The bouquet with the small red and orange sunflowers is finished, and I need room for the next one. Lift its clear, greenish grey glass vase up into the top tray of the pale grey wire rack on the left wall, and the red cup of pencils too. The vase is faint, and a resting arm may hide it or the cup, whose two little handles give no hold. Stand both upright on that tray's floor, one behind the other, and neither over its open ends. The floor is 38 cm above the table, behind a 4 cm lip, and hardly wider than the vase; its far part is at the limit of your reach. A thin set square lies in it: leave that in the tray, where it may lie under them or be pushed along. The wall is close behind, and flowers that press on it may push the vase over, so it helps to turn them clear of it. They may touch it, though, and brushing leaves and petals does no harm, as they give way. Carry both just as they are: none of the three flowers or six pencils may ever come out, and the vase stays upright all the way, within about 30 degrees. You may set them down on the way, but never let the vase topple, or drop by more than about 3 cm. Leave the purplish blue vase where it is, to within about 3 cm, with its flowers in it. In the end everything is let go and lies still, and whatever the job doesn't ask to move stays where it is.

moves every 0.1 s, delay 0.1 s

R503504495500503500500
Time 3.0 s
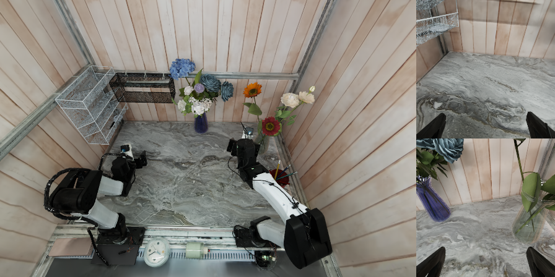C549 R542656387511533594598510485094 L399687391493522597600497508094

R506509489500507500500
R513517479500513500500
R516519471502518501500
R517514474503518502500
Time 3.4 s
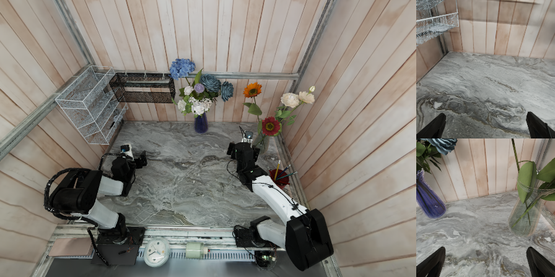C549 R543662382518535592597509478094 L399687391493522597600497508094

R520514473504520502500
R522516471504521502500
R522520467504522501500
R524521466504522500500
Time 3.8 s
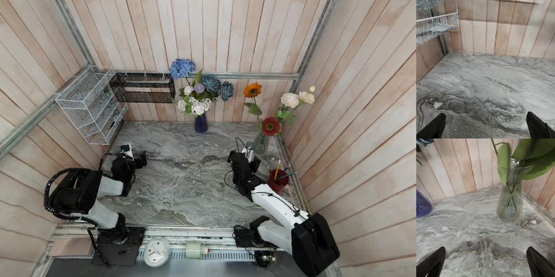C549 R546669373531534589593510464094 L399687391493522597600497508094

R525522465504522500500
R525521466505521500500
R526522466505519498500
R527523465505518497500
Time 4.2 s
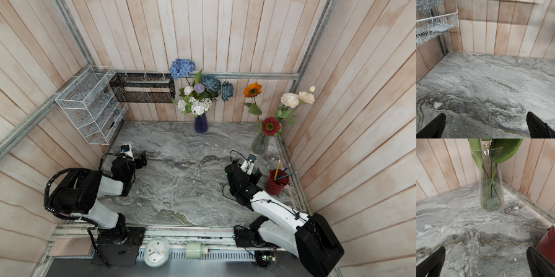C549 R551678363545532583586510450094 L399687391493522597600497508094

R526521468505517497500
R530518469505516495500
R534518470504516493500
R532516473503514491500
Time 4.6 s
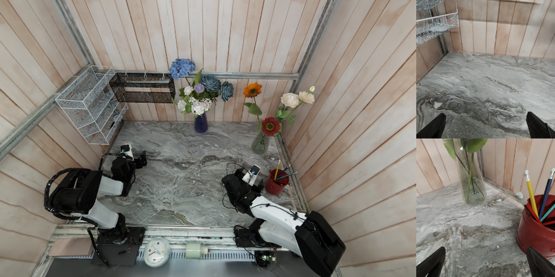C549 R558686354556530577579509439094 L399687391493522597600497508094

R532510477502514491500
R532505482502514492500
R533503484502514492500
R526501487501511493500
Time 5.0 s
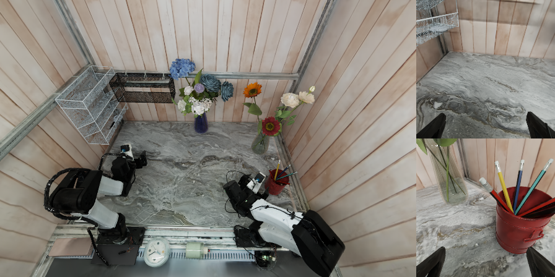C549 R566690348566527570572505431094 L399687391493522597600497508094

R521498490502510494500
R518496492502510495500
R519497492501510495500
R517498492501509495500
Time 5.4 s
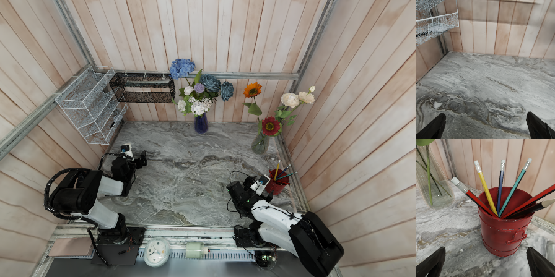C549 R570691346571526565567505426094 L399687391493522597600497508094

R516497492501508495500
R515497492501507495500
R514497492501507495500
R512496496500507494500
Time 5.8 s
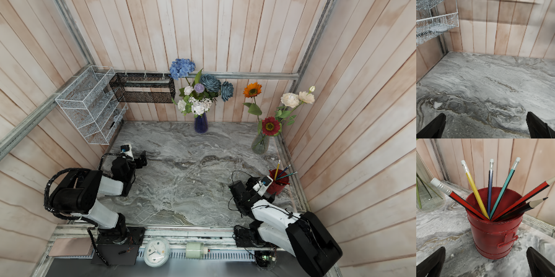C549 R573692345575526561562504422094 L399687391493522597600497508094

R510496498499507494500
R508495499499506494500
R505493499500504495500
R503490500502503496500
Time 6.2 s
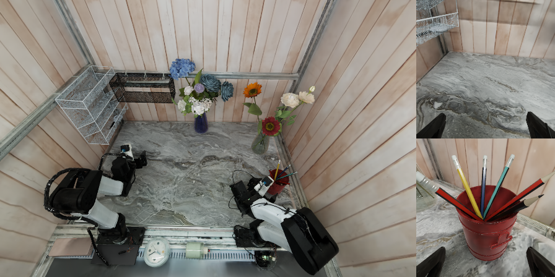C549 R575694344578526557559499419094 L399687391493522597600497508094

R503488501503503497500
R503489501503503497500
R503491500503503497500
R502495499501502497500
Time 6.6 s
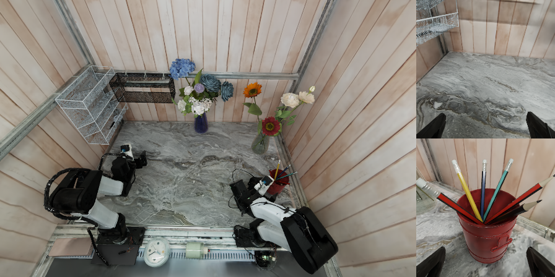C549 R575692345579524556558501418094 L399687391493522597600497508094

R502498498
R501499499
hold
hold
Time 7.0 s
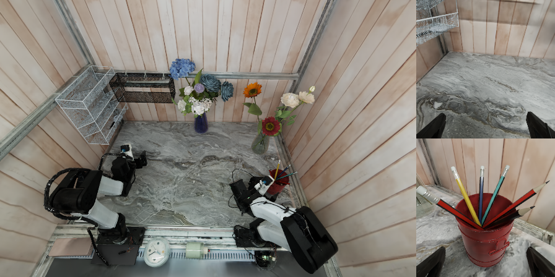C549 R576691344580522555557500418094 L399687391493522597600497508094

hold
hold
R502501505500503501500
R505501509500507502500
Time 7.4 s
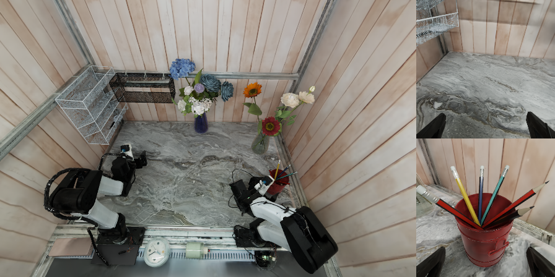C549 R576691344581522555556499417094 L399687391493522597600497508094

R509501514501512502500
R511501518502514503500
R515502517502515503500
R518501515504515503500
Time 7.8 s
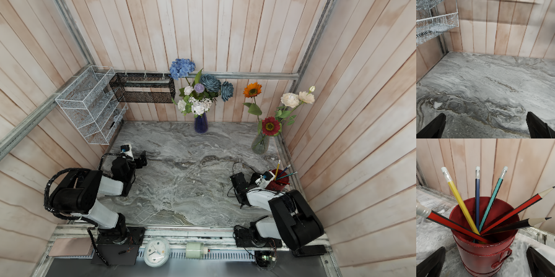C549 R580691349589523541542497409094 L399687391493522597600497508094

R518502512503514503500
R518503509502512502500
R516503507502510502500
R515504504501508501500
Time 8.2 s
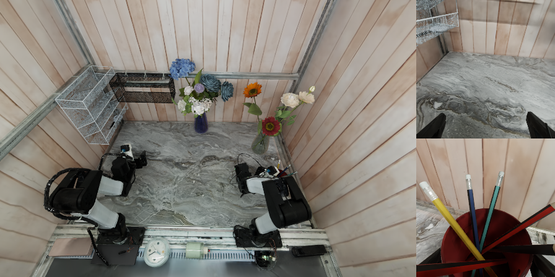C549 R587691353594523527528501404094 L399687391493522597600497508094

R512504503500506501500
R509504503500505501500
R505503503
R501503502
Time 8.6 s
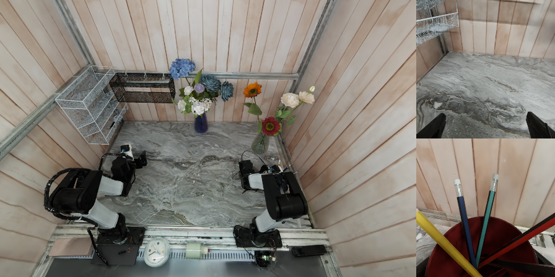C549 R590691354595523521521501402094 L399687391493522597600497508094

R500503500499500501480
R500503499499500501480
R500503499499500501487
R500503499499500501487
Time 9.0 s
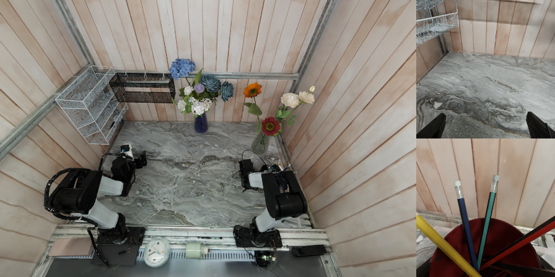C549 R590691354595523521521502402088 L399687391493522597600497508094

R500503500499499501487
R500496500
R500488499
R500479499
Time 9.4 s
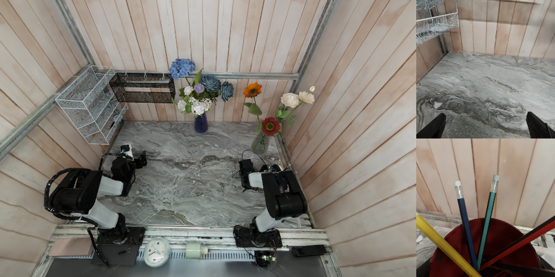C549 R590691354595523521521502402088 L399687391493522597600497508094

R500470500
R500476500
R500486499
R500496497
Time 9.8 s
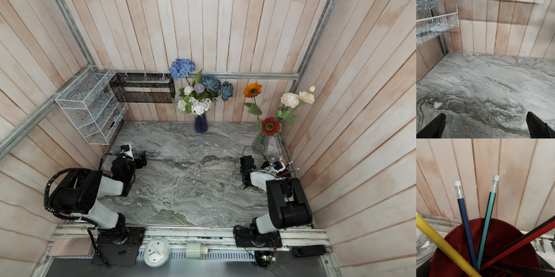C549 R590684354595523521521503402088 L399687391493522597600497508094

R500498498
R500497500
R500497501
R500497501
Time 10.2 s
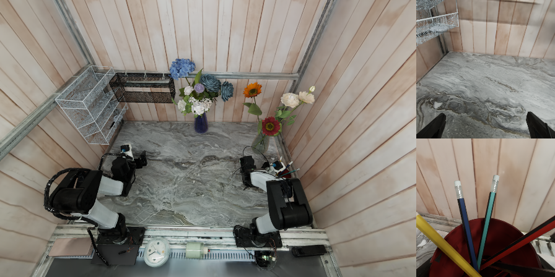C549 R590684353595524520521500402088 L399687391493522597600497508094

R500497501
R500498501
hold
hold
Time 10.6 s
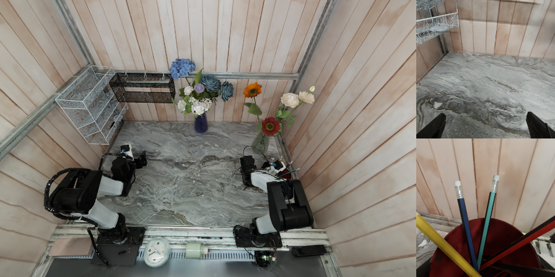C549 R590683353595524521521500402088 L399687391493522597600497508094

hold
R492498508500496500490
R484498516500492500490
R474496524500486500490
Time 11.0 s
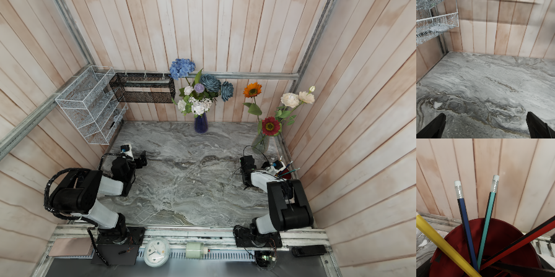C549 R590683354595524522522500403088 L399687391493522597600497508094

R466495531499482501490
R470496527499484501490
R469496527499482501490
R466495528500480501490
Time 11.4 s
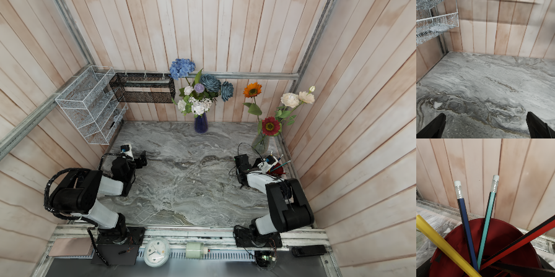C549 R582682362590525536537499407088 L399687391493522597600497508094

R469496524500482501490
R467498523500480501490
R464498524499478501490
R470500519500482501490
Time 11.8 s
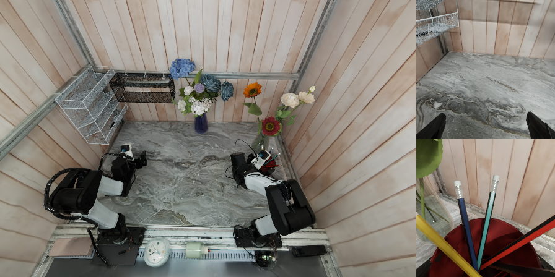C549 R572680371580526553556499417088 L399687391493522597600497508094

R468498520501480502490
R465498521501478502490
R459498524501474501490
R456497526501472502490
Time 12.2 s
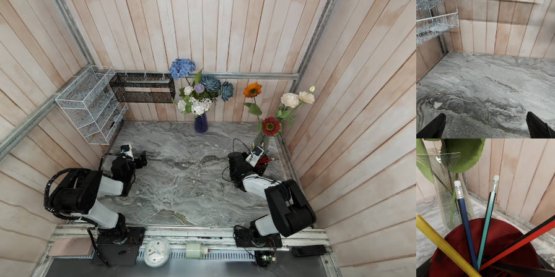C549 R564679377569527568570499429088 L399687391493522597600497508094

R455497526502471501490
R454498525502470501490
R454499524502470501490
R453501524502469501490
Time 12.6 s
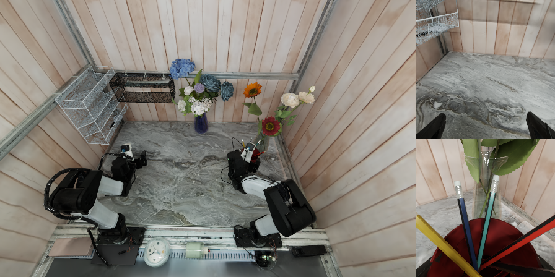C549 R554678384550527582586500448088 L399687391493522597600497508094

R453501523502470500490
R454501521503470500490
R457500520503471501490
R458498520504472501490
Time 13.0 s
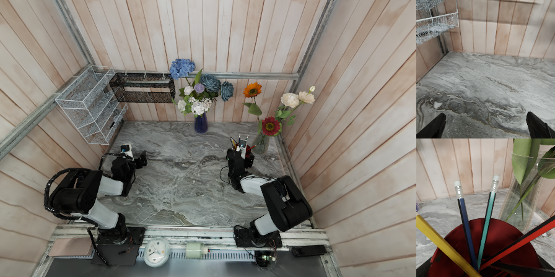C549 R543679391526528592596499473088 L399687391493522597600497508094

R460496520504473502490
R461495520505474502490
R461490520506475503490
R461488520507476503490
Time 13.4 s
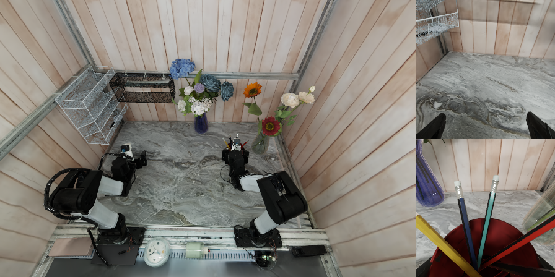C549 R534682395506530595600499494088 L399687391493522597600497508094

R462489519507477503490
R463490518507478503490
R465491517507478503490
R466491517507479503490
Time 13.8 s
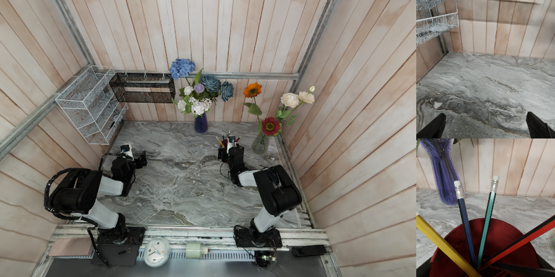C549 R527682400490530595599499511088 L399687391493522597600497508094

R468491516507480503490
R468491515507481503490
R469492514507481503490
R470493514507482503490
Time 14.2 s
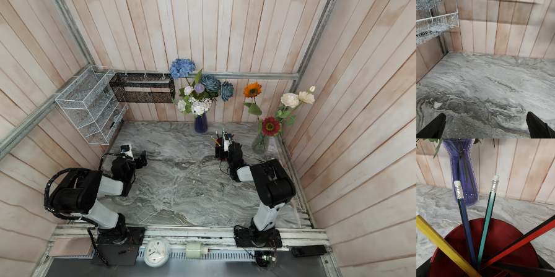C549 R520683406474529592596500527088 L399687391493522597600497508094

R471494514507483503490
R472495513507484503490
R475498512507486503490
R478500511507488504490
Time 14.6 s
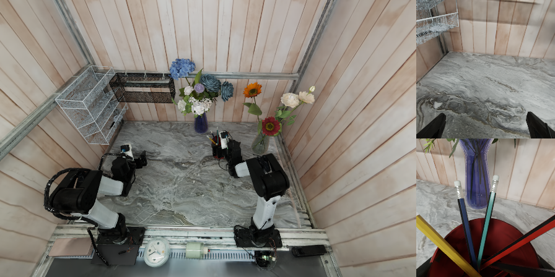C549 R515685410464528589593500537088 L399687391493522597600497508094

R483498508506491503490
R487498506506493503490
R489497504506494503490
R490498504506494503490
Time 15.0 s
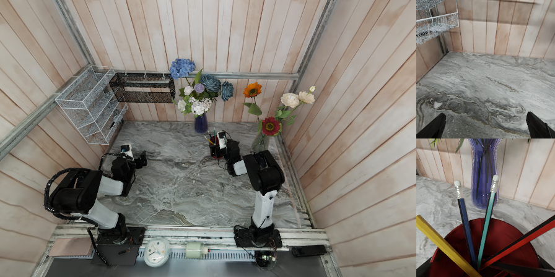C549 R512688412459527587590500543088 L399687391493522597600497508094

R491498503505495503490
R491498503505495503490
R492497503505496503490
R492499503505496503490
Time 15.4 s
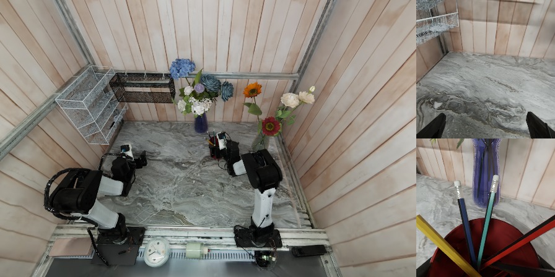C549 R511690412457527586590501544088 L399687391493522597600497508094

R493500503504496502490
R493499502504496502490
R493499501503497502490
R494499500503497502490
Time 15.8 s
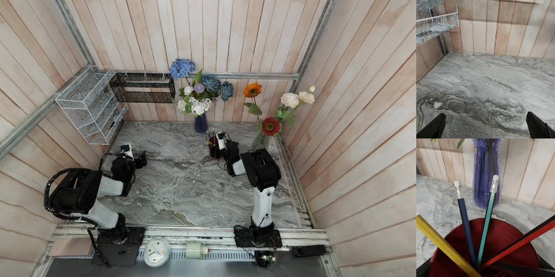C549 R511691413457526587590500544088 L399687391493522597600497508094

R494499500503497502490
R494499500503497502490
R494499500503497502490
R494499500502497502490
R495499500502497501490
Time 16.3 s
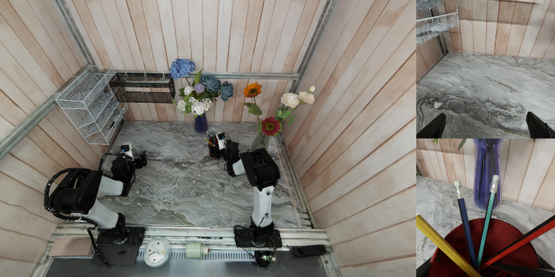C549 R510691413456524586589500545088 L399687391493522597600497508094

R496499499
R498499500
hold
hold
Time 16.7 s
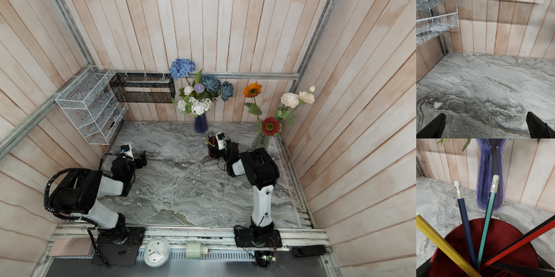C549 R509691413454523586588501547088 L399687391493522597600497508094

hold
hold
R500499500500501500514
R500499500500501500507
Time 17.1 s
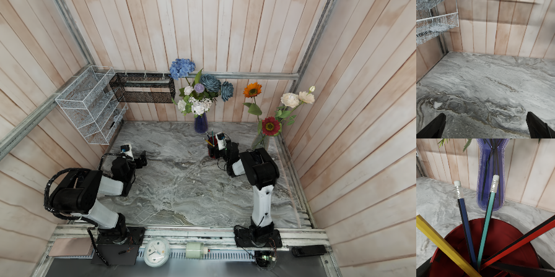C549 R509691413454523586588501548088 L399687391493522597600497508094

R501499500500501500505
R502501500
R501503499
R500503499
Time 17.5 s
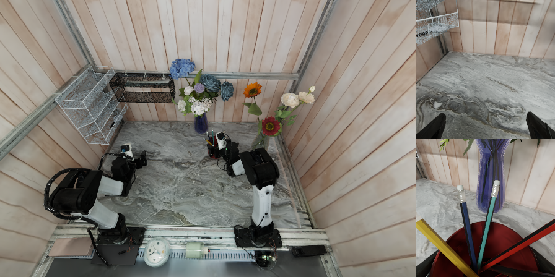C549 R509690413453521586588500548093 L399687391493522597600497508094

R505501492 L509499501501502500500
R509498485 L518499502502505499500
R513495477 L532498503504508499500
R514490473 L540497504505510498500
R514487476 L540494504506510498500
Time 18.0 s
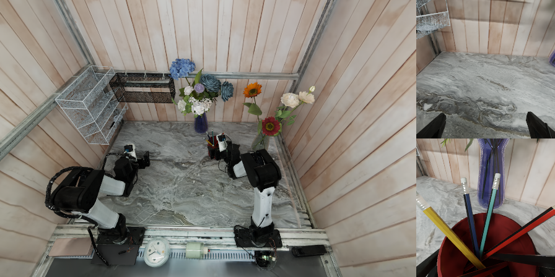C549 R512689408454523586588501547093 L408688392501522598600496500094

R514490475500499500500 L539492504507510498500
R514493474 L540490505508510497500
R514494471 L543490505508510497500
R509495478 L531487506508507497500
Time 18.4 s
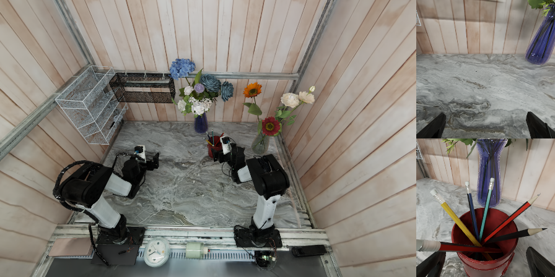C549 R516686401455522586589501546093 L422689391514520597599495486094

R513493478500497500500 L530485507508507497500
R519493477500497501500 L533486507508508497500
R525492473501496501500 L543489507508510497500
R516494478501496501500 L533490505507508497500
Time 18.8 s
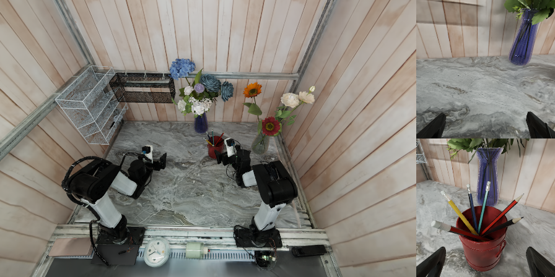C549 R521682397454519587589500547093 L431688392523516596597495478094

R520496483502496501500 L532490505507507497500
R527499487502498501500 L535489505507508497500
R538498488503499501500 L544490506507510497500
R526494489504498501500 L534491504506508497500
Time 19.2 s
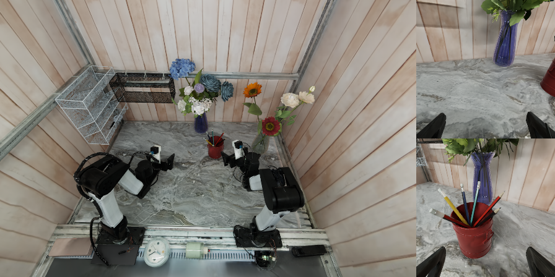C549 R533681393456517588589501545093 L445689393534512593594495466094

R524493490505497501500 L533492504506508497500
R526494491505498501500 L536493503507509498500
R535496492505499502500 L545494503507511498500
R525498493504499501500 L535493502506509498500
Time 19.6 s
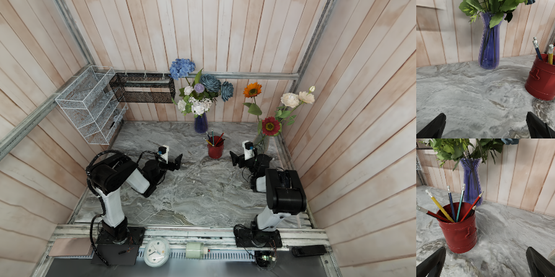C549 R545678392458512590591500542093 L456689393542509590591494458094

R523501493503498502500 L535492502507509498500
R525504493502498502500 L537493503507509498500
R535505495501499502500 L546496503507511499500
R526504495 L537496501506509499500
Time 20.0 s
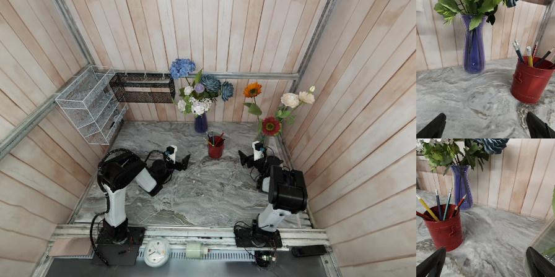C549 R556678392461508592592499539093 L468689394550505586586495450094

R524500497502498502500 L536496502506509499500
R527498500503498503500 L537496503507509499500
R536499501503500503500 L545497504508511499500
R528499500502500503500 L536498501506509499500
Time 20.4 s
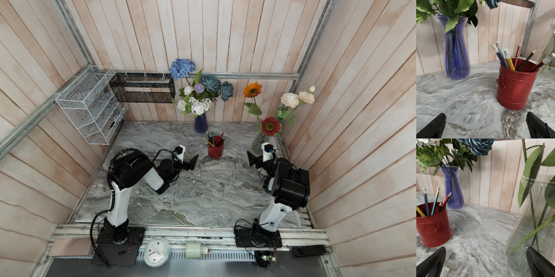C549 R568678392464505593593499536093 L479689395558501582582496443094

R525498502502499503500 L535499504506508499500
R524499504502500503500 L533500506506507499500
R526501506501500503500 L535501508506507499500
R525503504500501504500 L531502505505506499500
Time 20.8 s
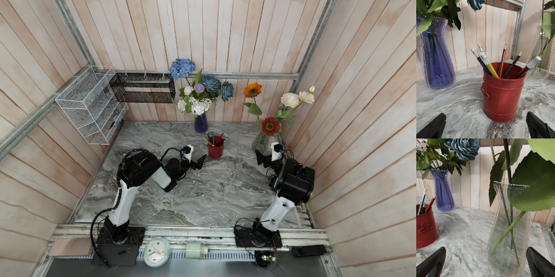C549 R578677393467501594594498533093 L490690397563496578578498437094

R517502503500500503500 L523502503504505500500
R510503505499500503500 L519501505503504500500
R506504507499499503500 L516500506503503500500
R505504508499499503500 L515501505502503500500
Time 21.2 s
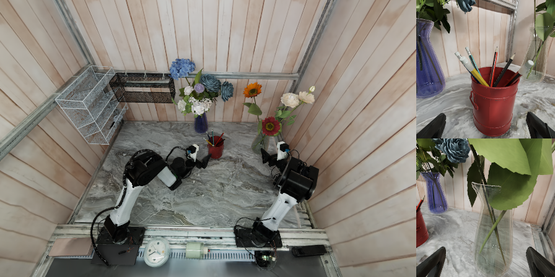C549 R583676395468499595595498532093 L495689399565492576576499435094

R504506508498500503500 L514504504
R503505506498500503500 L514506503501503501500
R503505506498500503500 L514506503
R504506507497500503500 L513507503
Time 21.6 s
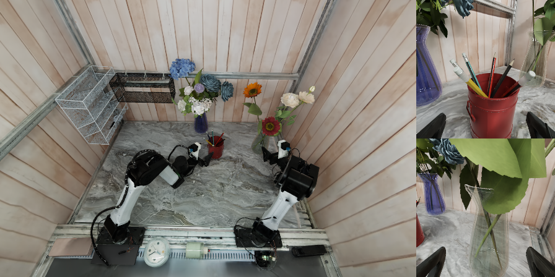C549 R584676397468498595595497532093 L498688401566490575575499434094

R503507506497500503500 L512506503
R502507504497500503500 L510506501
R501510502496500504500 L507507500
R500510501496500504500 L506508499
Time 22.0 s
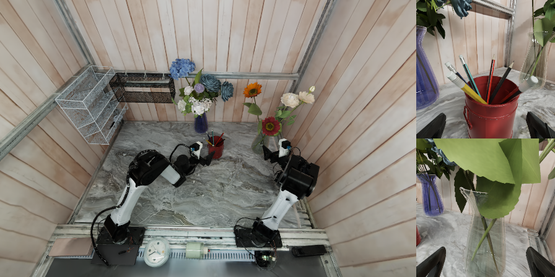C549 R586676399468497595595496532093 L500687402566490575575499434094

R500509500496500504500 L506508499
R500508500497500504500 L506507499
R500508500497500503500 L506507499
R500507500497500503500 L505506498
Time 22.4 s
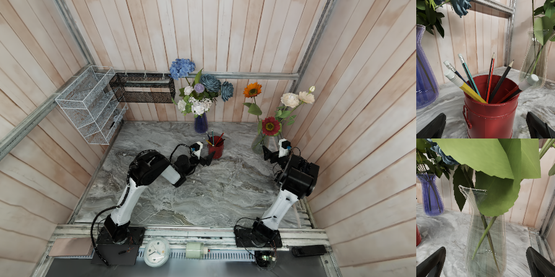C549 R586677399468498595595499532093 L500689402566490574575499433094

R500504500 L503503499
R500503500
R500503500
hold
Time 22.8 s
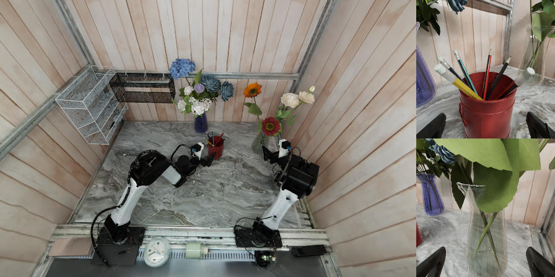C549 R586677399468498595595500532093 L501689401567491573574500432094

hold
hold
hold
hold
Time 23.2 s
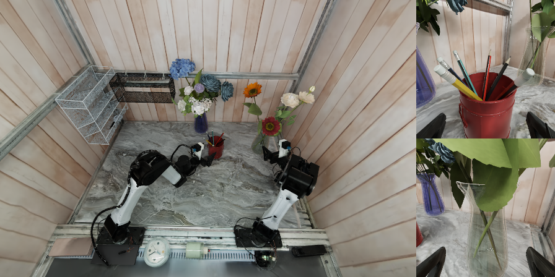C549 R586678399468499595595501532093 L501689401567491573574500432094

R499500507
R497500515
R495500525500501500500 L505501506
R492499531 L511503512
R491499532 L517505519
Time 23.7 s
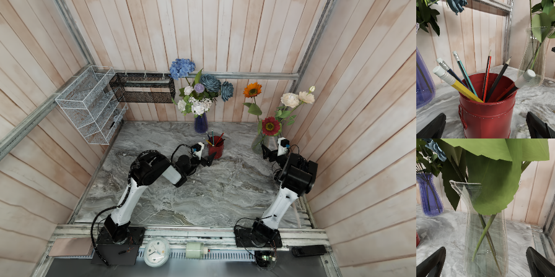C549 R584678405467499594594501533093 L503689403567490573574500432094

R492499530 L520508521
R492498527 L520508521
R493498525 L518507520497500502500
R493497520 L514505515498500502500
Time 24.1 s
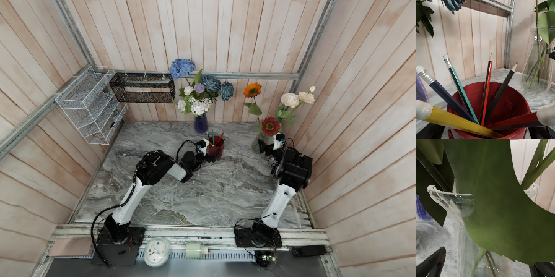C549 R582678414467499595595502533093 L509690410567489573574500432094

R494497517 L512503512499500501500
R495498511501501499495 L507504507
R497498507501500499495 L504505503
R498498504 L501504500
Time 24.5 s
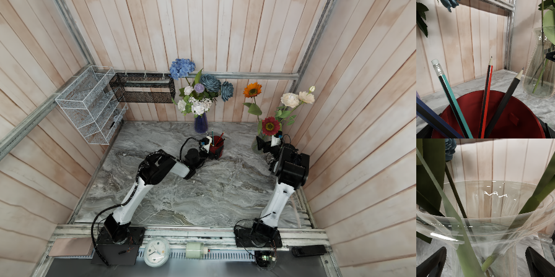C549 R581678417468500595595502532090 L512689413567489573574500432094

R498497503 L501503500
R498496503 L501502500
R498496503
R498496503502500498466 L501501500499500500480
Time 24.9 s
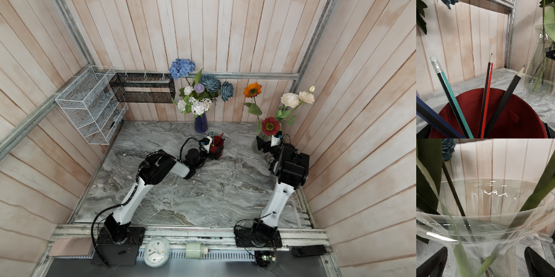C549 R581678418468500595595502532089 L512690413567490573574500432094

R499498502501500499466 L500500500500500500480
R500499501501501499481 L500500500500500500485
R500499500501500499481 L500500500500500500485
R500499500501500499481 L500500500500500500485
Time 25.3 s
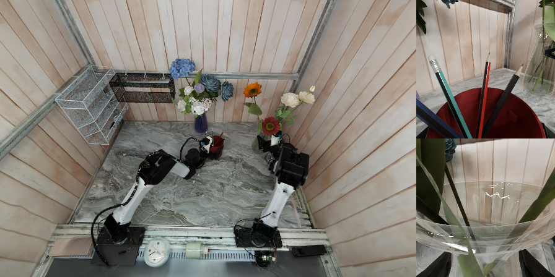C549 R580678418468499595595502532075 L512690413567490573574500432089

R500491500 L500488500
R500484500 L500475500
R500477500 L497462495
R500472500 L494449490500498500490
R500466499 L491437485502497499490
R500465498503500499490 L492440488505497497490
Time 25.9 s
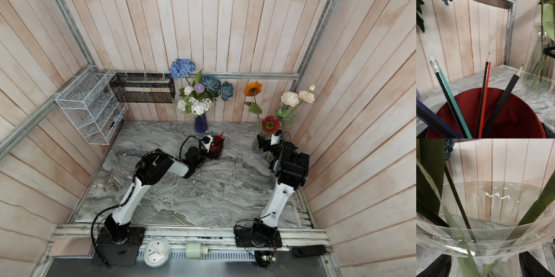C549 R581678419468503595595504532075 L512685411568496574574500432089

R500460497505500499490 L487442486506496497490
R499454497507499498490 L481449483505494498490
R499448498508499498490 L476450479503493499490
R499447498510499497490 L481450484505494497490
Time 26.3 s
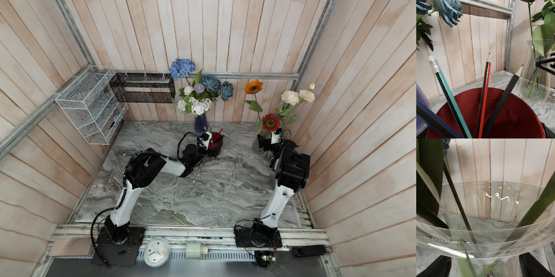C549 R581677418469507595595507530075 L509676407566495575575502434089

R498444498511499497490 L478445484506493496490
R498440498513498496490 L472447484506492496490
R498435498514498495490 L467450481504491498490
R498435498515498495490 L473453485505492497490
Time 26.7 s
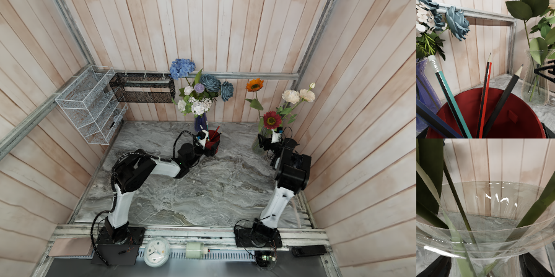C549 R581677419470512595595511529075 L503665402561494579579503439089

R498436498517498494490 L471451488505492496490
R498436498518498494490 L467454489505491497490
R497436498519498494490 L461456488504490498490
R498436498519498494490 L466459491504491497490
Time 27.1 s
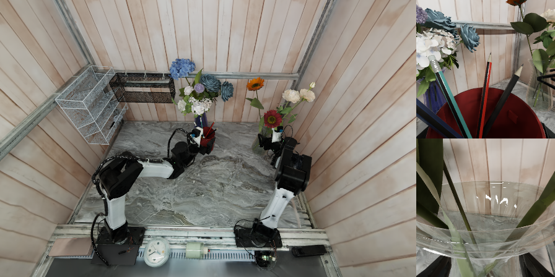C549 R581677418470513595595512528075 L496655398556493583583504444089

R498436498519498494490 L465457494504491496490
R498437498519498493490 L462460497503490496490
R497443498518498494490 L456460498503489497490
R497455498515498495490 L460465499503490497490
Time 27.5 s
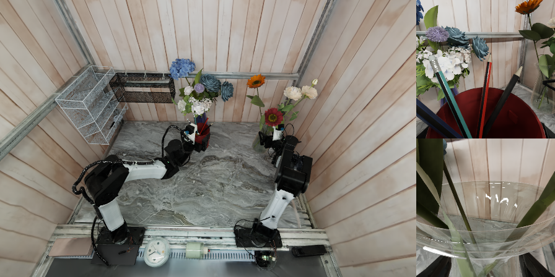C549 R581668419470507595595508529075 L489646397550490586587504450089

R498473498511498496490 L459464502503490497490
R500489499506499497490 L458465504502490497490
R501498500 L454464506502489498490
R502502500 L460466504503491497490
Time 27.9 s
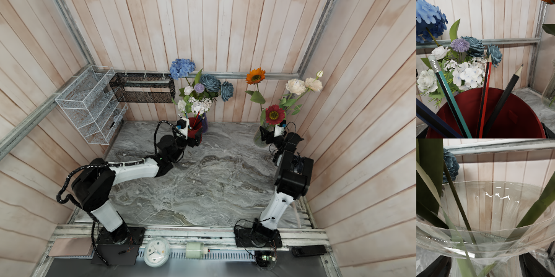C549 R580660418467499594594501533075 L479639399542490590591504458089

R503503501 L461462504503491496490
R503503501 L461459506503491496490
R503504501 L456453509504490496490
R502505500 L462454506505491495490
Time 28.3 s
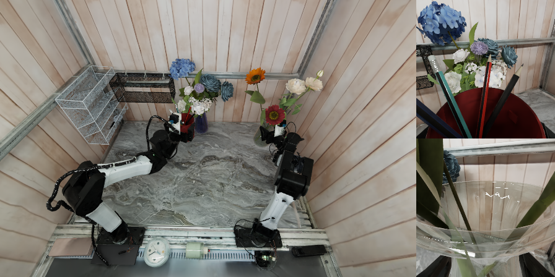C549 R580660418467499594594501533075 L470634403535492593594504465089

R502505500 L462454506505491495490
R501504500 L462456507505491495490
R501504500 L457453510505490495490
R501504500 L463457506505492495490
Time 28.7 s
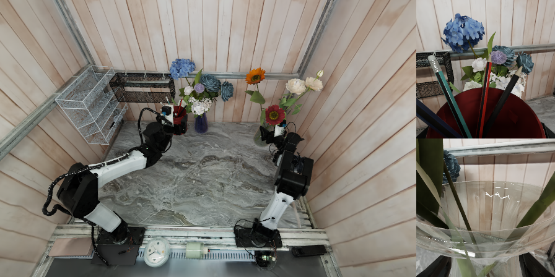C549 R580660418467499594594501533075 L460627409526492596596504474089

R501504500 L463455505505492495490
R501504500 L462454505505492495490
R500504501 L457451508505491495490
R500504501 L464457505505493495490
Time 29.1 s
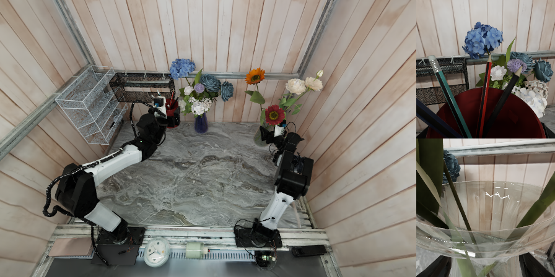C549 R580660418467499594594500533075 L451620414518491598598503483089

R501504500 L465460505505493495490
R501504500 L465463507504493496490
R501504500 L460460510504492496490
R500504501 L467466508504493497490
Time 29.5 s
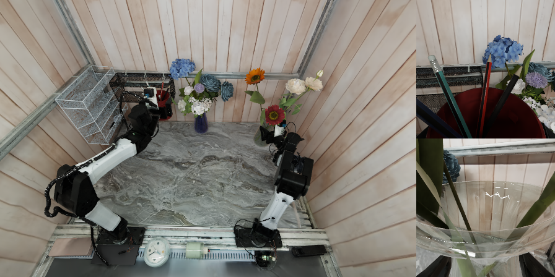C549 R580660418467499594594500533075 L441610418509489599600502491089

R500504500 L469471509503494497490
R500504500 L469474512502494498490
R501503500 L463471515503493498490
R500503500 L469473510503494497490
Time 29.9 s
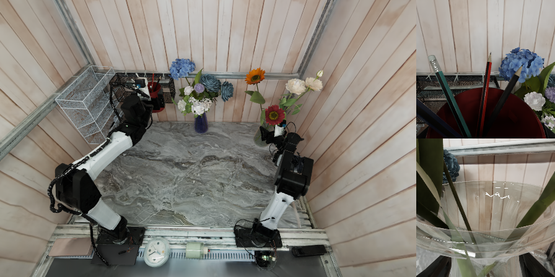C549 R580660418468499595595500532075 L432604424502488599600501499089

R500502500 L469472508504494497490
L469470509504494497490
L462466512504492498490
L467471508504494498490
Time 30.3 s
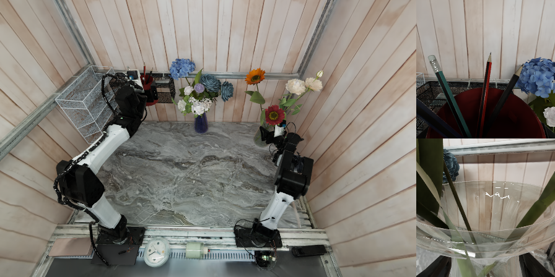C549 R580660418468499595595500532075 L424599428496487599600501505089

L468472507504494498490
L467473508504494498490
L462469512504493498490
L468474507504494498490
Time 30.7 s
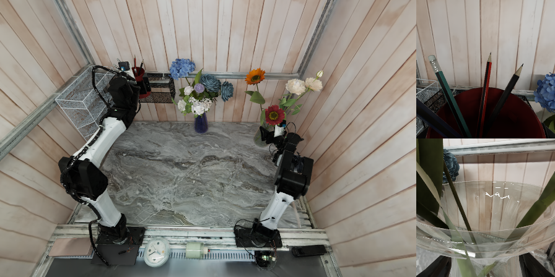C549 R580660418468499595595500532075 L413592435487486598599500513089

L468474506504494498490
L467473506504494498490
L461469509505492498490
L466475505505494498490
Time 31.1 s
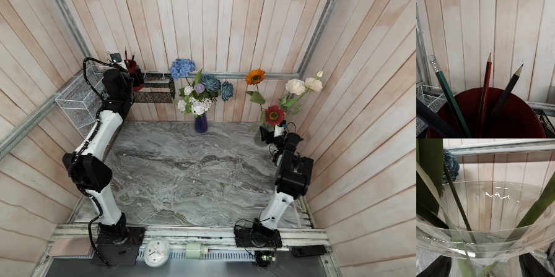C549 R580661418468499595595500532075 L404586440480483597598499520089

L468479503505494499490
L472481502504495499490
L472478503505495499490
L473479501505495499490
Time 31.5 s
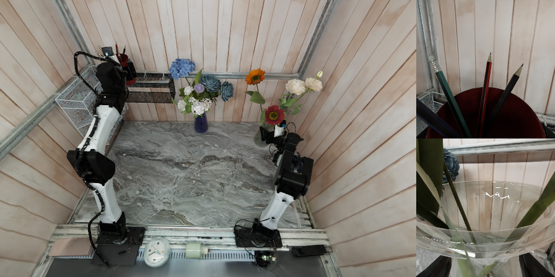C549 R580661418468499595595501532075 L396582444475481595597499525089

L477482498505496499490
L483485496504497499490
L485486495504497499490
L486486495504497499490
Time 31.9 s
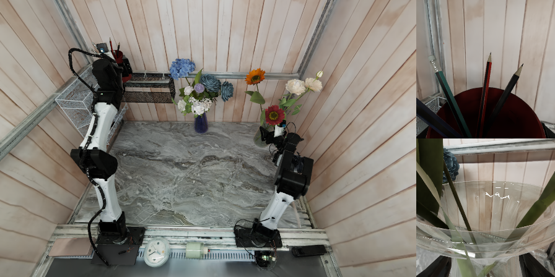C549 R580661418468499595595501532075 L392580446472480594596498528089

L484485495505497499490
L483485495505497499490
L482485495505497499490
L483485494505497499490
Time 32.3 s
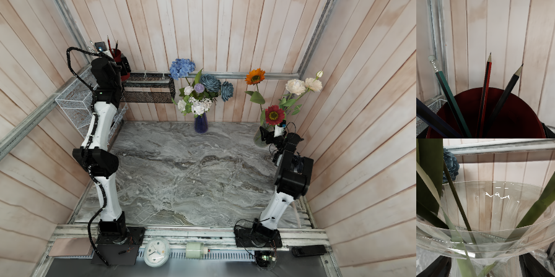C549 R580661418468499595595501532075 L389579447471479593595498530089

L486486494504498499490
L490488493504498499490
L492488493503499499490
L493489492503499499490
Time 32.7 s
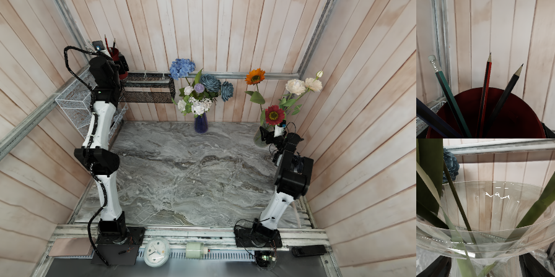C549 R580661418468499595595501532075 L388578447470478593595498531089

L493489492503499499490
L493489492504499499490
L493489493504499499490
L495490493504499499490
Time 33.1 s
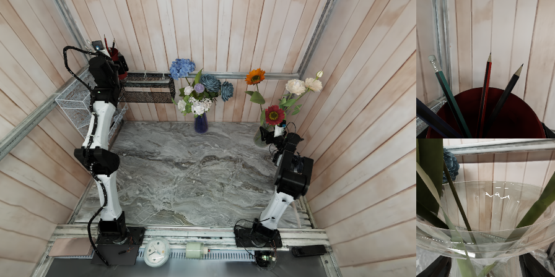C549 R580661418468499595595501532075 L387578447469479593595498531089

L498490494503500500490
L501490494503500500490
L501490494
L501491494
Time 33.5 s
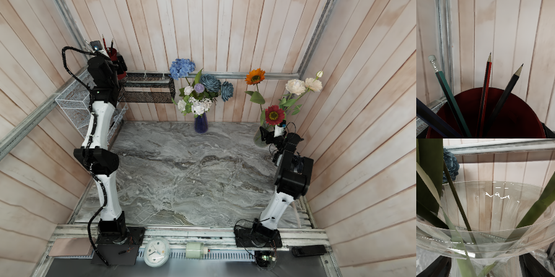C549 R580661418468499595595501532075 L386578447468478592595497532089

L501492494
L501493495
L501495496
L501498499
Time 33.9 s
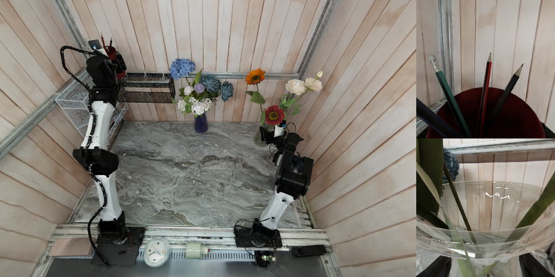C549 R580661418468499595595501532075 L386576445468476592595496532089

hold
hold
hold
R487500497 L496500500
R475499494500498500490 L492499499501499500490
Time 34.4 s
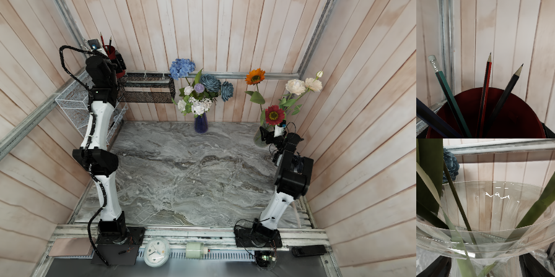C549 R580661418468500595595501532075 L386576445468476592595496532089

R463497490501497500490 L488499499
R453487489503496499490 L484498499502498500490
R453477488506496498490 L483498498502498500490
R456472488508497498490 L482498498502498500490
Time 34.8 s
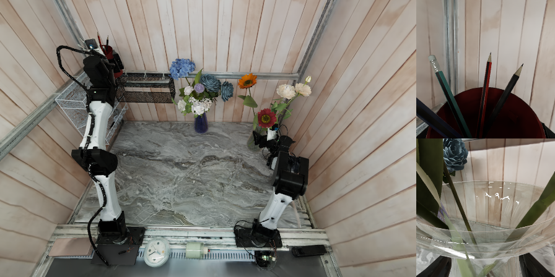C549 R569667416464505593593506535075 L382575445466475591594496534089

R459474488508498498490 L481499499502498500490
R460478488507498499490 L480500499501498500490
R459479487507498499490 L479501499501498501490
R458478487507498499490 L479502500501498501490
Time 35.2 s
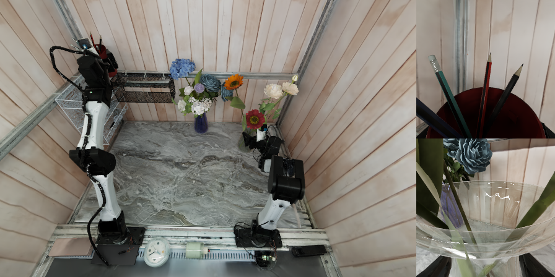C549 R553666412459505591591505541075 L375574443462473589592495538089

R458476487508498499490 L480502500501498501490
R472476491508499499490 L486504502
R473477491508499499490 L486506503499499500490
R471478490508499499490 L485508503498499500490
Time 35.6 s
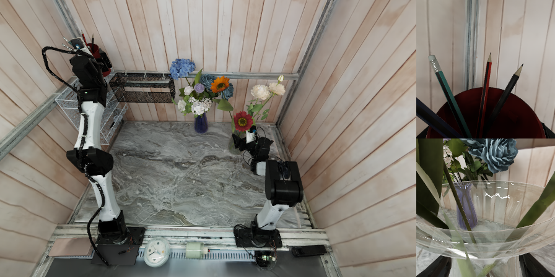C549 R541665409455505589589505545075 L370573442460472587591494540089

R463479488507499500490 L481509503498499500490
R469478489508498500490 L484509504
R469478489508498500490 L484510504498499500490
R470477489508499500490 L485511505497499500490
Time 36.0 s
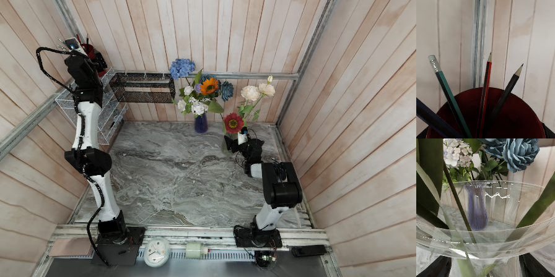C549 R528666406451506587587504549075 L364573440457471586590494543089

R466477488508499501490 L482512505497498500490
R472476490508498501490 L485512505497499500490
R471477489508498501490 L484514506496499500490
R470478489508499501490 L484516507495499500490
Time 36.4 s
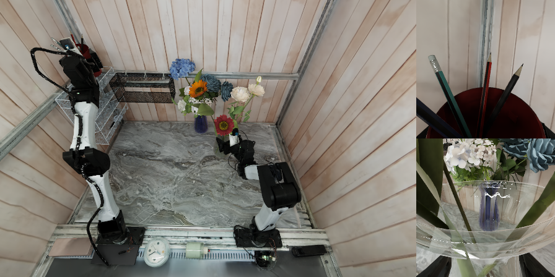C549 R518665404448506585585504552075 L360572439455471584589494545089

R465478487508499502490 L482518507495499500490
R471477489507498502490 L485518508495499500490
R471478489507497502490 L485519508494499500490
R470478490507498503490 L485521509494499500490
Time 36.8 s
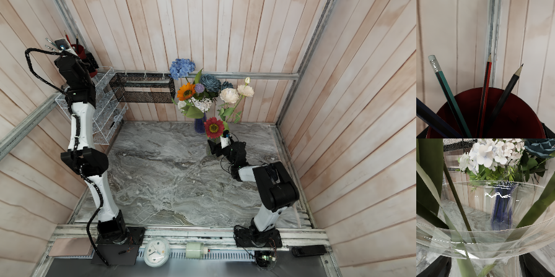C549 R506666400443506582583503556075 L355572438453471583588495548089

R465478490508499503490 L483522509493499500490
R457479488508497503490 L483525512492499500490
R455480489508496503490 L485528515492499500490
R463480495508497504490 L489529517492500500490
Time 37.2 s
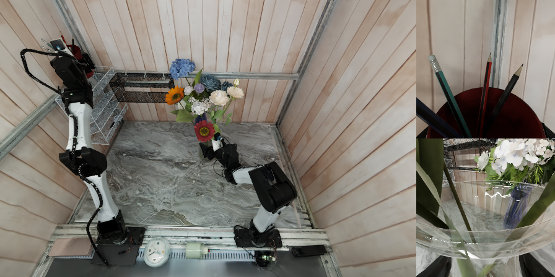C549 R493667394439507579579503561075 L351573437451472583587495550089

R464479498508498505490 L491533522491500500490
R463478498509498506490 L491538526490500500490
R469475500510499506490 L491538525491500500490
R466476498510498507490 L491540525490501500490
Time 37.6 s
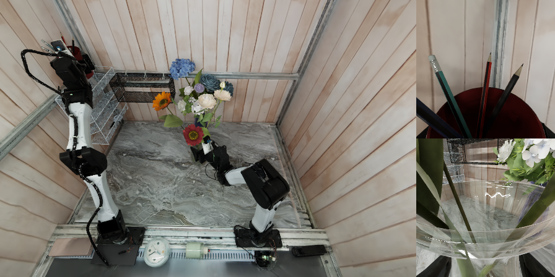C549 R484670392437509577577502564075 L351575438451473583587496550089

R465478498510497507490 L492539524490501500490
R464481499511497508490 L493540524490501499490
R465484499511497508490 L492544526489501499490
R473488500510498508490 L492546526488501498490
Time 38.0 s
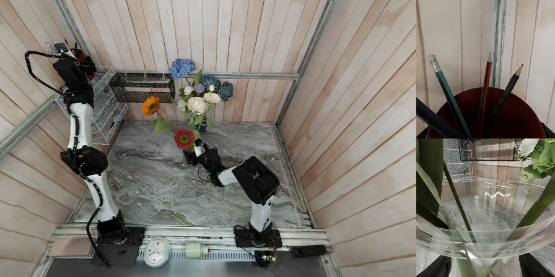C549 R472674390432508573574502568075 L350578440451475584587498550089

R480488501510499508490 L492547526487501498490
R487481503510500509490 L493543523488500498490
R490482504509501508490 L494539521489500499490
R491486503508501507490 L494533517491500499490
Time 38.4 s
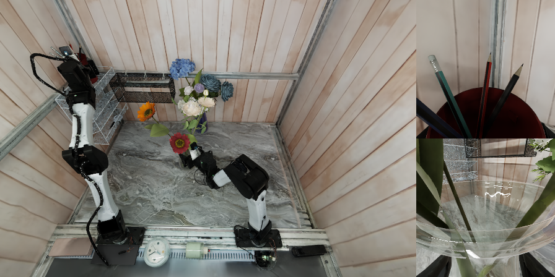C549 R468677390432506573573502568075 L349584444451481585587499550089

R491489502507500506490 L495529515492501499490
R492489502507500506490 L495528514492501499490
R493492502505500504490 L495528515492501499490
R493495502504500503490 L495528514493500499490
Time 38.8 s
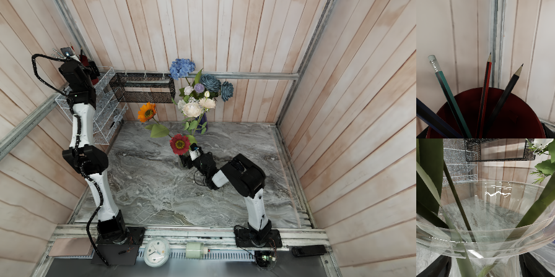C549 R468678390432502573573501568075 L349586444451483586587500550089

R494498501503500503490 L495527514493500499490
R494500501503500502490 L495528514493500499490
R494502501 L495528514493500499490
R494502501 L495527514493500499490
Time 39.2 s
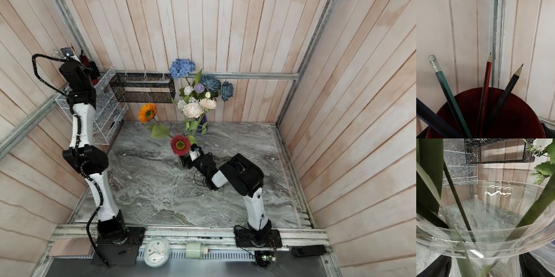C549 R468678390432500573573501568075 L349586444451483586587500550089

R494502501 L495527514493500499490
R494502501 L495527514493500499490
R494502501 L495524513494500500490
R494502501 L497516508496500500490
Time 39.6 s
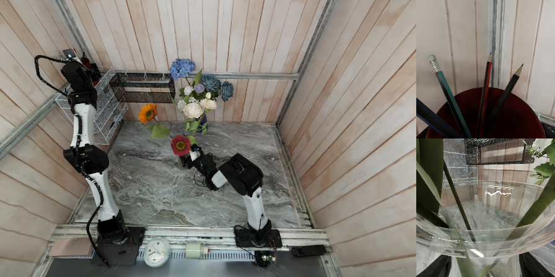C549 R467678390432499573573501568075 L348591447451487586587502550089

R495502500 L499505503
R497502500
R498502499
R499502499
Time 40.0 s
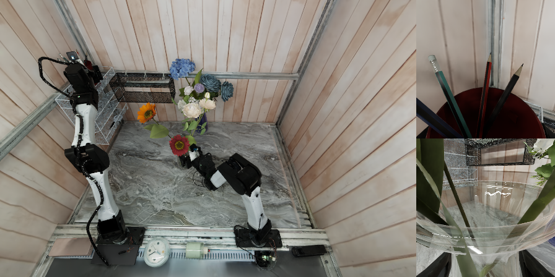C549 R466678391432498573573501568075 L348593448451488586587503549089

R499503499
R500502500
R500502500
R500502500
R500502500
R500502500
R500502500
R500502500
R500502500
R500503500
R500502500
R500502500
R500502500
R500502500
R500502500
R500502500
R500502500499500499514 L503499500500501500514
R500502500499500499509 L506499501500502500505
R500502500499500499518 L509495496
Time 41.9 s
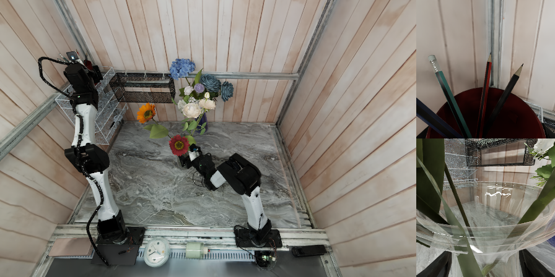C549 R466676391432496573573501568080 L348593448451488587587503549091

R501511499497500497509 L511490490
R508517492495500496506 L515485482
R514519486495500496500 L520474472
R523520477495500495500 L524462460504500501500
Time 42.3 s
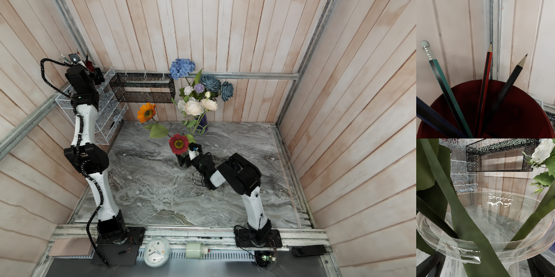C549 R467676390432495573573500568093 L349596448452492587587504549092

R528512472496500497500 L527457454505499501500
R527502474 L531457453506500502500
R525497478499500499500 L533460455506501502500
R520497483 L529467461506501502500
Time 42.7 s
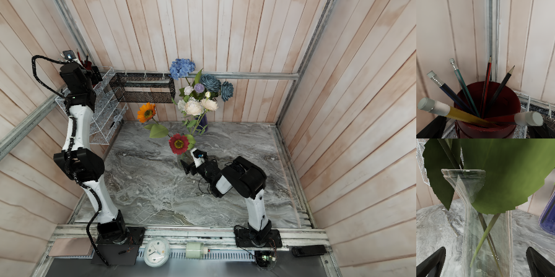C549 R475681381432501573573501568093 L356587435453491588588503548093

R522499488498501499500 L530478463505503501500
R523502492498502499500 L533488463505505501500
R522505495497503498500 L533493465504505501500
R523505498497504498500 L535495465505507501500
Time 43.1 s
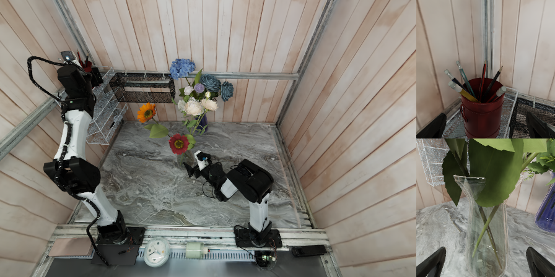C549 R480679377432502574574500568093 L363586425456492589589503545093

R522504499497504498500 L537497466507509501500
R523505499497504498500 L538504467506510500500
R521506499497504498500 L538508470506511500500
R520508499496503497500 L537510472506511500500
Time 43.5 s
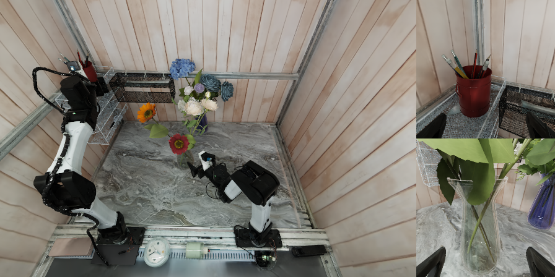C549 R484678377434501576576500566093 L371590417462491592592503538093

R518507499496503497500 L536513472506512500500
R515508499496503497500 L528506478506509500500
R514510498496502497500 L528506479507509500500
R514512498495503497500 L530509479507510499500
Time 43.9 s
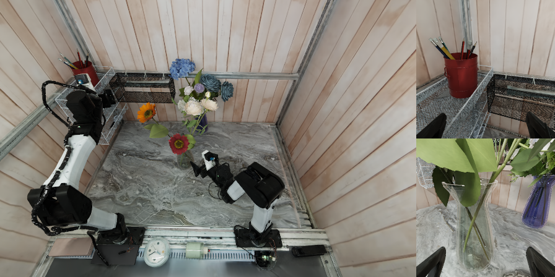C549 R487676377436501577577500564093 L380598411471491595595503530093

R516512499495503497500 L534518476505511499500
R514510499496502497500 L527509480506509499500
R513510499496502497500 L527508480506509500500
R513511498495502497500 L528512479507510499500
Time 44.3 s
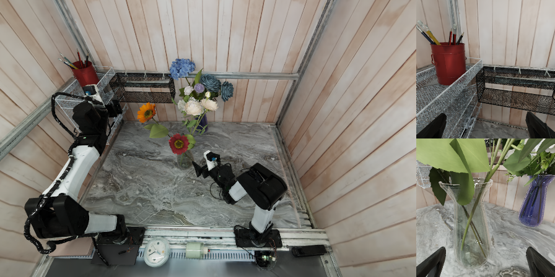C549 R490676377438501578578500562093 L387606406479491597598503521093

R513511497495502497500 L532521476505512499500
R512511498495502497500 L526513480505509499500
R511512498495502497500 L525510481506509499500
R511513498495502497500 L527513480506510499500
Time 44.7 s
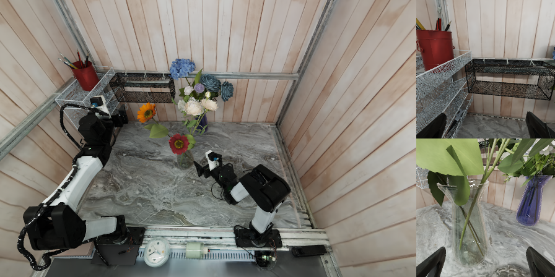C549 R492675376439501579579501561093 L394615401488491599599502512093

R512513497495502497500 L531522477505511499500
R511512498495502497500 L525514481505509499500
R510511498495502497500 L525512481506509499500
R510512498495502497500 L526514480506509499500
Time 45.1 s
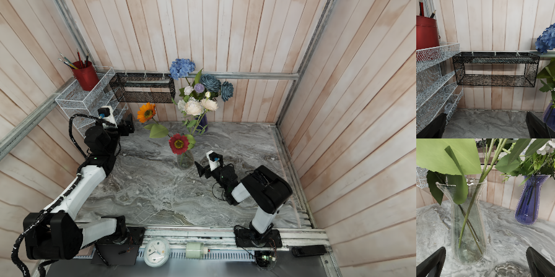C549 R493675376439501579579501561093 L401624396497491600600502503093

R511513497495502497500 L530522477505511499500
R511514498495502497500 L524514482505509499500
R510513498495502497500 L523513482505509499500
R510512498496502497500 L525515480506509499500
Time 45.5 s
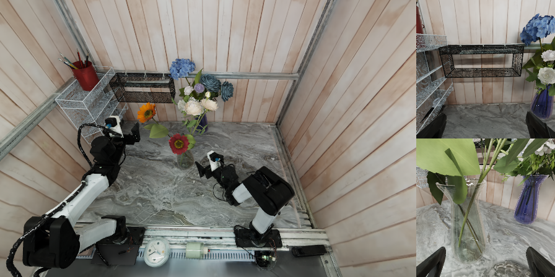C549 R494675375439502580580501561093 L407632392505492600600502495093

R510512497496502497500 L530523477505511499500
R510513497495501497500 L523515481505509499500
R510512498496501497500 L523512482505509498500
R510511498496501497500 L525513480506509498500
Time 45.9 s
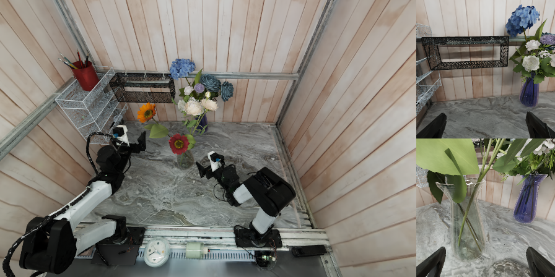C549 R495675375440502580580501560093 L414641388514492599599502486093

R509512497496501497500 L530521476505511498500
R508512496495501497500 L522514481504508499500
R507512497495501497500 L521511481505508498500
R508513497495501497500 L524511480505509498500
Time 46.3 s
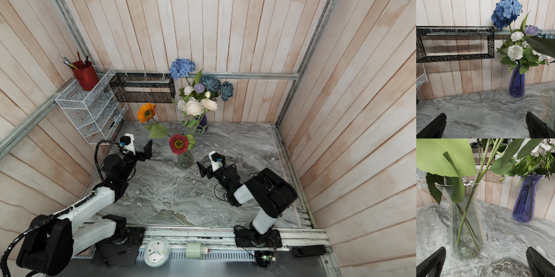C549 R496674375440502580580500560093 L422649383523492597597502477093

R508514497495501497500 L529521476504511498500
R508515497495501497500 L521515482503508498500
R508513497496501497500 L521515483503508498500
R508513497496501497500 L524514482503509498500
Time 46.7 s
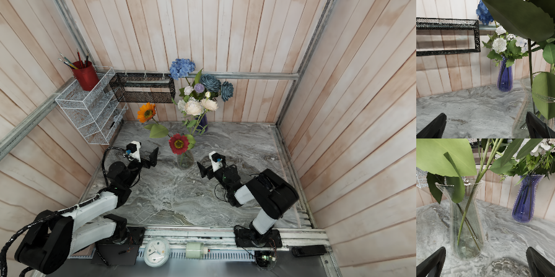C549 R496675374440503580580501560093 L429656378532492594595502468093

R508512496496501497500 L530522478502511498500
R508511497496501497500 L521515483502508498500
R507511497496501497500 L520513485502507498500
R507512498496501497500 L523511486502507498500
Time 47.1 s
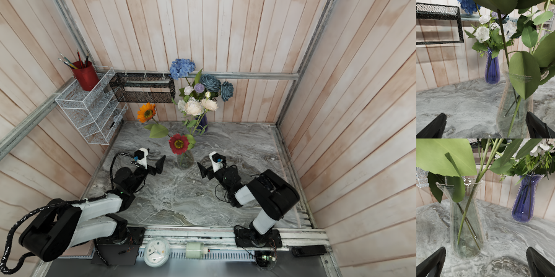C549 R497674374440502580580500560093 L437664374542495591591502458093

R506514498495501497500 L529519485499509498500
R506514498495501497500 L518513488500506498500
R505512499496501498500 L515508493500504498500
R503507500 L515503496501503498500
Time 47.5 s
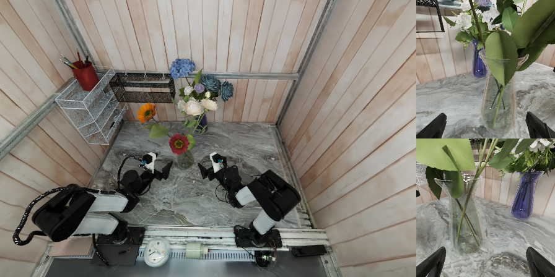C549 R498677373441506580581500559093 L446672372550500587587502450093

R502503500 L518507498500504498500
L516504500500503498500
L510495500502502497500
L508490501504501496500
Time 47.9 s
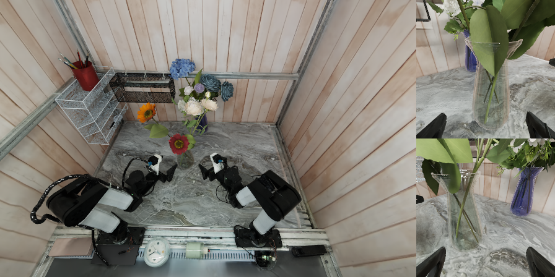C549 R499678373441507581581501559093 L451678372554505584584501446093

L507491502503501497500
L509494503502501497500
L508493502502501497500
L508495502
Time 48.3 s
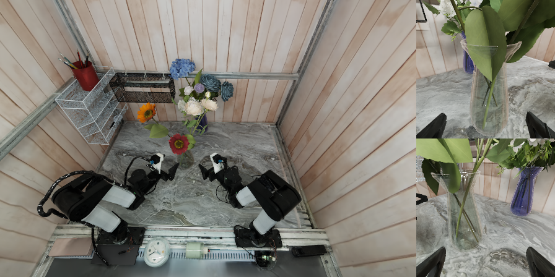C549 R499678373441507581581501559093 L453677374555504584584501445093

L508496502
L508495502501501498500
L505493500
L502492498
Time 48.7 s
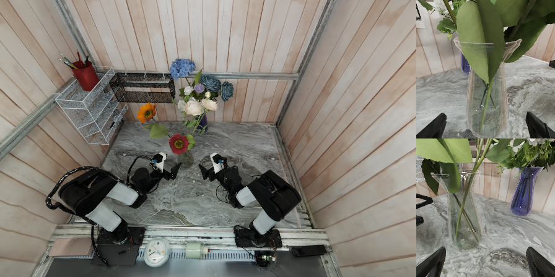C549 R499678373441507581581501559093 L455678376555504583583501445093

L501496496
L501496496
L501496496
L501496496
L499497497
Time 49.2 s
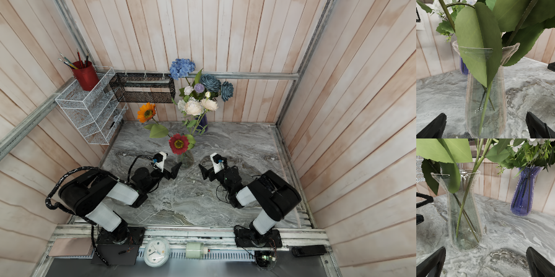C549 R499678373441507581581501559093 L456677375556503583583500444093

L498499498
L498501498
L499503499
L499502499
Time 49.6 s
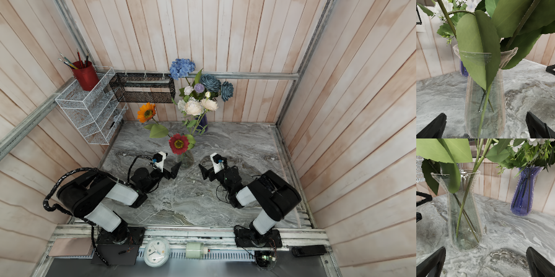C549 R499678373441507581581501559093 L456676375556502583583500444093

hold
hold
hold
hold
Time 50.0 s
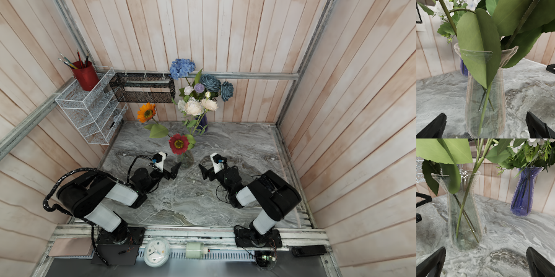C549 R499677373441507581581501559093 L456677375555503583583500445093

hold
L504500506
L509500513
L514499522
L518497528
L518498529
L517501528
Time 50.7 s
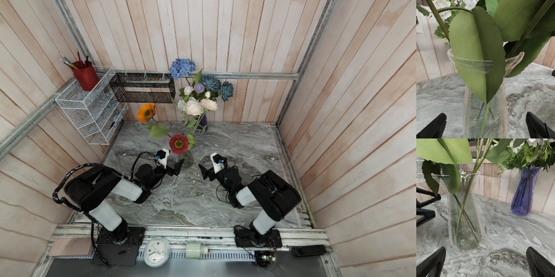C549 R499677373441507581581501559093 L459676380556501583583500444093

L515504525
L514504523
L512503519
L511503517
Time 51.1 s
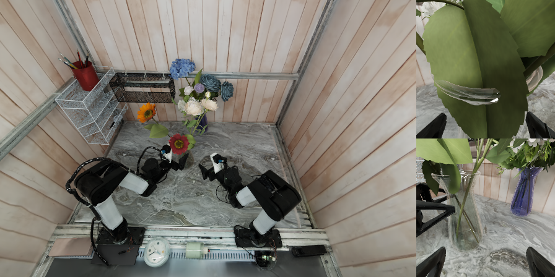C549 R499677373441507581581501559093 L465675388556501583583500444093

L507503512499500501495
L505504508499500501495
L503505505
L503504504
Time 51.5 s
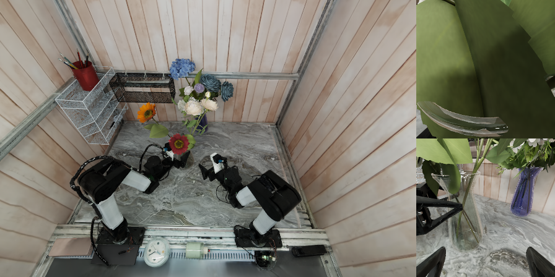C549 R499677373441507581581501559093 L466675390556501583583500444088

L503504504
L503504504
L502503504499500501466
L501501503500499500466
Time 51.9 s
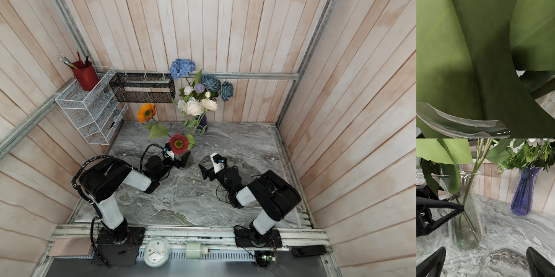C549 R499677373441507581581501559093 L466676391556502583583500444072

L500500501500499500483
L500500501500500500485
L500500501500500500485
L500500501500500500485
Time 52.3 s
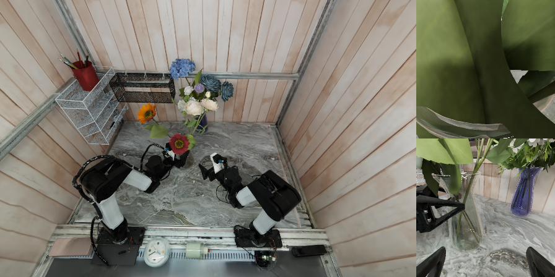C549 R499677373441507581581501559093 L466676391555502583583500445070

L500491500
L500482500
L500468500
L499454499
L495434499503499498490
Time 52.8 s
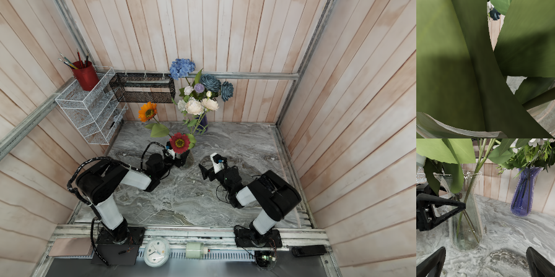C549 R499677373441507581581501559093 L467676391555510583583500445070

L493414501507498496490
L494417502511498494490
L497422503515499491490
L489411505518496490490
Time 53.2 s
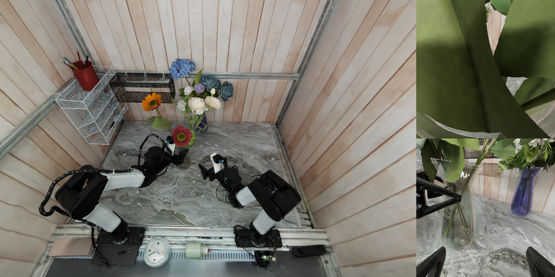C549 R499677373441507581581501559093 L466670390554520582584500445070

L489417505518497490490
L490414505520497488490
L493413506523498487490
L497418505523498487490
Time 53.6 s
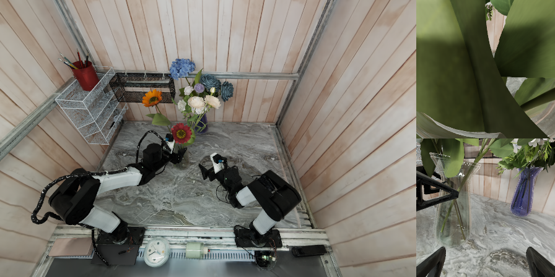C549 R499677373441507581581501559093 L464669390552526582585500447070

L497420505523499487490
L497419505524499486490
L498420505523499486490
L489410505521497488490
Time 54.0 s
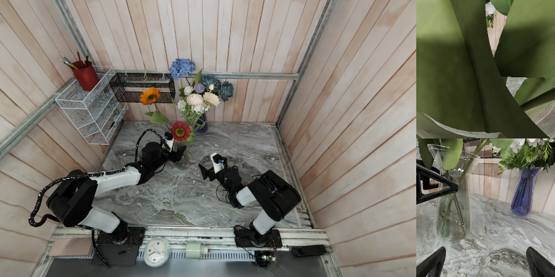C549 R499677373441507581581501559093 L463663391551521583585500447070

L491427504518497490490
L480430505513494493490
L472440506508492496490
L463445508504489499490
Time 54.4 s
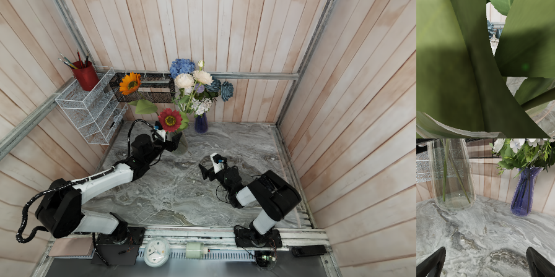C549 R499677373441507581581501559093 L458640393548505587587500452070

L457444509503487499490
L455444509503486499490
L455447508502486500490
L455450508501486500490
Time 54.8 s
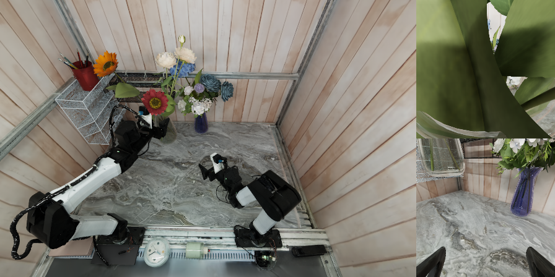C549 R499677373441507581581501559093 L443621396535502594594500465070

L454452508501486500490
L454453508501486501490
L454453508502486501490
L455454510502487501490
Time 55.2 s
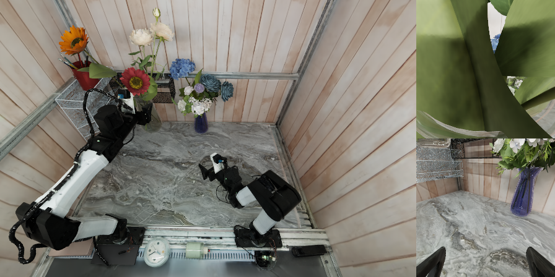C549 R499677373441507581581501559093 L427602398519501598598500481070

L455457513502487501490
L456462517500486501490
L456467519499486501490
L456468519500486502490
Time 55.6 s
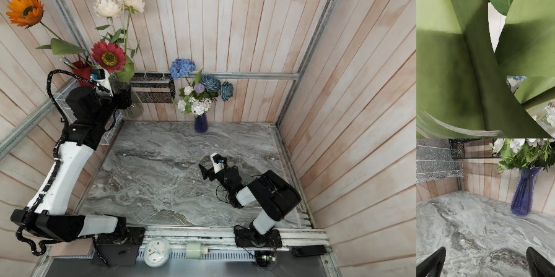C549 R499677373441507581581501559093 L411583399503497600600500497070

L454467519501486502490
L453466518502486502490
L452465518503486502490
L460473517503488502490
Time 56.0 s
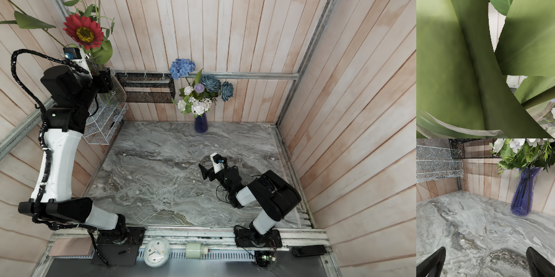C549 R499677373441507581581501559093 L395568400487493599599501513070

L467481517502490502490
L481497519500495501490
L491507521
L497514522
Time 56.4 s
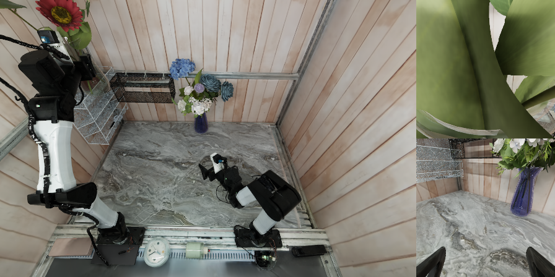C549 R499677373441507581581501559093 L386559399478489597597501522070

L499513522
L499510521
L499507521
L499506519
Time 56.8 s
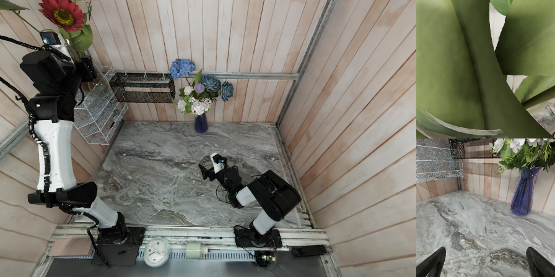C549 R499677373441507581581501559093 L386562401478492597597502522070

L500502514
L501497507503501501490
L501490500504501501490
L501487496505500501490
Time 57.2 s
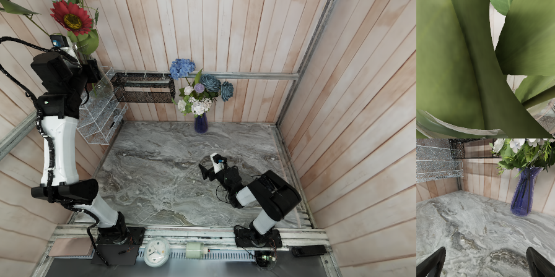C549 R499677373441507581581501559093 L386566406478495597598503522070

L501488495504500501490
L501490496503500501490
L501492496
L501493496
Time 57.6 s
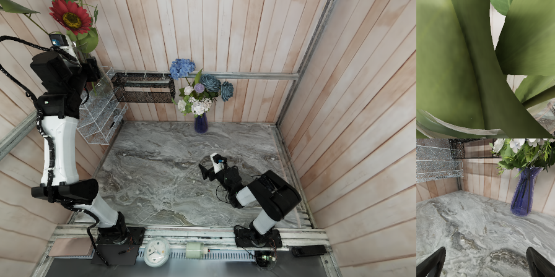C549 R499677373441507581581501559093 L386565406479493597598503522070

L501493496
L500495497
L500496497
L500498499
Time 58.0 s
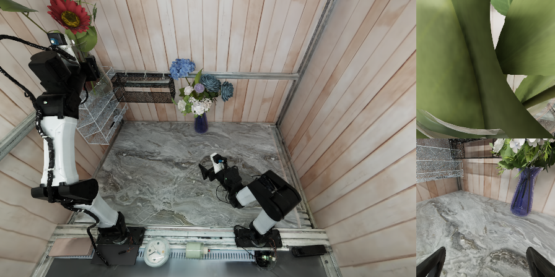C549 R499677373441507581581501559093 L386563405479491597598503522070

hold
hold
L492496500501498500490
L484492501502497500490
L470489502503494501490
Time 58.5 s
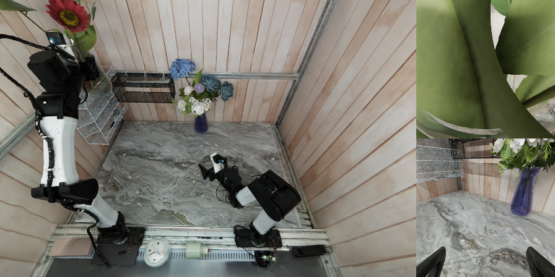C549 R499677373441507581581501559093 L385561405478489597597503522070

L460492506502492501490
L466501510500494501490
L466512516497494500490
L465520519494495500490
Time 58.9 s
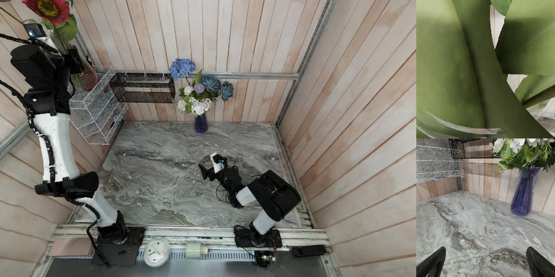C549 R499677373441507581581501559093 L373555404469482594595503532070

L469519519495496500490
L465522519495496499490
L464524519495496499490
L474518516496498499490
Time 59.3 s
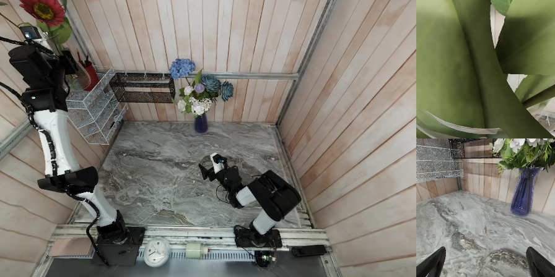C549 R499677373441507581581501559093 L362560408464485592593504537070

L473520517496497499490
L472522517496497499490
L479517512497498499490
L483522514495498498490
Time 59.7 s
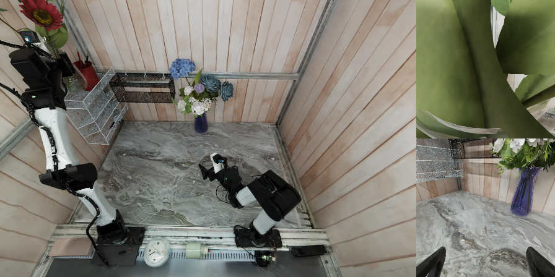C549 R499677373441507581581501559093 L354564412461489591592504540070

L488527516493499497490
L492526516493500497490
L492528515492500496490
L493529514492500496490
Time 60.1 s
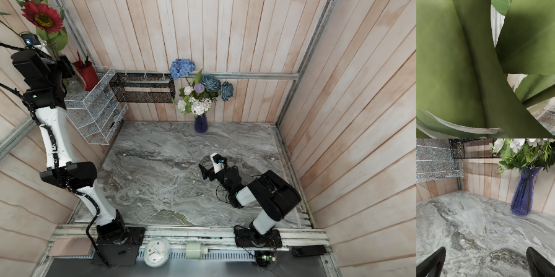C549 R499677373441507581581501559093 L352568415460491591591505540070

L494527511493500496490
L495527509493500496490
L495528509493500497490
L496522506495500497490
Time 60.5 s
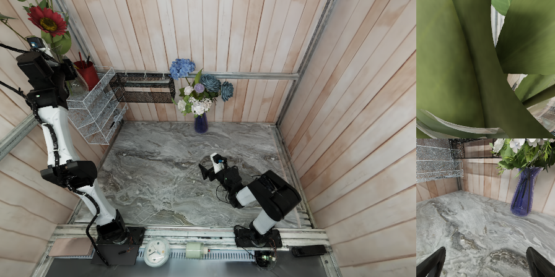C549 R499677373441507581581501559093 L351573418460496592592505540070

L498514501497500499490
L499505496
L500501493
L501504492
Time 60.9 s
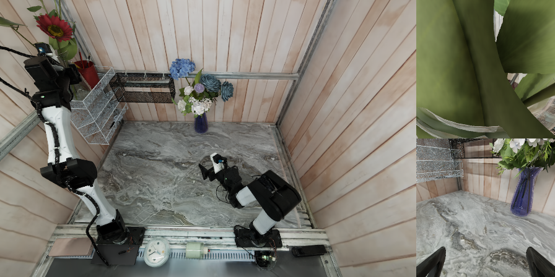C549 R499677373441507581581501559093 L350579421462500592592505538070

L500505492499499500490
L500505493
L499505494497498499490
L499505494497498499490
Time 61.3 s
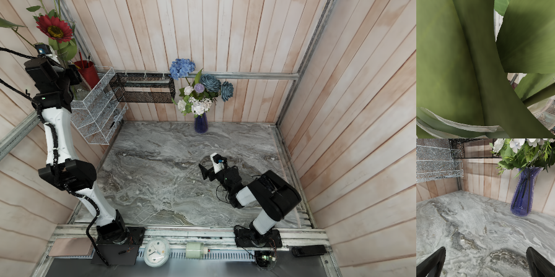C549 R499677373441507581581501559093 L351579420462498592592505538070

L499505494498498499490
L500505494498499499490
L499505494497499499490
L499505496497499499490
L498505498
L498504497
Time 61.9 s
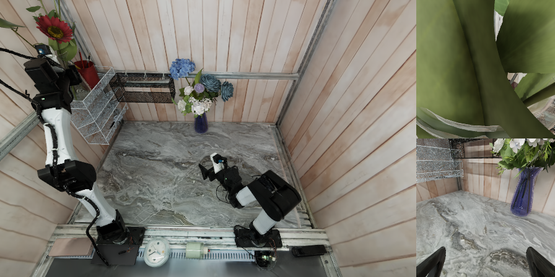C549 R499677373441507581581501559093 L351579419462499592592505538070

L499504498498499499514
L499504498498499499513
L499505500498499499510
L497521508494500497500
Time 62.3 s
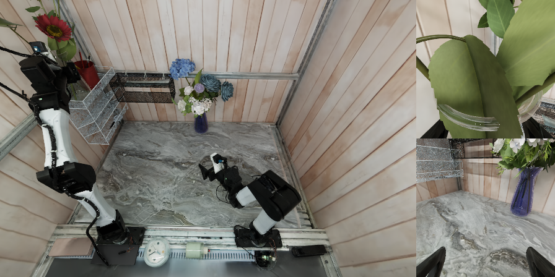C549 R499677373441507581581501559093 L352569414460489591591505540082

L492539519489500495500
L491546523487501494500
L491544522487501494511
L493538517489501495511
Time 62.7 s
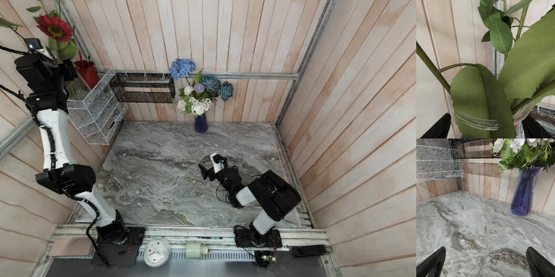C549 R499677373441507581581501559093 L351573416460493591591505540087

L497524509493500496506
L500507501
L502495497
L503492497
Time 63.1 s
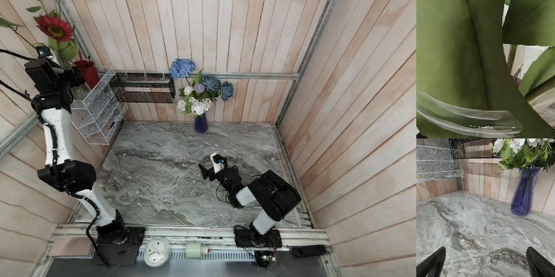C549 R499677373441507581581501559093 L350581419460502592592505540092

L506491491
L508490485
L513490476
L517483467504501502500
L522479457505501502500
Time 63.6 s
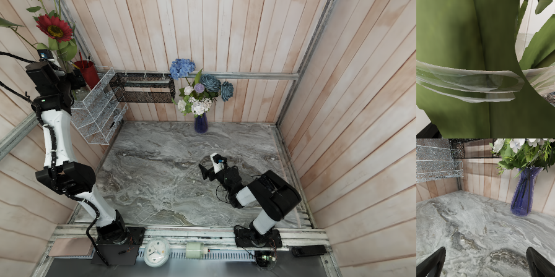C549 R499677373441507581581501559093 L351585415460506591592505540092

L524476453506501503500
L519478464506500503500
L518482467505500502500
L516489470504500501500
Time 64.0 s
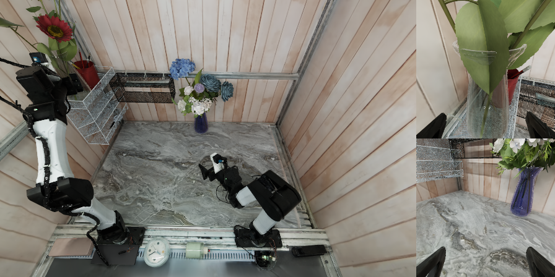C549 R499677373441507581581501559093 L357579402460502592592505540092

L515496471
L514493475
L513490477503500501500
L511493480
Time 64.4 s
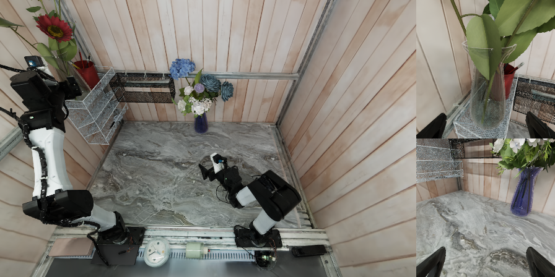C549 R499677373441507581581501559093 L360578394460501592591505540092

L509497484
L508499486
L508499488
L508499488
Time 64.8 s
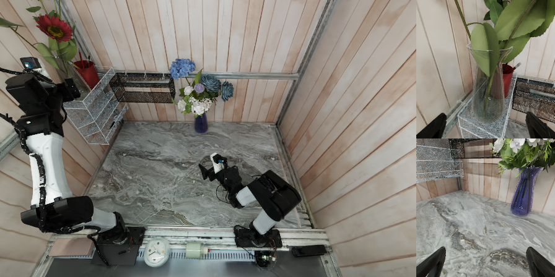C549 R499677373441507581581501559093 L361578390460501591591505540092

L508498488
L508498488501501501500
L508498490
L507499493
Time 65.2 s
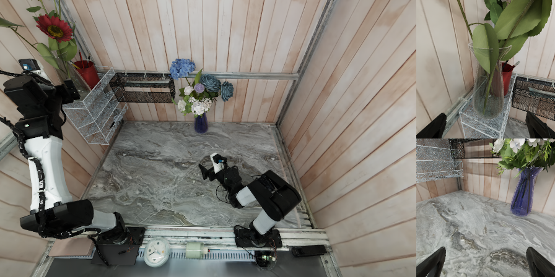C549 R499677373441507581581501559093 L363578387459501591591505541092

L505498495
L504498497
L504497497
L504497497
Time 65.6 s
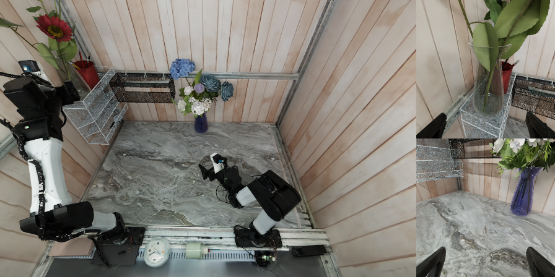C549 R499677373441507581581501559093 L363578386459501591591505541092

L504497497
L504497497
L503496498
L502497500
L501498501
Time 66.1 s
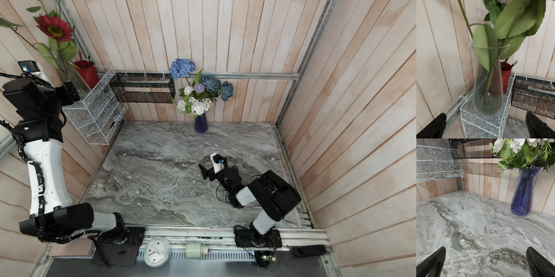C549 R499677373441507581581501559093 L363578385460500591591505540092

hold
hold
hold
hold
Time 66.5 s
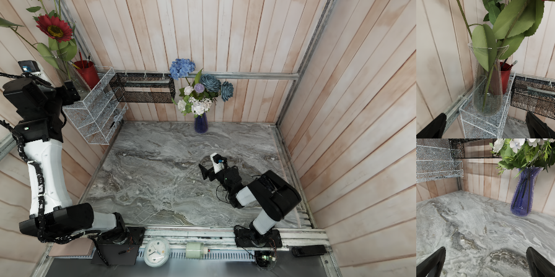C549 R499677373441507581581501559093 L364578385460500592591505540092

hold
hold
hold
hold
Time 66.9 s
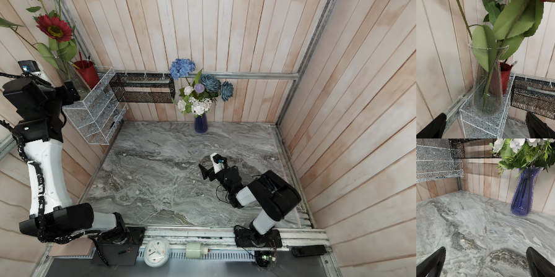C549 R499677373441507581581501559093 L364577385460500592591505540092

hold
hold
hold
hold
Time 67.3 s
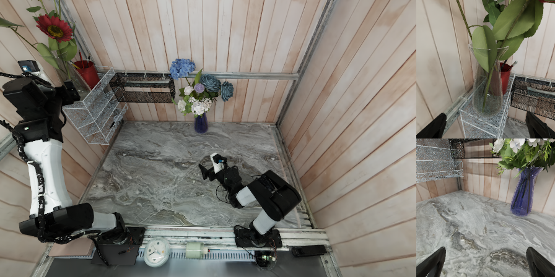C549 R499677373441507581581501559093 L364577385460500592591505540092

done
